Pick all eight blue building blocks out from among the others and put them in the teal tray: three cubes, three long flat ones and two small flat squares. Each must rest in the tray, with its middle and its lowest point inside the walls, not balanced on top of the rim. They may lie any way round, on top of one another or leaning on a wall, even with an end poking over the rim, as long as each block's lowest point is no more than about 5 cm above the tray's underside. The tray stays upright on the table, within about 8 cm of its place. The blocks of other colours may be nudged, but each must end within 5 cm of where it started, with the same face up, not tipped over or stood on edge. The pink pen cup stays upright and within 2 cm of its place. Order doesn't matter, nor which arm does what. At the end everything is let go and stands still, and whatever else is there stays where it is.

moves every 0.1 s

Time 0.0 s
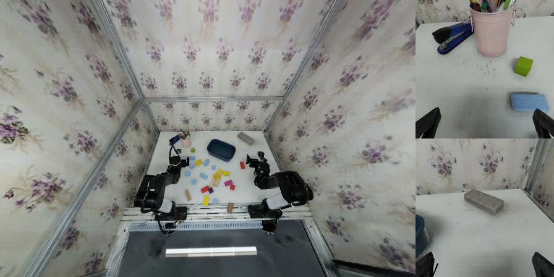C550 R596696375508519598600502492098 L449704376496546589600508500097

L504495501496507500500
L509491502493515500500
L515490505489529500460
L522490508488542500460
L528499505485552501471
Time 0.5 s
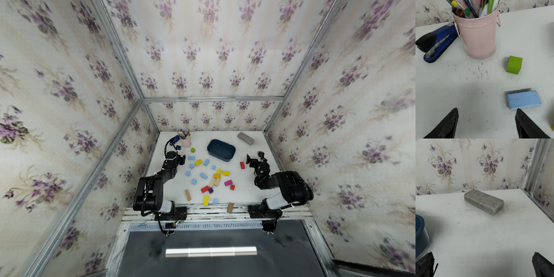C550 R596696375508519598600502492098 L450701380515554583597508477057

L534508499482559503492
L537514493480563505500
L537513487480564506500
L534513483482564507500
L531514477483563508500
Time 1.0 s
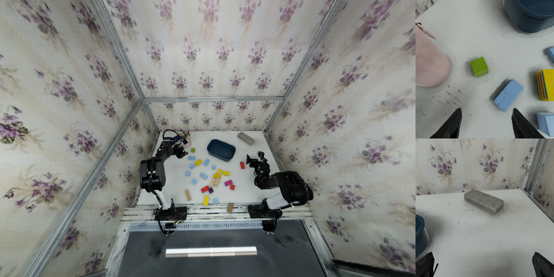C550 R596696375508519598600502492098 L458703389553572544558507419051

L529516473484560510500
L528516470485558510500
L528515473488545507500
L523516477491533505500
L512512477492519503500
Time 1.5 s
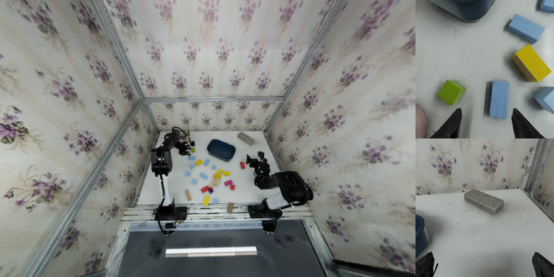C550 R596696375508519598600502492098 L467708388557582506504504400051

L506507482494510501500
L502502487495505500500
L502501490495503499500
L502501491495502499500
L502500493496501499500
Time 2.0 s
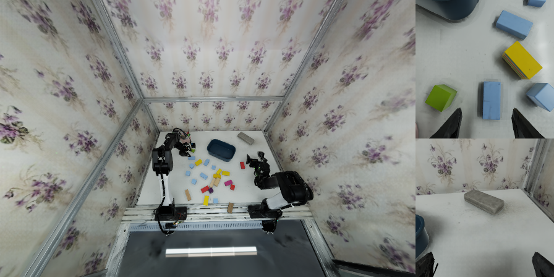C550 R596696375508519598600502492098 L468709386556583501498502400051

L502501494496501499500
L502501495497500499500
L502501497
L502500499
hold
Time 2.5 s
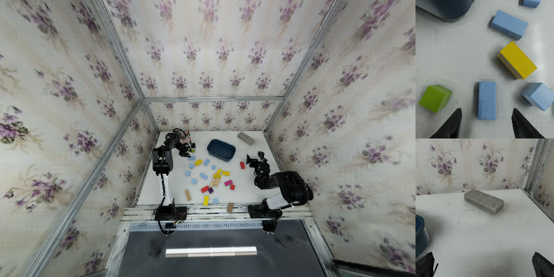C550 R596696375508519598600502492098 L468709385556583498498499400051

hold
L503510501501500499500
L505520503502501498500
L505533503
L504542503
L503537501501500499500
L502527501
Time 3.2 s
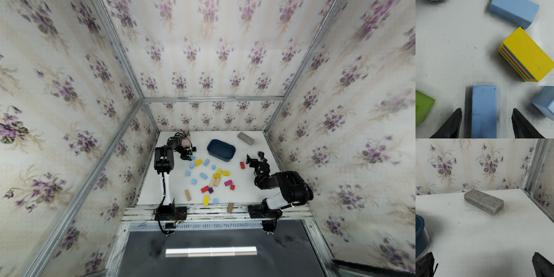C550 R596696375508519598600502492098 L469722383556583496497497400051

L502513503
L502505504
L502503503
L502502501
hold
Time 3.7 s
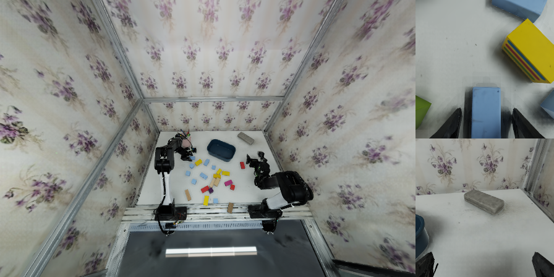C550 R596696375508519598600502492098 L469724384556583498497499400051

hold
hold
hold
hold
hold
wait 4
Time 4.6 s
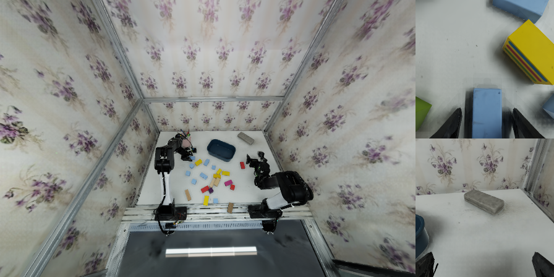C550 R596696375508519598600502492098 L469724384557582498497500400051

L500499500499500500460
L500499500499500500460
L500476499499500500467
L499453498498500500474
L509434506501494500474
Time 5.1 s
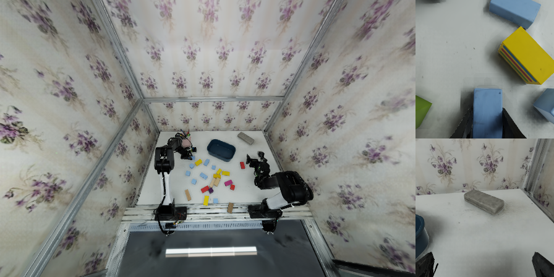C550 R596696375508519598600502492098 L469720384557582496497497400027

L519423513505489500474
L546432516504478500490
L567447521501469499490
L583467527499458499490
L585482533499451499490
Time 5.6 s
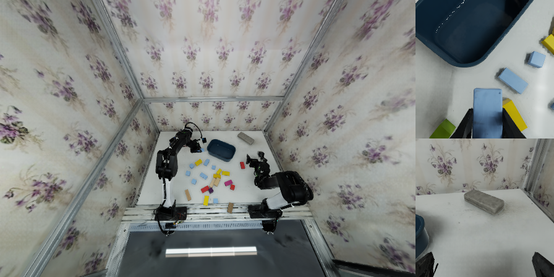C550 R596696375508519598600502492098 L490698387557582510517500402027

L579493537498444502490
L574494541499440503490
L572497551503441501490
L571505559507443498490
L552533552506451498490
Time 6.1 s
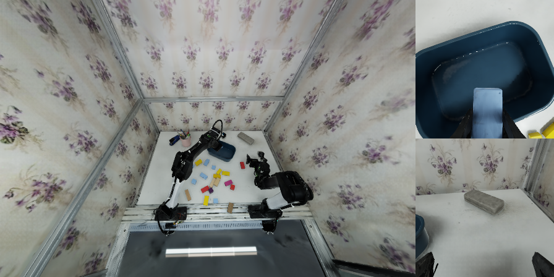C550 R596696375508519598600502492098 L531698394540584536570497428027

L534555543505458499490
L512559532505470500490
L499550531507479500490
L494530527509486500490
L495521523509491500490
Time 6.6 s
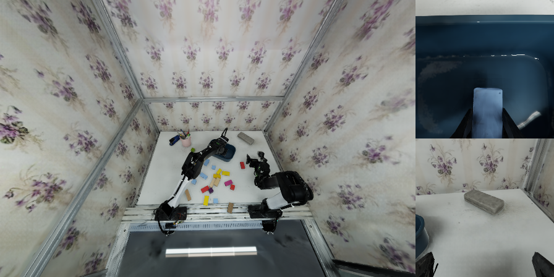C550 R596696375508519598600502492098 L538718398529586542586497449027

L496514521508494500490
L496511518507495501490
L495509517506495501490
L495507516506496501490
L494508516506496502490
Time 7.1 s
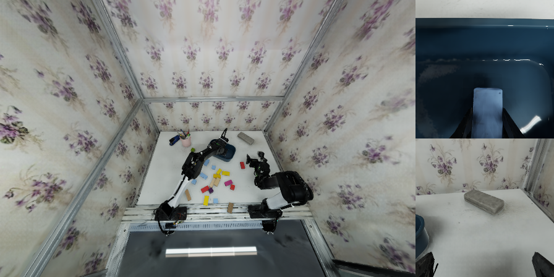C550 R596696375508519598600502492098 L538720399529585544586496450027

L494508515505496502490
L495507513505496502490
L495504510503497501490
L497499508503498500490
L498497505
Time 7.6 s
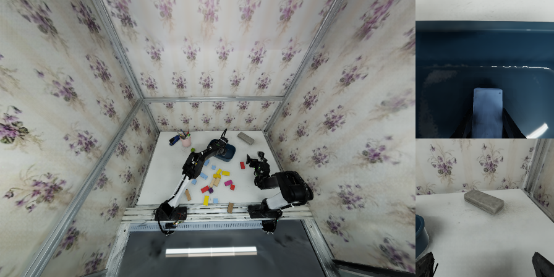C550 R596696375508519598600502492098 L537722402526583549588500453027

L499497502
hold
L501499498
L501499498
L501499498
L501499498
L501499498
L501499498
L501499498
L501500498
L501500498
L501499498499501500515
L501500498499501500515
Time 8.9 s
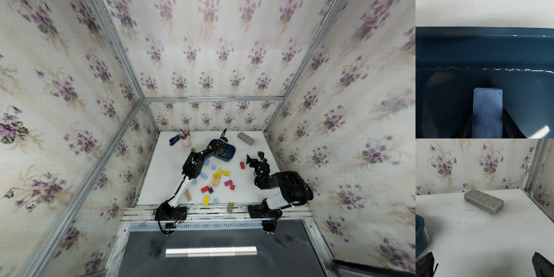C550 R596696375508519598600502492098 L536722403526583549588501453033

R489497496497498500500 L499476497498500501513
R477493492494495500500 L497453496498500502500
R454496485490490500500 L489433500501498499500
R439503480487486499500 L481423504504496497500
R429516477480482498460 L453432500504492497500
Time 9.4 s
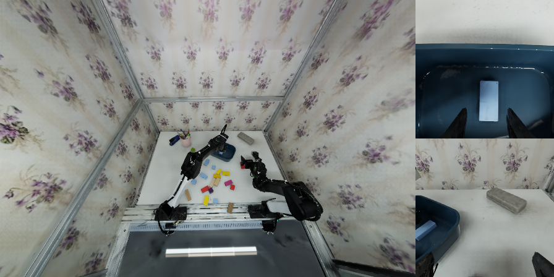C550 R579693370492525596600501508089 L534708402524584549589501454040

R428523475476480496460 L430441500503489498500
R428521474475478493470 L413457497502486499506
R427520472475477492491 L411465500503485498506
R426520470474475489500 L413474497502485499500
R425521469474473487500 L416477496502485499500
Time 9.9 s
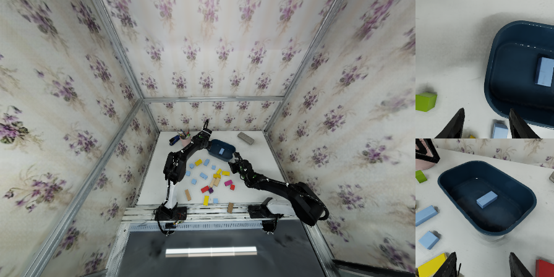C550 R547697361465550579591499541051 L498697399513586550596501473045

R424523467474472485500 L417477495502485499500
R425522465476472484500 L416477494503486499500
R425520464478472483500 L417475497504487499500
R426518464480473483500 L417473499506488499500
R429517468485476485500 L423476501506491500500
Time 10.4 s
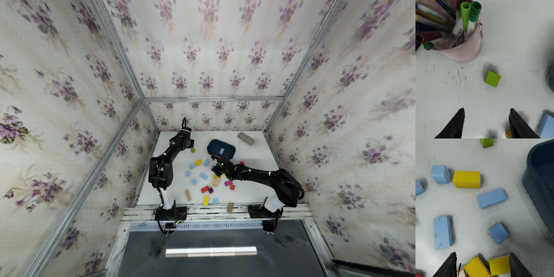C550 R512702351453574548571500571051 L462691396501586552600500497045

R433518471489479487500 L427482500506493500500
R454523476492485489500 L446493498504497500500
R471525481494490491500 L462502496502500501500
R490518488495495494500 L484500498502503501500
R497509494497497496500 L496494502504504500500
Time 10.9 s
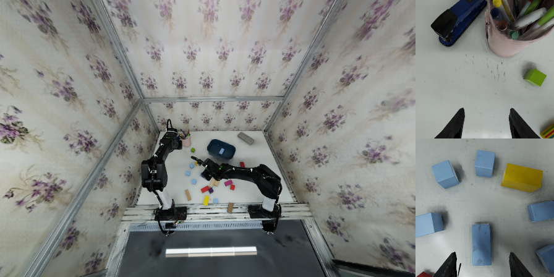C550 R497710344455583533559499581051 L442693394497586550600501505045

R497500497 L502489505505504500500
R496498498 L501489505505503500500
R496498498 L500489504505503501500
R497499498 L500489504505502501500
R497500498 L499490503504502501500
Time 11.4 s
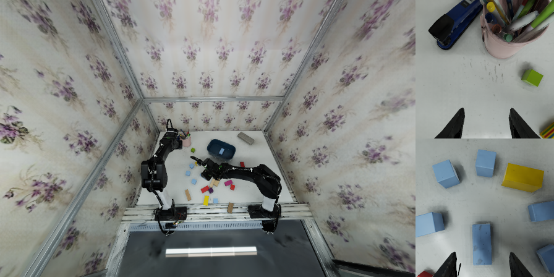C550 R496709344455583533558500581051 L443691394498585553600500503045

R498501498 L499492502503501500500
R500502498 L499496501
hold
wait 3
R497508502501500501500
R493517504502500503500
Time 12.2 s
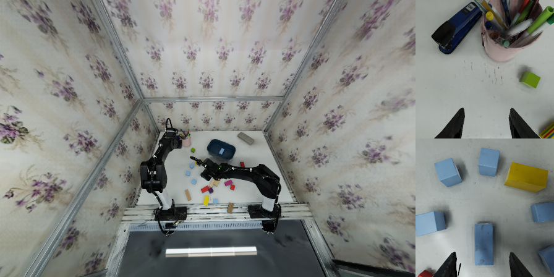C550 R495710343455583532557500582051 L443690395499584554600500502045

R493529504502500503500
R496538502
R500535499500500500500
R501527499
R500512500
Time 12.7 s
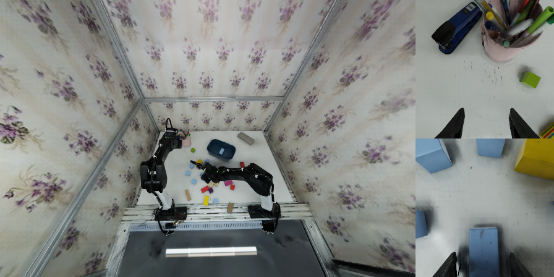C550 R495723343456584531557499582051 L443690395499584554600500502045

R500505501
R500502501
R500502500
R502503499
R502504499
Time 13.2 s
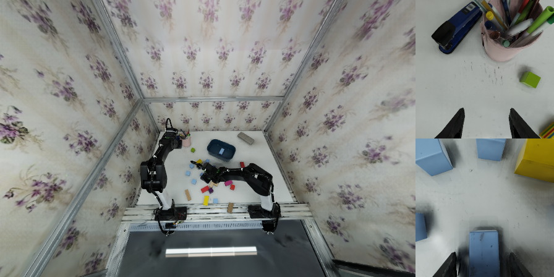C550 R495723343454583532557500582051 L443690395499584554600500502045

R502503499
hold
hold
hold
R500501500500500499460
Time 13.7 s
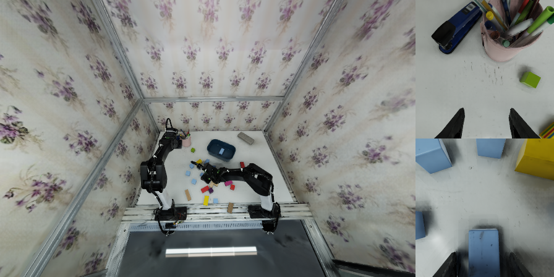C550 R495724343454583532557500582042 L443690395499584554600500502045

R501501500499500499460
R503480499499500498468
R505460498498500497473
R511446513498499497473
R515434530500498500473
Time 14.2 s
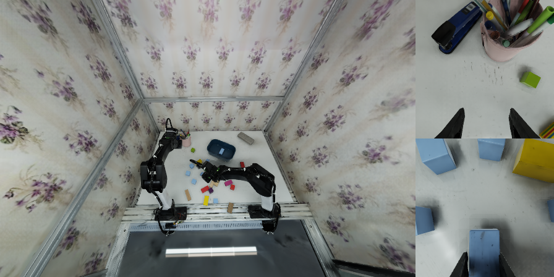C550 R496719343457585530556499583027 L443690395499584554600500502045

R523439553500497501490
R535452569500497500490
R540464574499494499490
R538474572498491498490
R536486569496489497490
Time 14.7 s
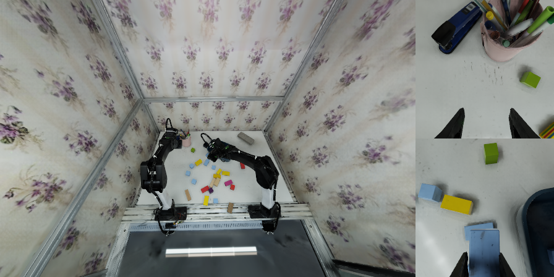C550 R508698377453582533557499582027 L443690395499584554600500502046

R535492566495488497490
R530503561497489499490
R525512557500489500490
R518537538499491500490
R512555525499492500490
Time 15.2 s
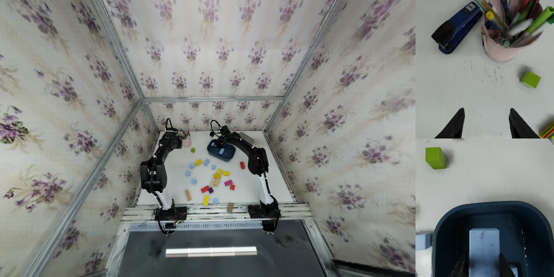C550 R520704404452583530552499586027 L443690395499584554600500502046

R505556510498494500490
R498548504500495502490
R498532502501497502490
R499521501501498502490
R499509503501498502490
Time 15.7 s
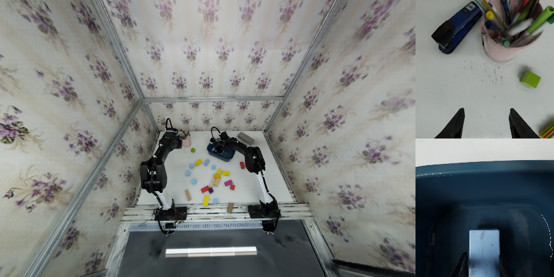C550 R521721404453584525548501587027 L443690395499584554600500502046

R499504503
R500502502
hold
hold
hold
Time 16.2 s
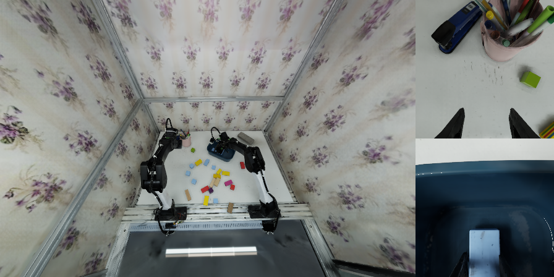C550 R520722404452584525547500588027 L443690395499584554600500502046

hold
hold
R499498501
R499497501
R500498501
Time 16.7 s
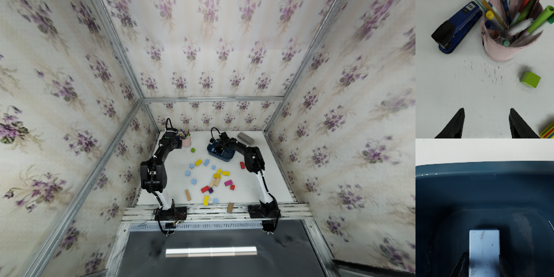C550 R520722404451584525546501589027 L443690395499584554600500502046

hold
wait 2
R500499500500501500514
R500499500500501500514
R502478498499501500512
R503457496498501499500
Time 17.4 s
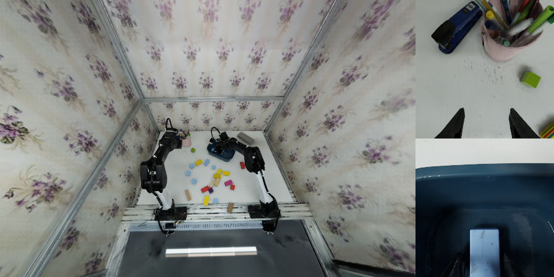C550 R520721404451584524546502589040 L443690395499584554600500502046

R503439494497499498500
R503428491497498497500
R503435475496496494500
R504450458493493490500
R505475433489490483511
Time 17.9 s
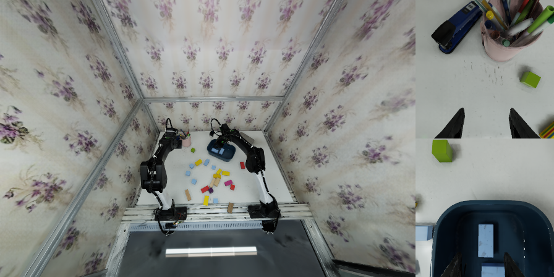C550 R519701404452585523545502589040 L443690395499584554600500502046

R500488417489486479511
R494498411493484478506
R493506413496484478500
R498518428499487481500
R502527442500490483500
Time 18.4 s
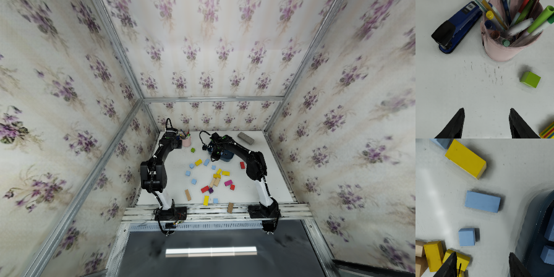C550 R514704369472596502524504597050 L443690395499584554600500502046

R508528463501495488500
R508523480502498492500
R507508494504500497500
R505495501505501499500
R504490502504501500500
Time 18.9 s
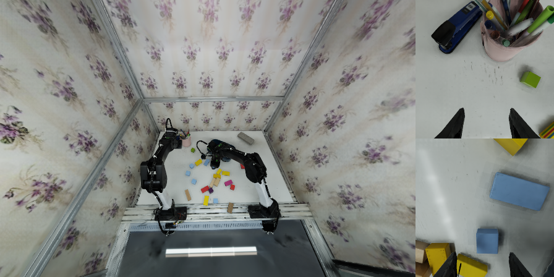C550 R514715361480598500520504598050 L443690395499584554600500502046

R504488501504501500500
R505488499503501499500
R505488498503501499500
R505490498
R505495498
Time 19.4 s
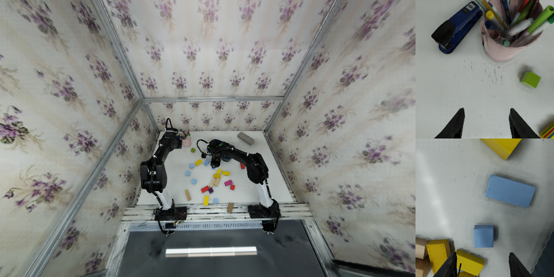C550 R515711362479598504520501598050 L443690395499584554600500502046

R504501498
R503504498
R502504498
R501503498
R500502499
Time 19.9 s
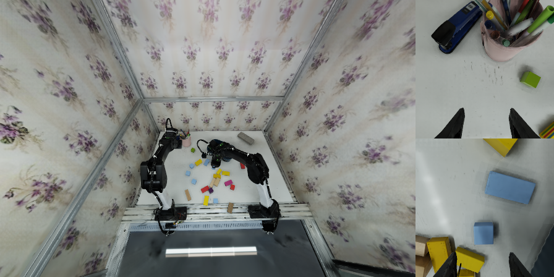C550 R516711362480598504521500598050 L443690395499584554600500502046

R500502499
R500502500
hold
hold
hold
R499502500
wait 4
R498509503500499501500
R496516505501499501500
R496528505
R496538503
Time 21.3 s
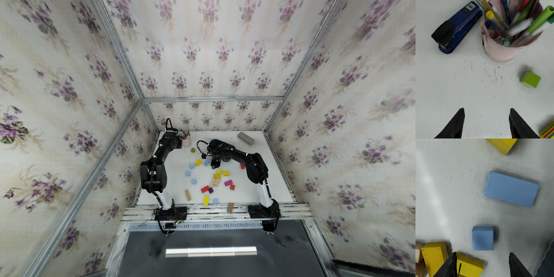C550 R515715362481598504521500598050 L443690395499584554600500502046

R499535500
R500528499500499500500
R499514500
R497506503
R498504502
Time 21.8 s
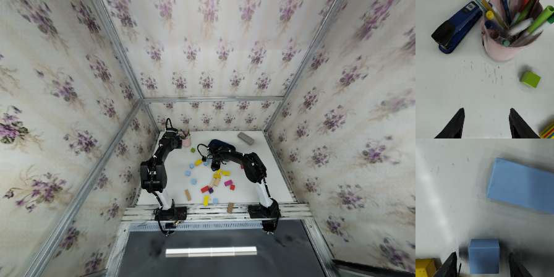C550 R516723362481598503521501598050 L443690395499584554600500502046

R499504501
R499504500
R500504500
R500504499
R500503499
R500502499
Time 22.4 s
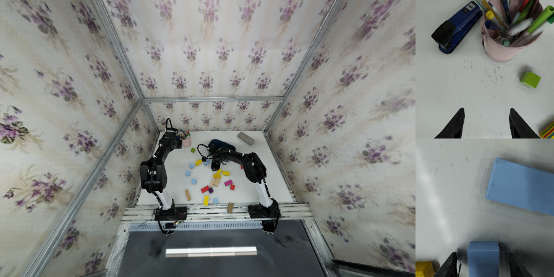C550 R516724362481598503521501598050 L443690395499584554600500502046

hold
hold
hold
R500500500499500500460
R500500500499500500460
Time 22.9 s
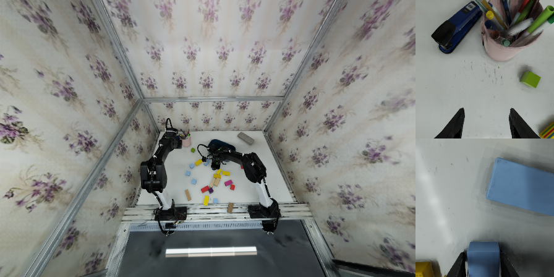C550 R516724362481598503520501598030 L443690395499584554600500502046

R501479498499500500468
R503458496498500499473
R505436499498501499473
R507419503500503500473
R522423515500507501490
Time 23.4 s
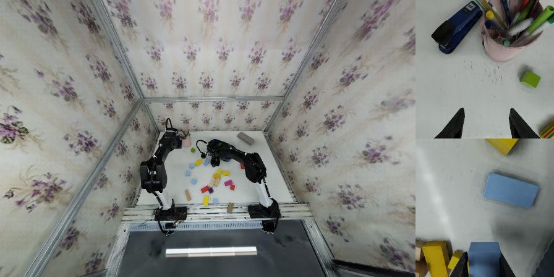C550 R515710364482598502521501598020 L443690395499584554600500502046

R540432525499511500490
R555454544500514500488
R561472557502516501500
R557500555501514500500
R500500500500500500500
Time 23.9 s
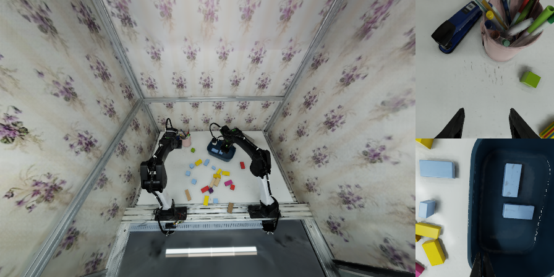C550 R535697385481598510541499591000 L443690395499584554600500502046

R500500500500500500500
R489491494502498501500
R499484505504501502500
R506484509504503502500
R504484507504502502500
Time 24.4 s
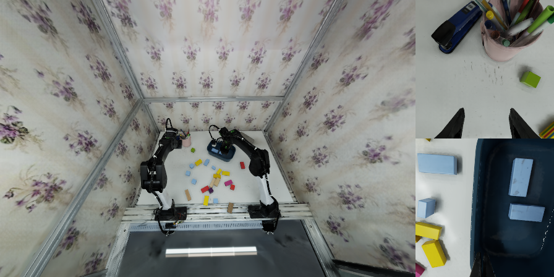C550 R533700382481598507538501592000 L443690395499584554600500502046

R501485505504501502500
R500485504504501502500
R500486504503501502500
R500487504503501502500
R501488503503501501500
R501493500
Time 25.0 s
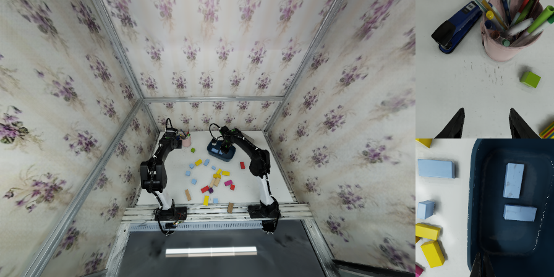C550 R533697384480597510538499592000 L443690395499584554600500502046

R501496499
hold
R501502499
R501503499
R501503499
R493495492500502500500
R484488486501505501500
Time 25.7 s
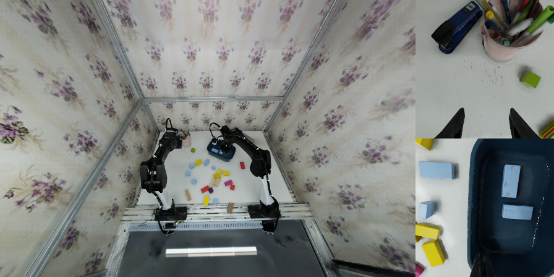C550 R533695384480597511540498592000 L443690395499584554600500502046

R470496467500512501538
R456506449500518501538
R452524445499521501524
R454535455500523502500
R471537479501519502500
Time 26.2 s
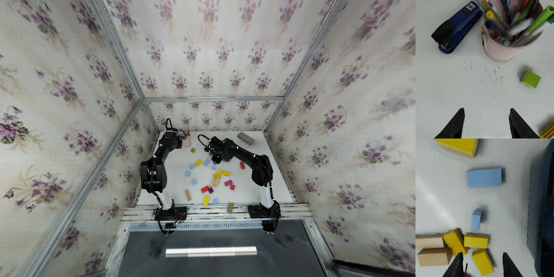C550 R519699363483598511552499586037 L443690395499584554600500502046

R485535493501514501500
R494520505502509501500
R495511507503505501500
R496507505502503501500
R497508503
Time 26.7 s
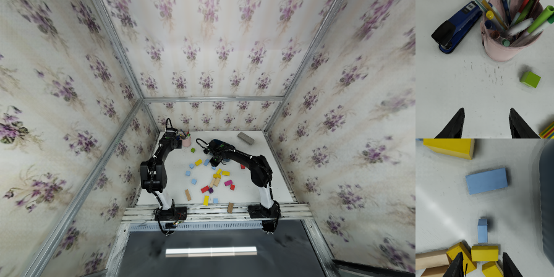C550 R516705361483598514561499579037 L443690395499584554600500502046

R499508501
R499508501
R500508501
R500506501
R500506500
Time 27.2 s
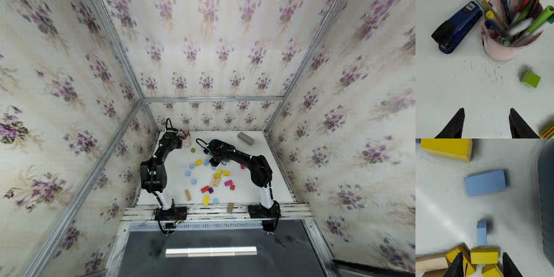C550 R515706361483597515562499578037 L443690395499584554600500502046

R500506499
R501506499
R501505499
R501504499
hold
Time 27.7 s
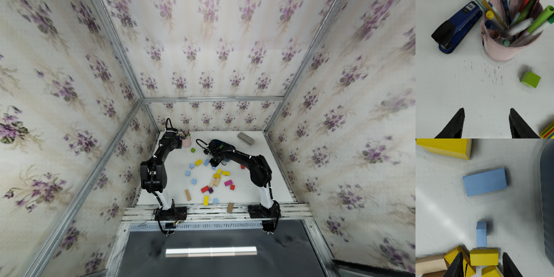C550 R516707361484598515562499578037 L443690395499584554600500502046

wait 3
R499503499499499500500
R498506499498499499500
R498512499
R498516500
R497524500
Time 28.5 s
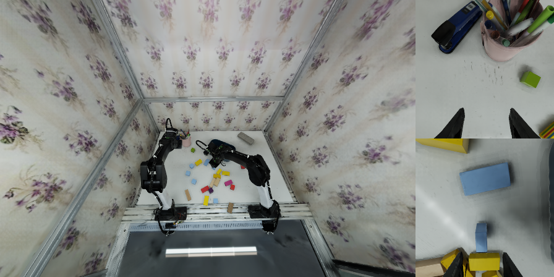C550 R516712361486598513562499578037 L443690395499584554600500502046

R497533501
R498532500
R499526499499499501500
R497510501
R495501503
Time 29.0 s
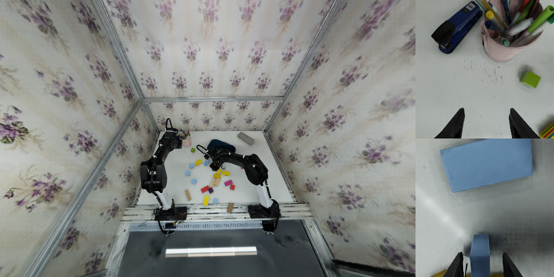C550 R517723360487599511562499578037 L443690395499584554600500502046

R495498502
R496498501
R497498500
R497498500
R497498500
R498499500
R498498500
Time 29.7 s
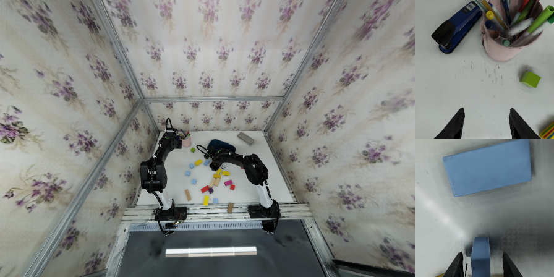C550 R517723360486598511562500578037 L443690395499584554600500502046

R498498500
R498499500
hold
R499499501
R500499501
R499499501
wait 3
R500499501501500500463
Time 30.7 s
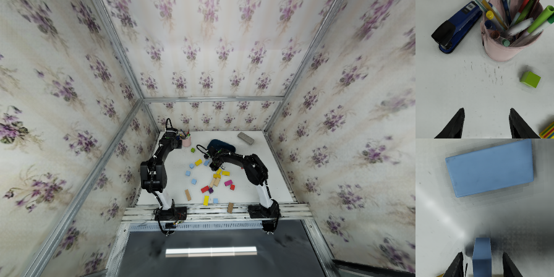C550 R516723360486598511562500579037 L443690395499584554600500502046

R500499501501500500463
R502479499500500499484
R504459497499500498487
R510442502499499498486
R517433505499497498486
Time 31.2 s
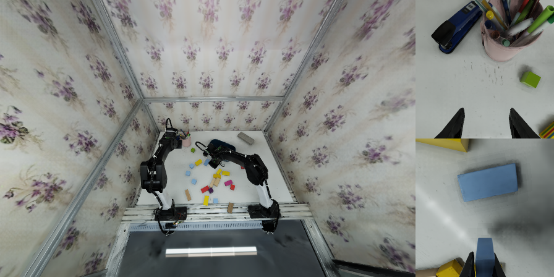C550 R515713362485598511561500579014 L443690395499584554600500502046

R535437517499494498490
R551444530498492498490
R560459544499491499490
R559471549501488500490
R549502539499487498490
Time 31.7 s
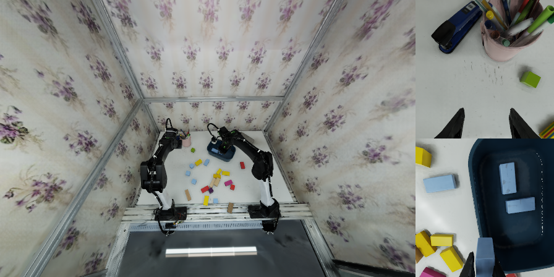C550 R533692383481597517557496582014 L443690395499584554600500502046

R539531527496486497490
R526555513494488497490
R513565506495490498490
R503559501497493500490
R498550503500495501490
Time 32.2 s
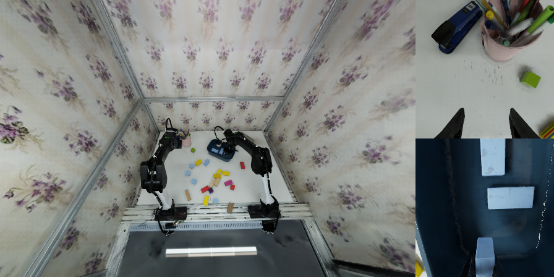C550 R543712388485598509549500587014 L443690395499584554600500502046

R497535501501497502490
R498526499500498501490
R499517498
R500512497
R500509495
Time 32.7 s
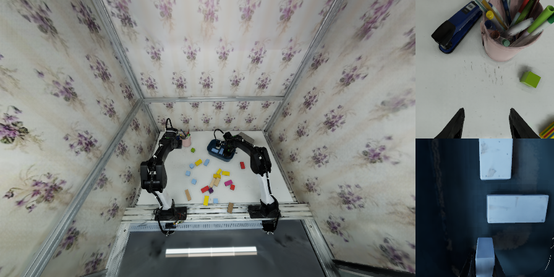C550 R542718389483598511547498588014 L443690395499584554600500502046

R501509493497500500490
R501508493497500500490
R502509493496500500490
R501507494497500500490
R501504495
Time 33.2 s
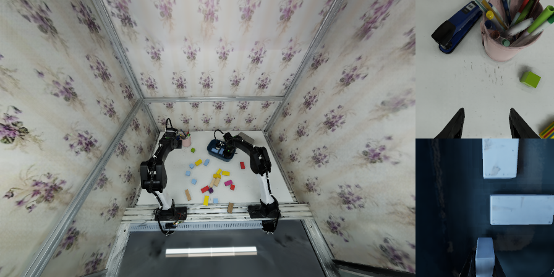C550 R542720388483598509547500588014 L443690395499584554600500502046

R500502497
hold
hold
hold
R500499500500500500514
R500499501500500500514
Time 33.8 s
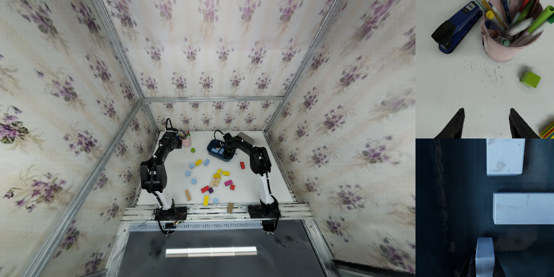C550 R542720387483598509547500589015 L443690395499584554600500502046

R501477498499500499512
R502455495498500499500
R498436494501503500500
R496428492503507501500
R492440464502514501500
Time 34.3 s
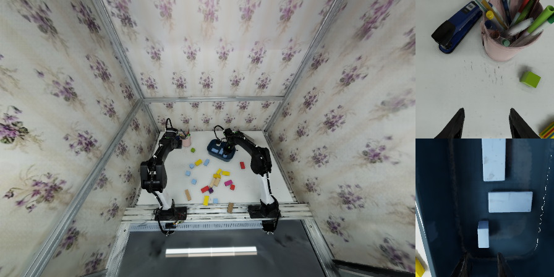C550 R541706388482598509550500587027 L443690395499584554600500502046

R485449440502520501500
R479468418501528500524
R474483416502534501524
R476497420503540501513
R478505425504545501500
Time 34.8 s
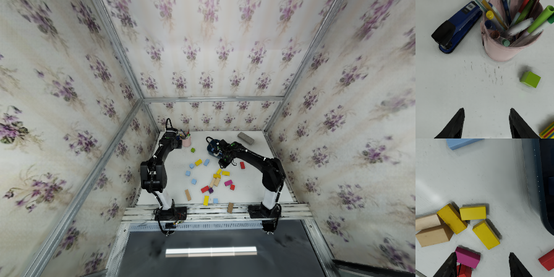C550 R532700351489599509571502570050 L443690395499584554600500502046

R482507426505548500500
R484507425506549499500
R483506426507549500500
R481506428508548502500
R478507433508545504500
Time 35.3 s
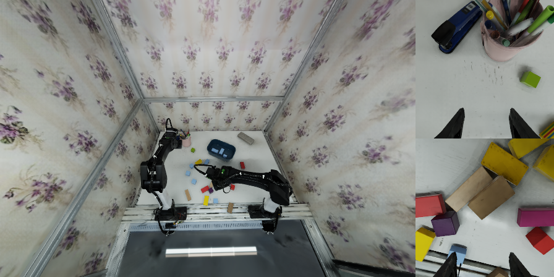C550 R522707315499599513594497533050 L443690395499584554600500502046

R476509438508542506500
R485512455507534504500
R494516470506526501500
R500509490506518501500
R502503503506512501500
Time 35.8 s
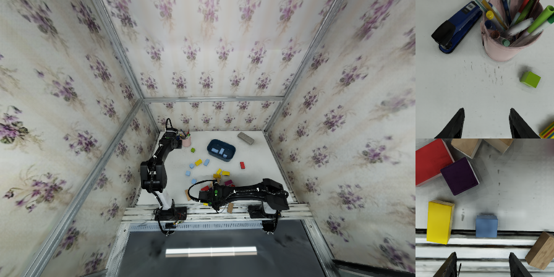C550 R517711296501599515600498505050 L443690395499584554600500502046

R503500508506508500500
R503499508506505500500
R503499508506503500500
R503499508506502499500
R503499507505502499500
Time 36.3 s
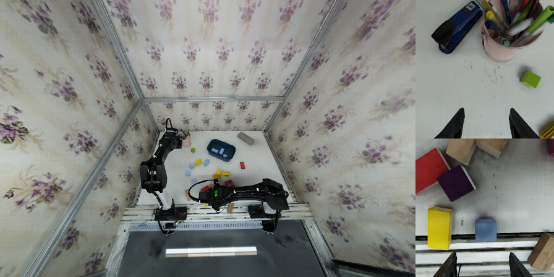C550 R517712297501598519600499500050 L443690395499584554600500502046

R503499505503501500500
R502499502
hold
R499498500
R499498500
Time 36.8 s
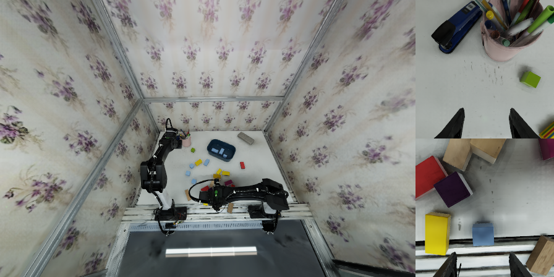C550 R518712298502598521600498499050 L443690395499584554600500502046

R499498499
R499498499
R499498499
R499498499
R499498500
hold
R499498500
R497505500500499502500
R496513501500497503500
R497526501500497502500
R497534500
R497531499500498500500
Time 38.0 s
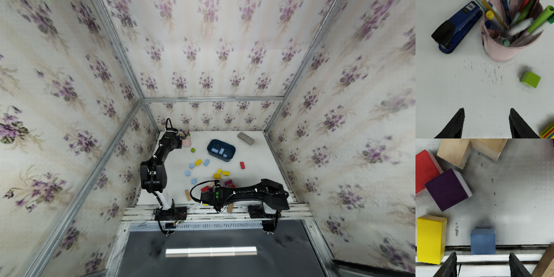C550 R518717299499598521600501500050 L443690395499584554600500502046

R500529499500499498500
R501521500
R501514500
R500510500
R502509500499499497500
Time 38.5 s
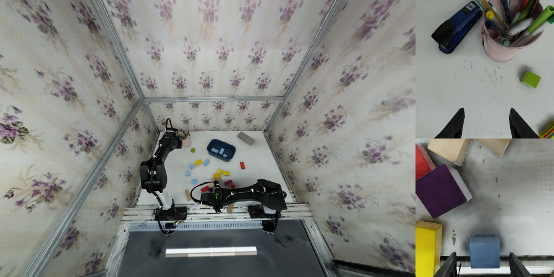C550 R518721299498598521600502501050 L443690395499584554600500502046

R503509500499499497500
R503509500499499497500
R502508499499499497500
R502506499
R501503499
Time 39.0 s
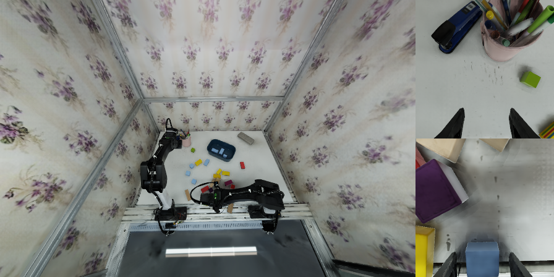C550 R518724299501598521600499502050 L443690395499584554600500502046

hold
hold
hold
R500500499500500500460
R500500500500500500460
R500500500500500500467
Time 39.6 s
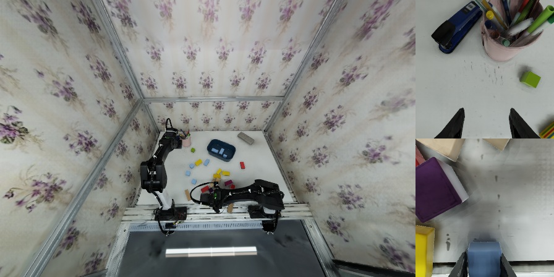C550 R518724298501598521600499502029 L443690395499584554600500502046

R500500500500501500471
R500500500500500500471
R500500500500500500471
R504481502500501499490
R507462503500501498490
R513453525500503498490
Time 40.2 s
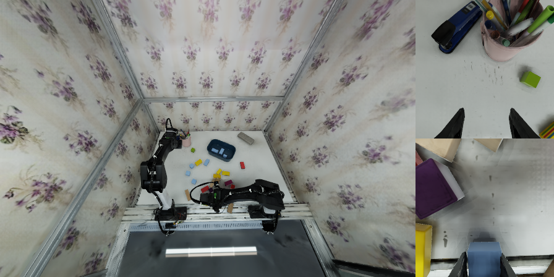C550 R519720299503598520600496502029 L443690395499584554600500502046

R517448546500506500490
R527457570500509500490
R532466578500509498490
R532472580500508498490
R528473580500508500490
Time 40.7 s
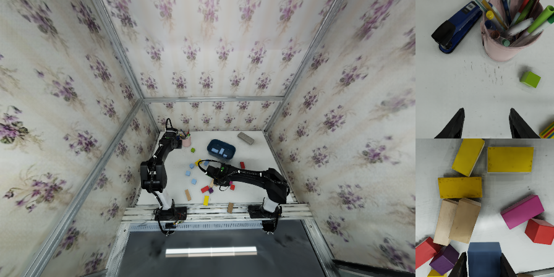C550 R529707329506598519598498483030 L443690395499584554600500502046

R526475581500508500490
R526480581499508499490
R527482580498508498490
R528481578498508498490
R528482576498508499490
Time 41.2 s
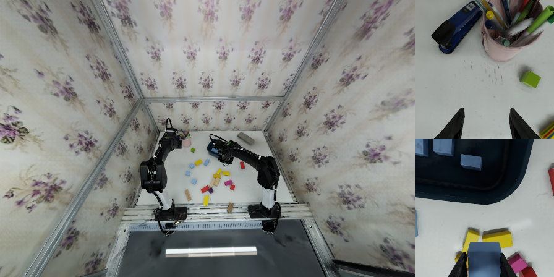C550 R538700362508598519594499467030 L443690395499584554600500502046

R528485574498508499490
R524499571499507500490
R520511568501506500490
R515536549500504500490
R510553534499503500490
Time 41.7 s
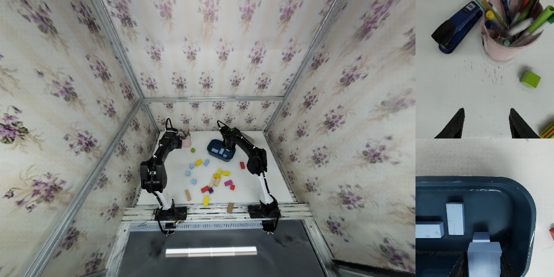C550 R548704394510598519589500454030 L443690395499584554600500502046

R505554517
R499549512
R497535507502499501490
R496525506502499501490
R496513507503499501490
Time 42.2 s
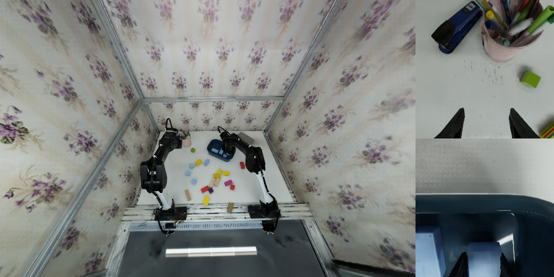C550 R550720395512598515588497453030 L443690395499584554600500502046

R497507505
R497504504
R498502504
R498502503
R499502502
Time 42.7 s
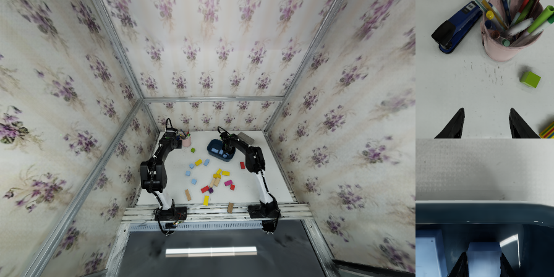C550 R549721396511598517588498453030 L443690395499584554600500502046

R499502502
R499502501
R500502500
hold
hold
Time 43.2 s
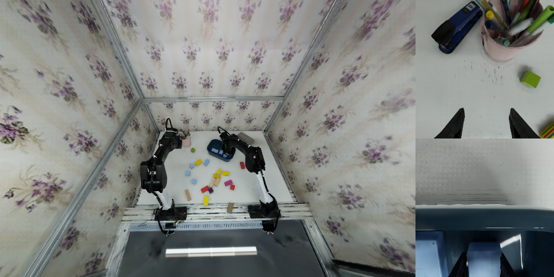C550 R549722396511598517588498453030 L443690395499584554600500502046

hold
R500500499500500500514
R500500499500500500512
R501479497499500500511
R502456495498500499500
R495437497502495500500
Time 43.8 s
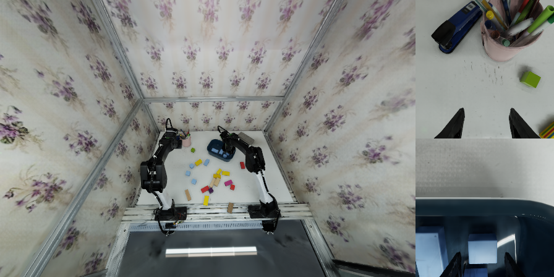C550 R549717397511598517589498454041 L443690395499584554600500502046

R488429497505491501500
R473442476506480499500
R459447458507472498500
R445456446510463498510
R436464446514457501510
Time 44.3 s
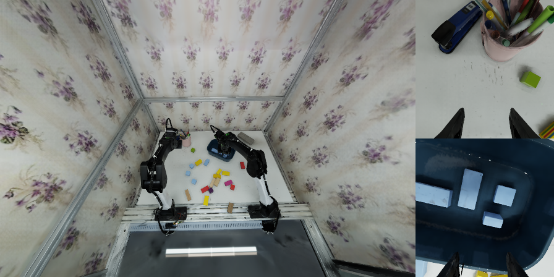C550 R535703382507597522599497484048 L443690395499584554600500502046

R435475451517454503506
R436482456518452505500
R434482460519451508500
R430479462519450511500
R425476459517450514500
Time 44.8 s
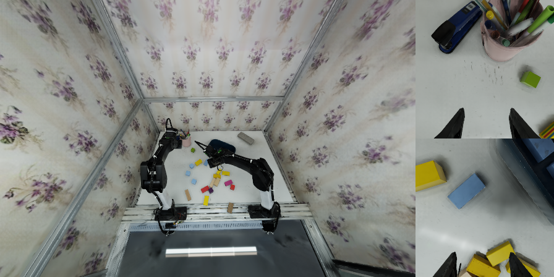C550 R512704358488594532589496545051 L443690395499584554600500502046

R422475456516449516500
R422476452513451517500
R422478448511453518500
R429487453509460517500
R435498457507467516500
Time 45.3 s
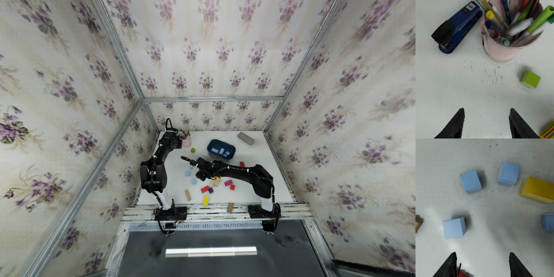C550 R486703337458587526550498587051 L443690395499584554600500502046

R456512472504479511500
R473522483501488506500
R486514494500494504500
R489501499500497505500
R489491501500498507500
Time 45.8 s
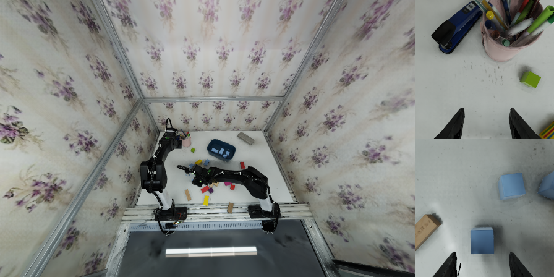C550 R479712331453586521537498593051 L443690395499584554600500502046

R490489501500499507500
R492490501500499506500
R493491501500499505500
R494491501500499504500
R495493500500499503500
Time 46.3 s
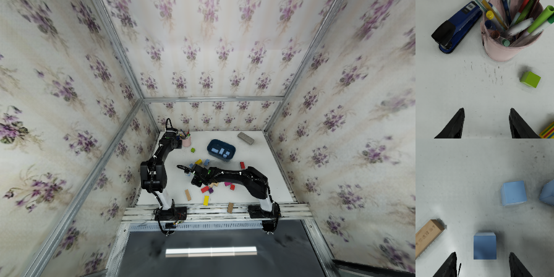C550 R478711331450584520536500593051 L443690395499584554600500502046

R497494500
R498494500
R499495501
R499495501
R499495501
R499495500
R499495501
R499495501
R499496501
R499496501
R500496501
R500496500
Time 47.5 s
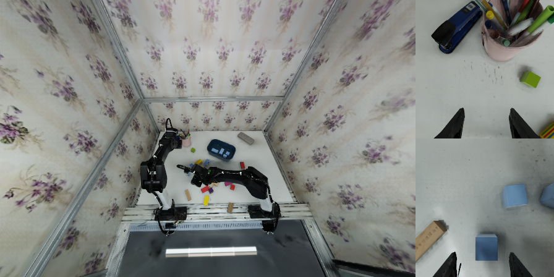C550 R477710330449583519535500593051 L443690395499584554600500502046

R500498500
hold
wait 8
R498510503500501501500
R496519506
R496527505
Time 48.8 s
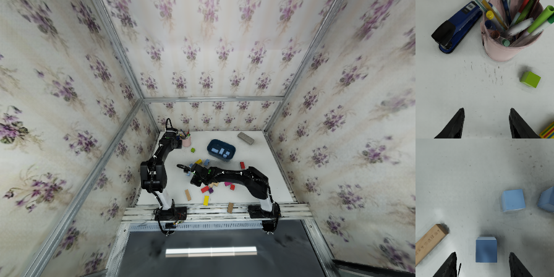C550 R476709331446582520535500594051 L443690395499584554600500502046

R498538504
R504543502499501497500
R508541500498501496500
R506529501499501497500
R504521501
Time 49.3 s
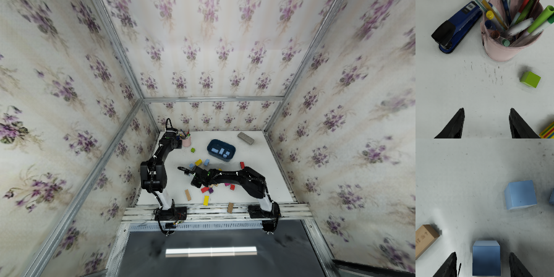C550 R476716331447582520535500594051 L443690395499584554600500502046

R503518502
R504519501
R505520500498501497500
R506520500498501497500
R506518500498501497500
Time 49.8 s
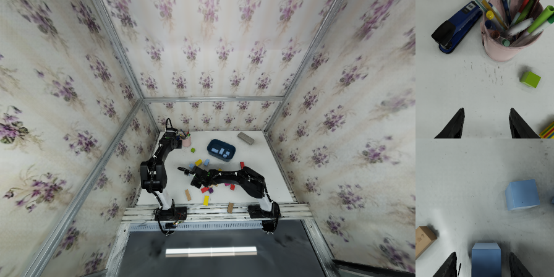C550 R476719331447583520535500593051 L443690395499584554600500502046

R504512500
R501504501
R499499501
R499498501
hold
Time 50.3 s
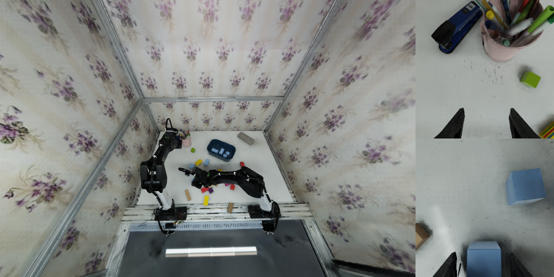C550 R477721331449583520536500593051 L443690395499584554600500502046

hold
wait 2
R500499500500500500460
R500499500500500500460
R503479500500500499467
R506458500499500498472
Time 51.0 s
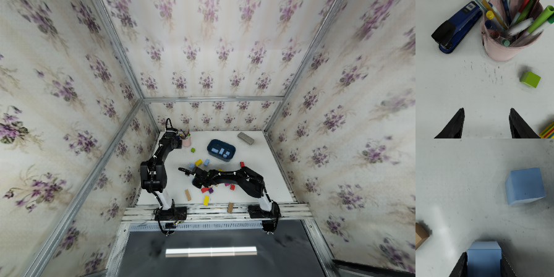C550 R477721331450584519536500593028 L443690395499584554600500502046

R515448518499501498472
R522440536500501501472
R533445557501502502490
R541457566
R543466566500499499490
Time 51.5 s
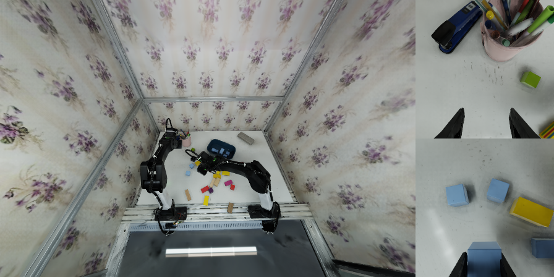C550 R489705353452584523545501590028 L443690395499584554600500502046

R541469563500497500490
R538471561500496500490
R537478560499495499490
R538487560497495498490
R540491559496495498490
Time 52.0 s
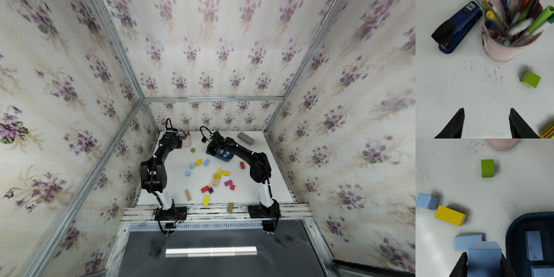C550 R505694385451583528550500587028 L443690395499584554600500502046

R535499557498495499490
R530506554500495500490
R520530537500494500490
R513549524498494500490
R503554507498494500490
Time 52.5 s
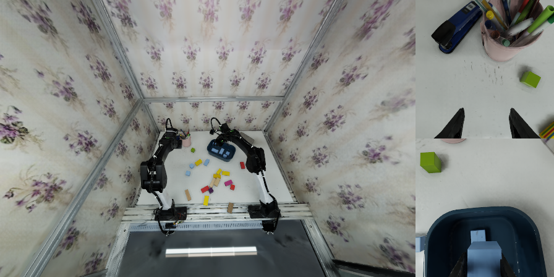C550 R520702408453583529552499585029 L443690395499584554600500502046

R494549501499494501490
R491536496500494501490
R491523497501495502490
R491511498501495502490
R492505497501496502490
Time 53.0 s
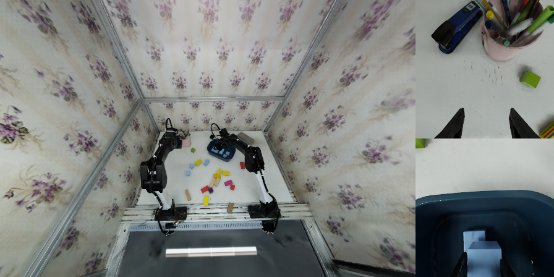C550 R520715407453584527550501586029 L442690395499584554600500502046

R492502497501496502490
R492502496500496502490
R493502495500496502490
R493502495499496501490
R494502495499497501490
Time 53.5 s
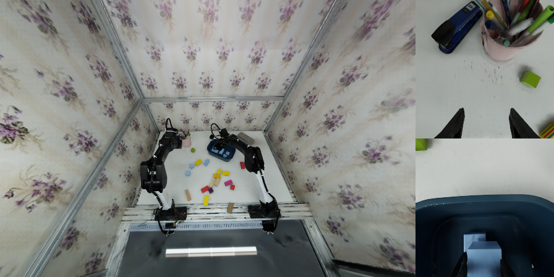C550 R519715407452583527549501587029 L442690395499584554600500502046

R495502496
R496501497
R498501498
hold
hold
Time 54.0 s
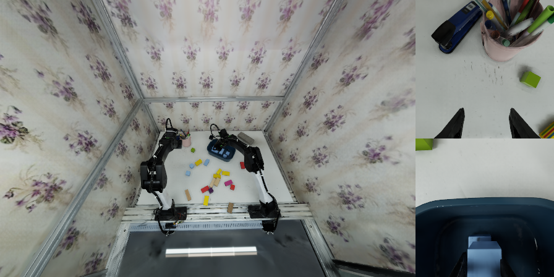C550 R518715406450583525547502588029 L442690395499584554600500502046

hold
hold
hold
hold
hold
hold
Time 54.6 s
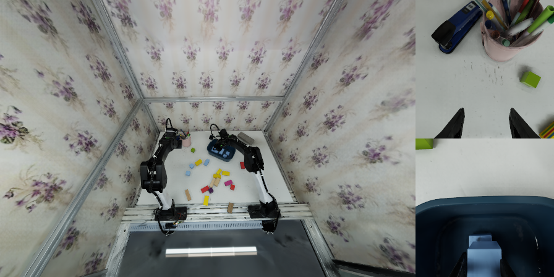C550 R518716406451583525547502588029 L442690395499584554600500502046

hold
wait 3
R500500500501500500514
R500500501501500500514
R501478498499500499512
R502455495
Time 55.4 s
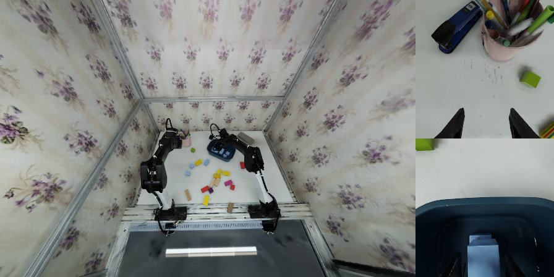C550 R518713406451583525547502588041 L442690395499584554600500502046

R499441490498500498500
R497442481497500496500
R485457459496500493535
R474473441496499491535
R468491426494500488519
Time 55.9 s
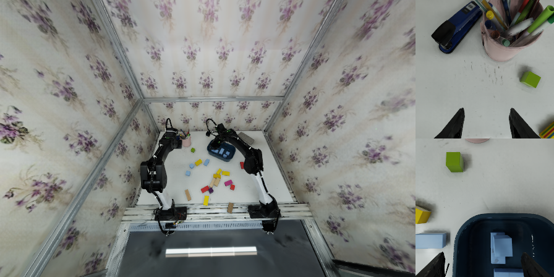C550 R511698397454586522544501590075 L442690395499584554600500502046

R467497424495501488500
R476513440497503490500
R485530456498505492500
R497534478500506495500
R504529495502507498500
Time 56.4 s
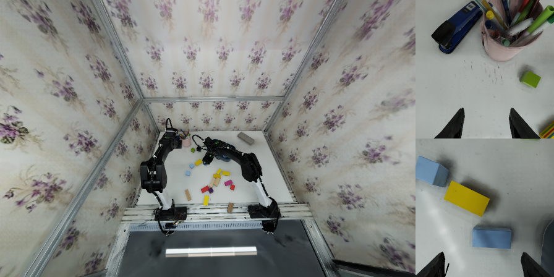C550 R500711371466593511541504591075 L442690395499584554600500502046

R504508506504506501500
R501494509505505502500
R500487509505503503500
R502487507504503502500
R503488506504503501500
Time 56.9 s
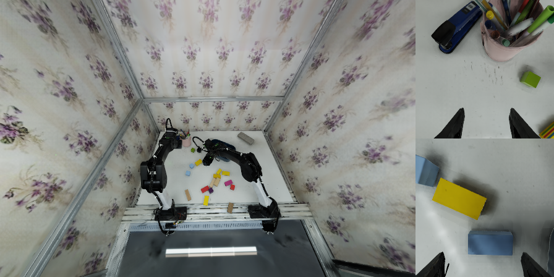C550 R500714372466593514543503590075 L442690395499584554600500502046

R504489505503503501500
R504489504503502501500
R503490502
R502493502
R501497501
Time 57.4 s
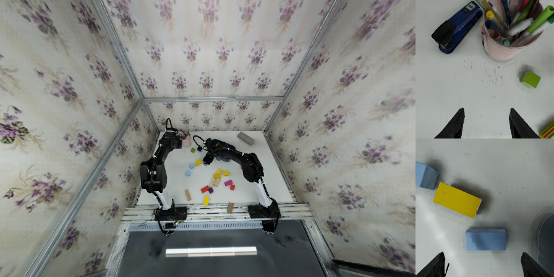C550 R501710373465592517545500589075 L442690395499584554600500502046

hold
R501503499
R501503499
R500502500
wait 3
R498508503
R497514506501500501500
R497526506
R497539504
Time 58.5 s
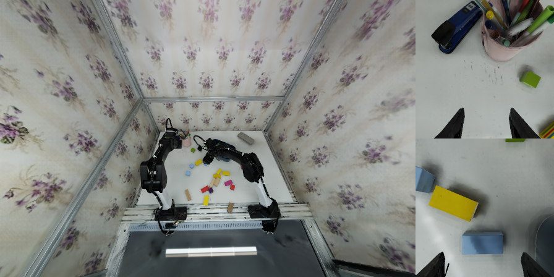C550 R501712375464591519545499589075 L442690395499584554600500502046

R500543500
R501540498497500498500
R501529498498500498500
R499520500
R500516499
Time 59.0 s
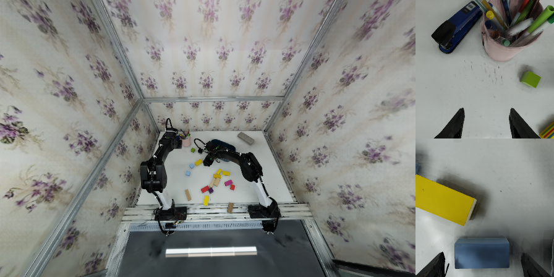C550 R501719374464592519545499589075 L442690395499584554600500502046

R500515499
R501516498498499498500
R501516497497500498500
R501514497498500498500
R501510498
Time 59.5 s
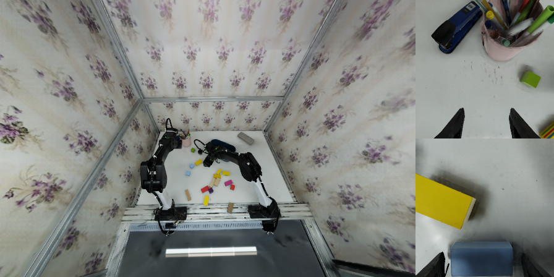C550 R501723374466592517545500589075 L442690395499584554600500502046

R500504499
hold
hold
R500500499500500500460
R500500499500500500460
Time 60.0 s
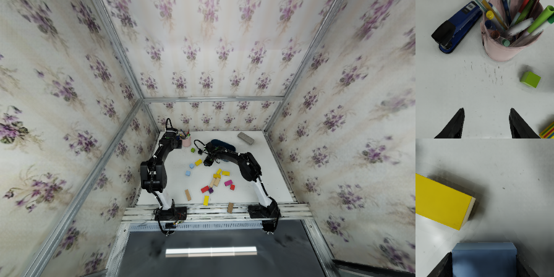C550 R501723374465592518545500589059 L442690395499584554600500502046

R502479497499500499460
R504457495498500498460
R507434498498500498460
R508415502
R525417513
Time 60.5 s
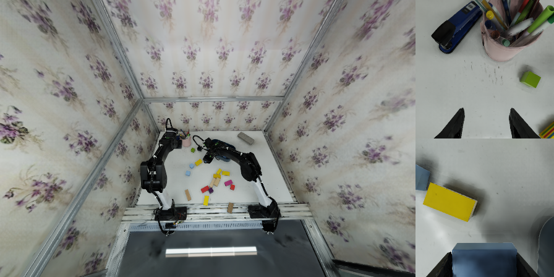C550 R501710376467593516546501589059 L442690395499584554600500502046

R544426521
R562445537500500501490
R568460548502499502490
R563485544502497502490
R553508536500494501490
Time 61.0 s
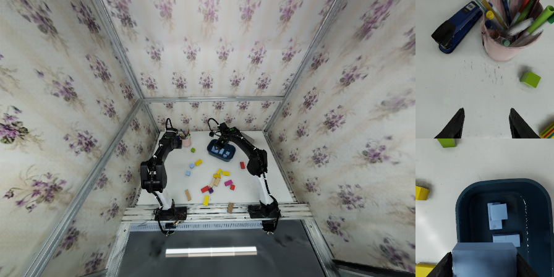C550 R526693396467591523553498585059 L442690395499584554600500502046

R535539521498493500490
R520557513498492500490
R504553505499493502490
R495542506502494504490
R492525506503495504490
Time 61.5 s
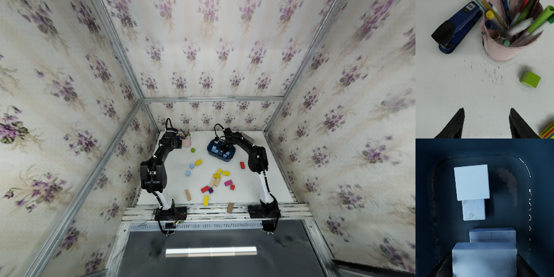C550 R535715399469594516550502587059 L442690395499584554600500502046

R493516503503496504490
R494506502502497503490
R495502501501497503490
R495498500501497503490
R496498499500497502490
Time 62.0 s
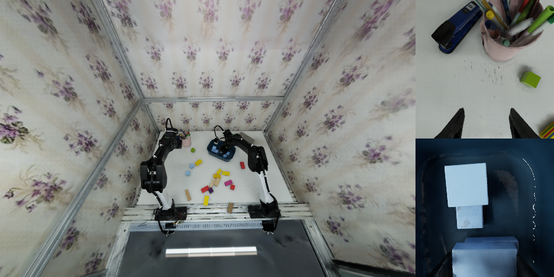C550 R534718400468593518549500587059 L442690395499584554600500502046

R496498498500497502490
R497498498500497502490
R497498498
R498498498
R499499499
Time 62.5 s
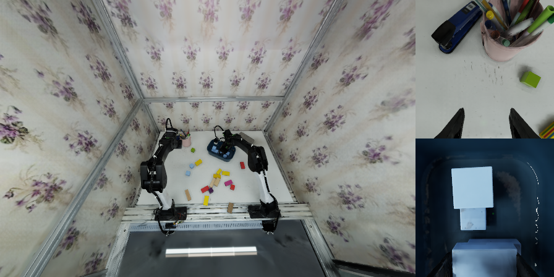C550 R534718400466592517547501588059 L442690395499584554600500502046

hold
hold
hold
hold
R500498500500501500514
R500498501500501500513
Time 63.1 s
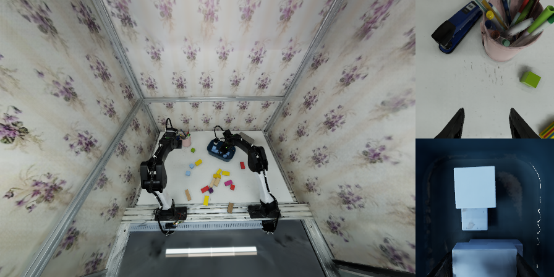C550 R533718400466592517546501589065 L442690395499584554600500502046

R501476498499501500512
R502453495498501499500
R494434496501500501500
R486425497504499503500
R469441476503497503500
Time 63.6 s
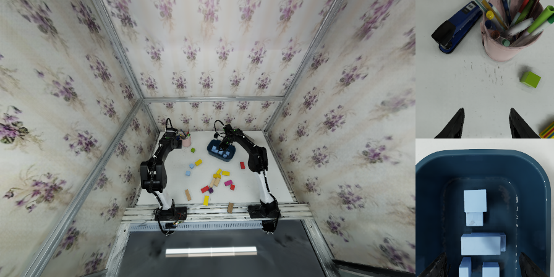C550 R532703402464591520546499589071 L442690395499584554600500502046

R450454456501496504500
R434471441500494504480
R427482439501494505480
R427490445503495507489
R430492452504497508500
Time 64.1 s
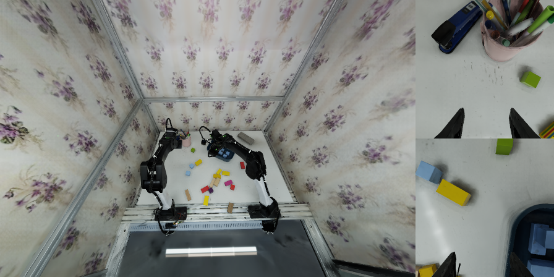C550 R505699377459590512533503594052 L442690395499584554600500502046

R430490457506498509500
R428486459507498510500
R426486458507499511500
R426489457506499510500
R434504463505500508500
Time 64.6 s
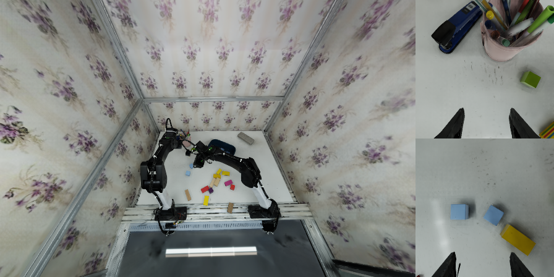C550 R476698355449585511523502597052 L442690395499584554600500502046

R440520471504501507500
R461532485502504503500
R478534496501505501500
R490521504501506501500
R496509509502505501500
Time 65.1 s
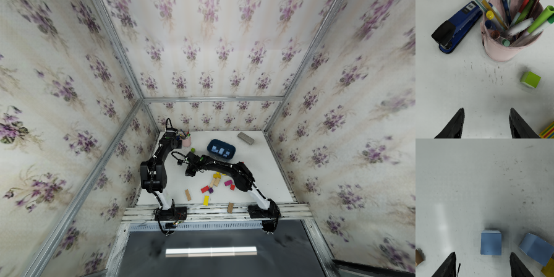C550 R464709345447584509521502598052 L442690395499584554600500502046

R496502508503504501500
R497502508502504501500
R498502507502503501500
R498503506502503500500
R499503505502503500500
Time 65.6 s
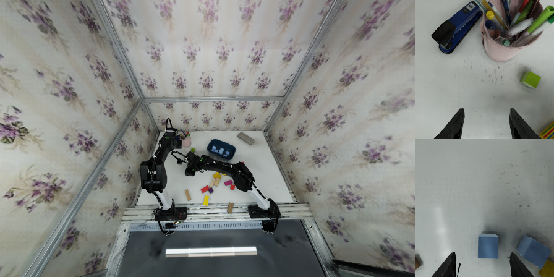C550 R464708346446583511523501597052 L442690395499584554600500502046

R500504504
R500503502
R500502500
R500502499
hold
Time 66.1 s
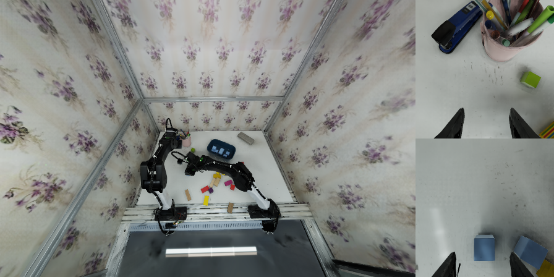C550 R463709348446583514525500597052 L442690395499584554600500502046

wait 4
R498509502
R496517504500499502500
R496526504
R497529502
R498522501500499501500
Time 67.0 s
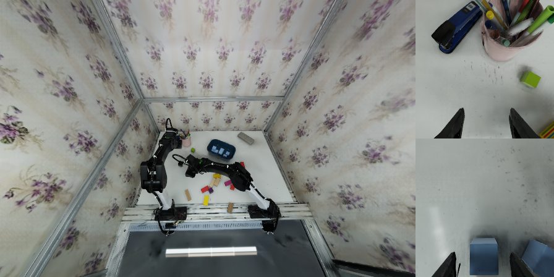C550 R464719348448584513525500597052 L442690395499584554600500502046

R499514501
R498504501
R498499502
R497495502
R497494502
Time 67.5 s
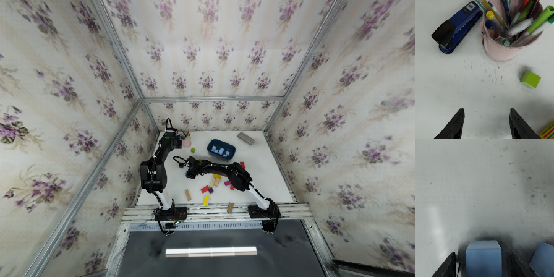C550 R464722348447584514525500597052 L442690395499584554600500502046

R498494501
R499495501
R499495501
R499495501
R499496501
R499496501
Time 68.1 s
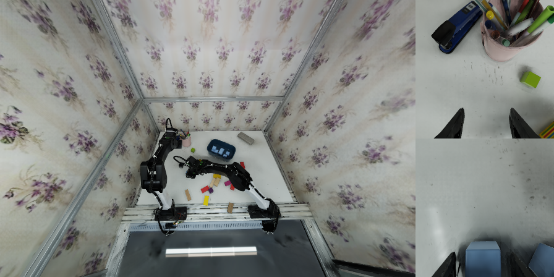C550 R464722348447584513525501597052 L442690395499584554600500502046

R499496500
R499496500
R499496500
R499496500
R499496500
R499497500
R499496500
R499497500500500500460
R499497500500500500460
R501474499499500499466
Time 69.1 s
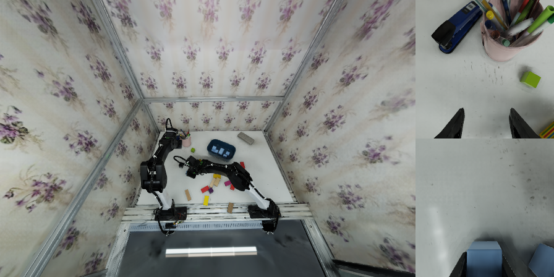C550 R464722348447584513524501597028 L442690395499584554600500502046

R503451498499500498473
R506431504500506500473
R512420510502512503473
R538434522501524502490
R560453535500535500490
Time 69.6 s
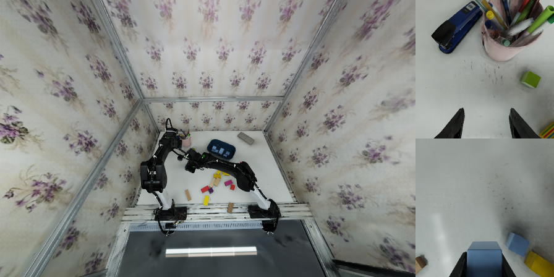C550 R464699349444581517530500595028 L442690395499584554600500502046

R583481543497546496490
R594501546496553493490
R593510545496557493490
R588508545498559495490
R585502546501560497490
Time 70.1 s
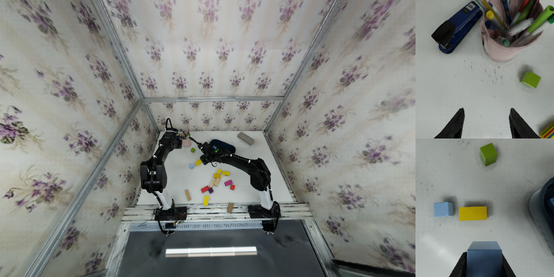C550 R499695368470585543583500556028 L442690395499584554600500502046

R587498546502561498490
R591497545503561498490
R594498544503560497490
R590500546504556499490
R583504549506553500490
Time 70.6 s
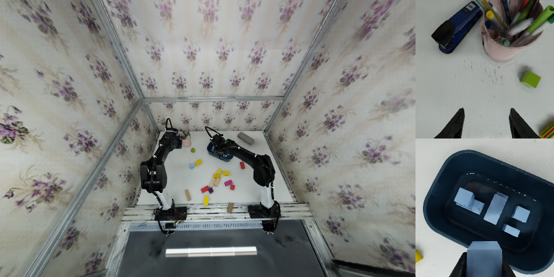C550 R531692388505584554599501489028 L442690395499584554600500502046

R569530540504543499490
R556554528501535496490
R536562512499522495490
R520559505500513496490
R510546499500507496490
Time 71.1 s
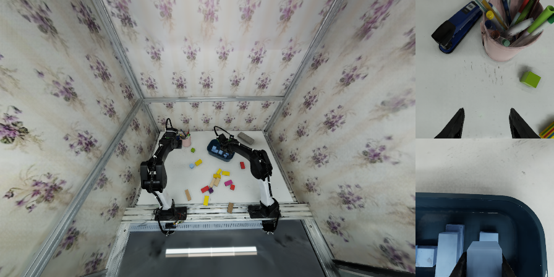C550 R548707396523584549590501457028 L442690395499584554600500502046

R507535500501505496490
R506523501501504496490
R507518500501504495490
R508515499500503495490
R509514498500503494490
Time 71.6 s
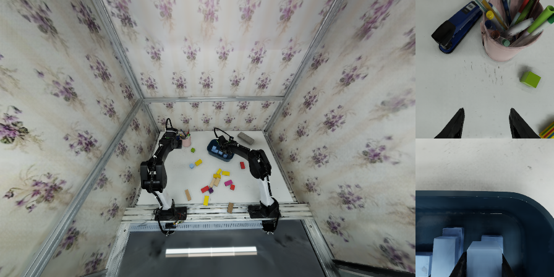C550 R547712397522584550590503456028 L442690395499584554600500502046

R509515496499503494490
R509515496499503494490
R508513496499503495490
R505508497499502496490
R502502499
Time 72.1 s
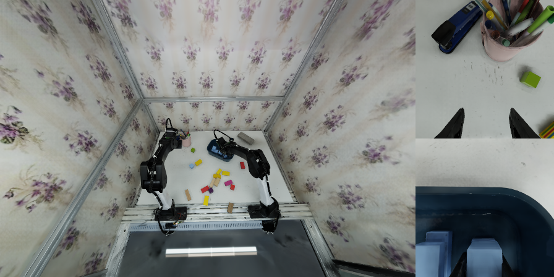C550 R550716396527583549588498453028 L442690395499584554600500502046

hold
R499498500
R498499499
R498499499
R498499499
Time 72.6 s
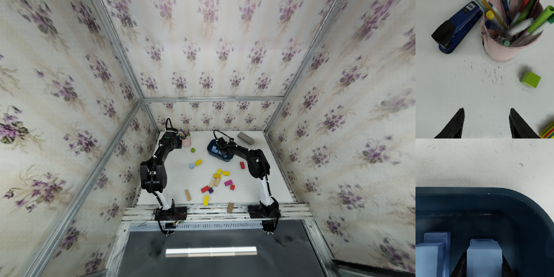C550 R550716396529583549588497453028 L442690395499584554600500502046

hold
hold
R499499501
R499498501
R499499502500500501514
R499499501500500501513
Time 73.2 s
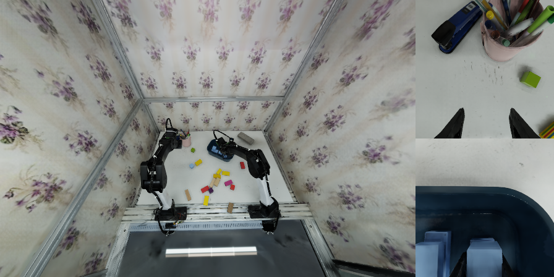C550 R550715396528583549588497453034 L442690395499584554600500502046

R500477498499499500512 L490491499500498500500
R502456495498499499500 L480481498500496500500
R482446493500492501500 L457480496501489500500
R463444489503485503500 L440482495503483501500
R438457475502473502500 L435495491502482501500
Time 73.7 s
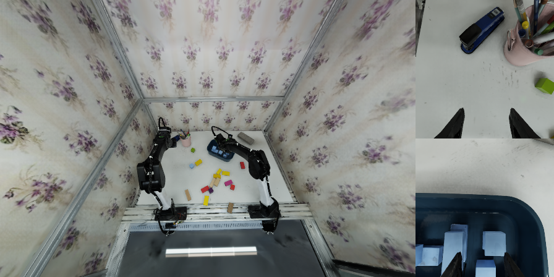C550 R543703396525582552591498459040 L429687394492584554599500514046

R420469466501464502500 L438501489501482500500
R411480462500456501500 L455507489500488500500
R408484464501453502500 L469514490499493500500
R412487464500450502500 L486513494499497500500
R414489463498449501500 L495508498
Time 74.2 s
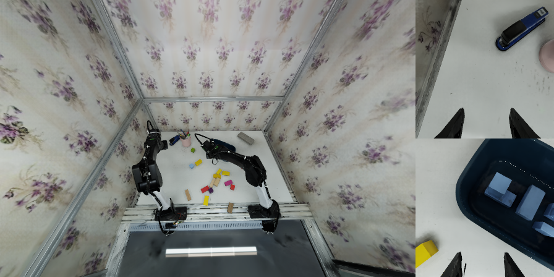C550 R510701379497584555599496513040 L413689390485584552596500528046

R407487466500450503500 L499503501
R399488470502451505500 L499502501
R406507470502456504500 L499503500
R418524470500461502500 L499503500
R447535477499473500500 L499502500
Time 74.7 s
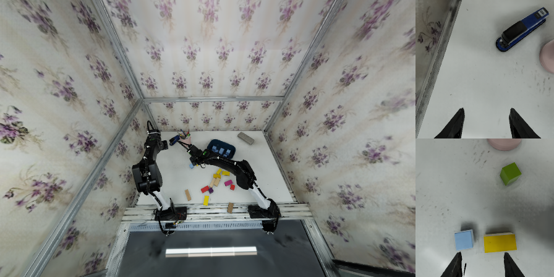C550 R476702367467583545579498561040 L413690390485584552596500528046

R468536485498483500500
R485521493499491501500
R491507498500495503500
R494502500500496503500
R495503500500497503500
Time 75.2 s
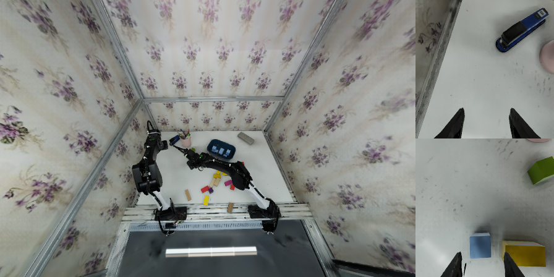C550 R471708364464584541573498568040 L413690390485584552596500528046

R496502500499497502500
R497503500499497502500
R497502500499498502500
R498502499
hold
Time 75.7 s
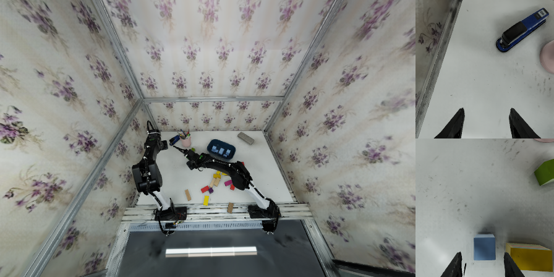C550 R470709364462584540572500570040 L413690390485584552596500528046

hold
R500498501
R500498501
R500498501
R500498500
R500498500
hold
R499506503501500501500
R497515505502500502500
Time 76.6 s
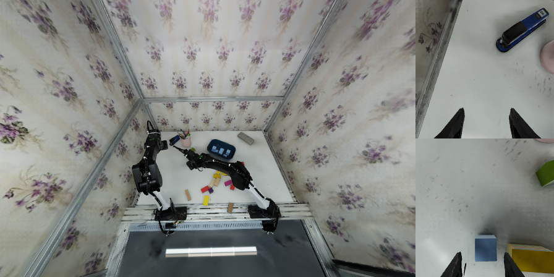C550 R469709364461583539571500570040 L413690390485584552596500528046

R497524505
R498530504
R500527503501500500500
R502526502500500498500
R503519502
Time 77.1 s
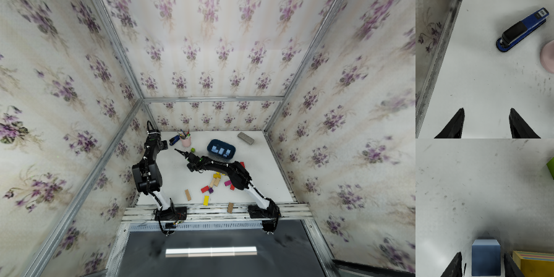C550 R469717364461583540571500570040 L413690390485584552596500528046

R502513502
R502509502
R502509502
R503509501
R503509501
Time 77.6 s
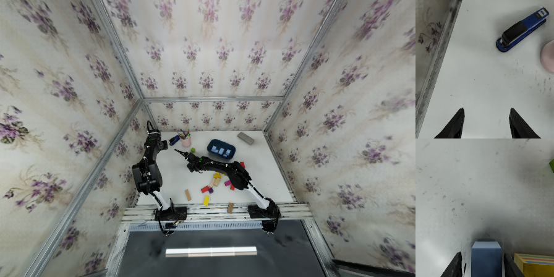C550 R469719364461583540571500571040 L413690390485584552596500528046

R503507501
R502504502
R501501502
R501499502
hold
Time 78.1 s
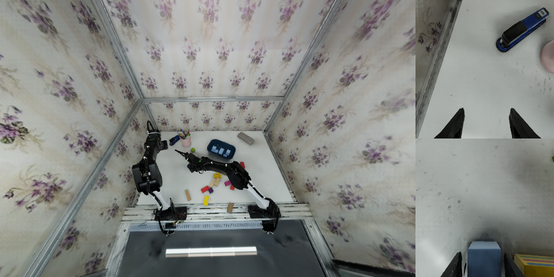C550 R469720364461583540571499570040 L413690390485584552596500528046

hold
hold
hold
R500499500500500500460
R500499500500500500460
R503477498499500499472
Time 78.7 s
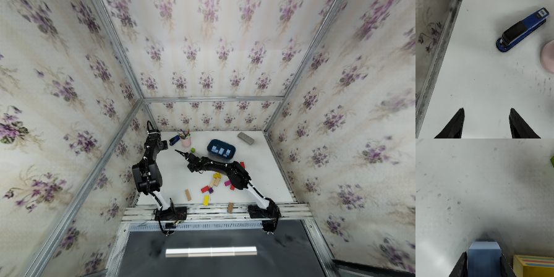C550 R469720364461583540571499570029 L413690390485584552596500528046

R505454496498500498472
R507432503500499501472
R508416510502497504490
R533423519502494504490
R554431527501491504490
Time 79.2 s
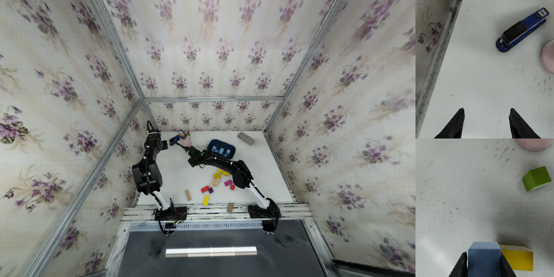C550 R472706368462584540570498571029 L413690390485584552596500528046

R575450529500488502490
R581467530498485501490
R578480527498482501490
R570485524498480502490
R564484526502479504490
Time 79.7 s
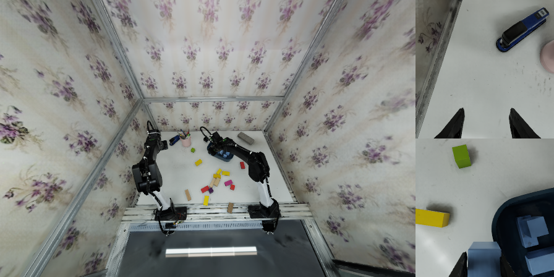C550 R511699387462586533564499577029 L413690390485584552596500528046

R559480530505478507490
R549492525505480507490
R539507518505481507490
R518520505503485505490
R500527498502487505490
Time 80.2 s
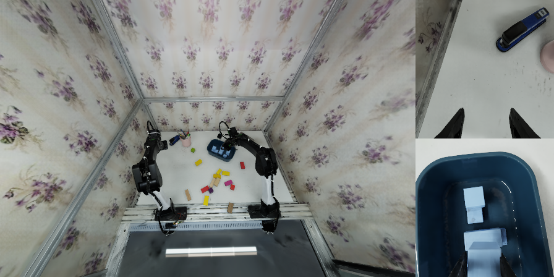C550 R535703399456585530555499584029 L413690390485584552596500528046

R488524494501490505490
R488521493499493505490
R489510495499495504490
R489500497500496504490
R490497496500496504490
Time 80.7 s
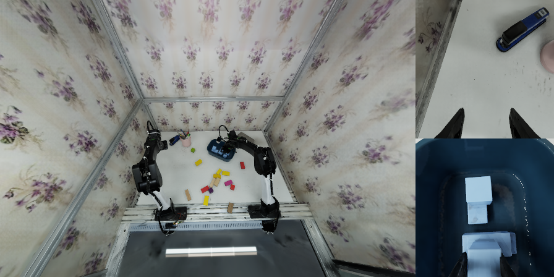C550 R535712398454585527550499587029 L413690390485584552596500528046

R491497495499497504490
R491497495499497504490
R491498494499497504490
R492498494499497503490
R494498495499498502490
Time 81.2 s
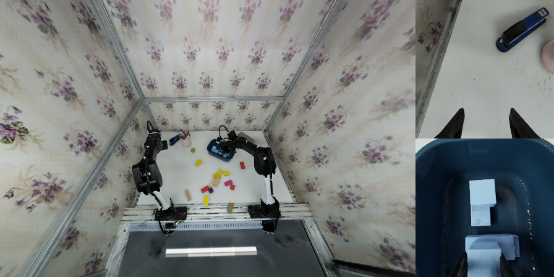C550 R533712398452583526548501587029 L413690390485584552596500528046

R495497497
R497498498
R499498499
hold
R501498501
R501498501
hold
R501498501
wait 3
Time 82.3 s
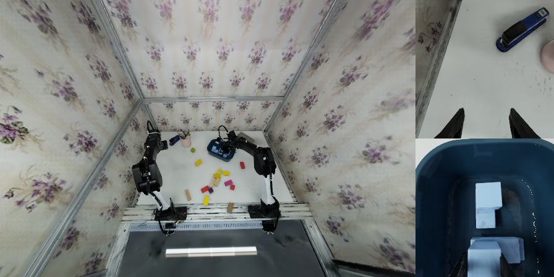C550 R532712397450583525547502588029 L413690390485584552596500528046

R500498501
R500498501
R500498501
R500498502501500500514
R500498502501500500514
R500476502501501500512
R500455503502501500500
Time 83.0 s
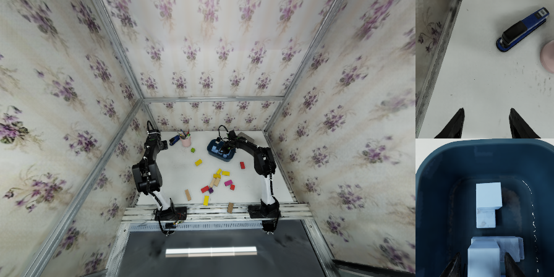C550 R532709397450583525547502588041 L413690390485584552596500528046

R513449492501508500500
R528453478500515498500
R550466456495528495529
R564478445491538493529
R571486443490546493516
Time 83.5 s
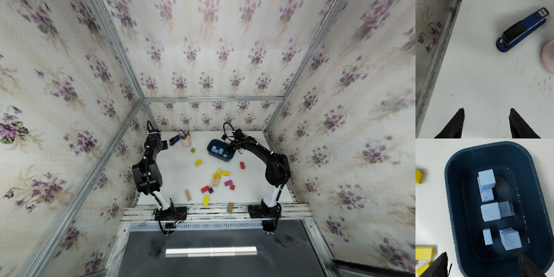C550 R544693384460585534566501575069 L413690390485584552596500528046

R575488448491550493500
R572490458494548495500
R569493463496544497500
R556503470496532498500
R544511474496522498500
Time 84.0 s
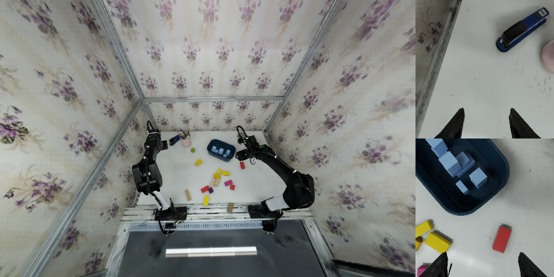C550 R567687368482588544593501537070 L413690390485584552596500528046

R527513484496513498500
R515511491497508498500
R509506496499505498500
R508505498499504498500
R507505497499504499500
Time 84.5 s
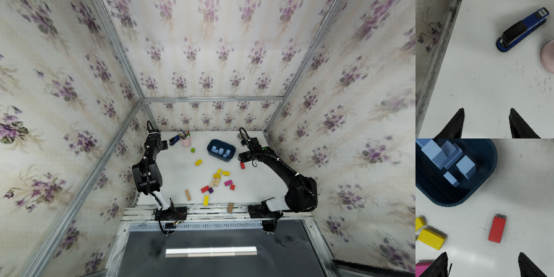C550 R570689365486589542595501531070 L413690390485584552596500528046

R507505497499503499500
R506504498499503499500
R505501499
R502499500
hold
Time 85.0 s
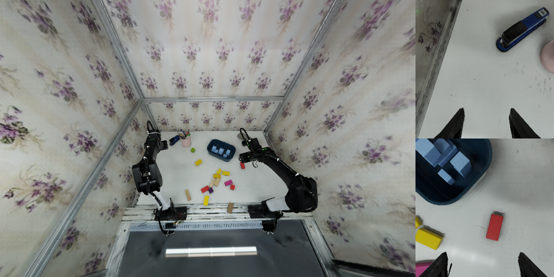C550 R572690365488590542596500528070 L413690390485584552596500528046

hold
hold
hold
hold
hold
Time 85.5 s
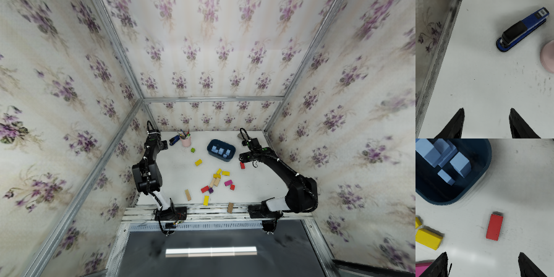C550 R572690365488590542596500528070 L413690390485584552596500528046

hold
hold
hold
hold
hold
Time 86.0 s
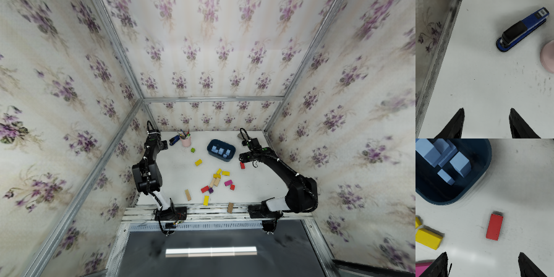C550 R572690365488590542596500528070 L413690390485584552596500528046

hold
hold
hold
hold
hold
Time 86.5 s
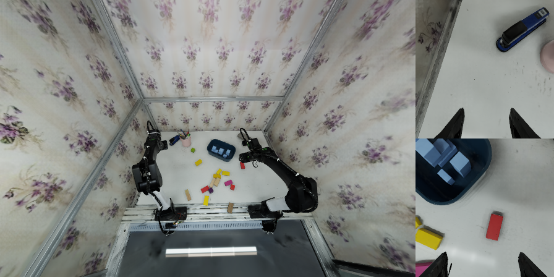C550 R572690364488590542596500528070 L413690390485584552596500528046

done
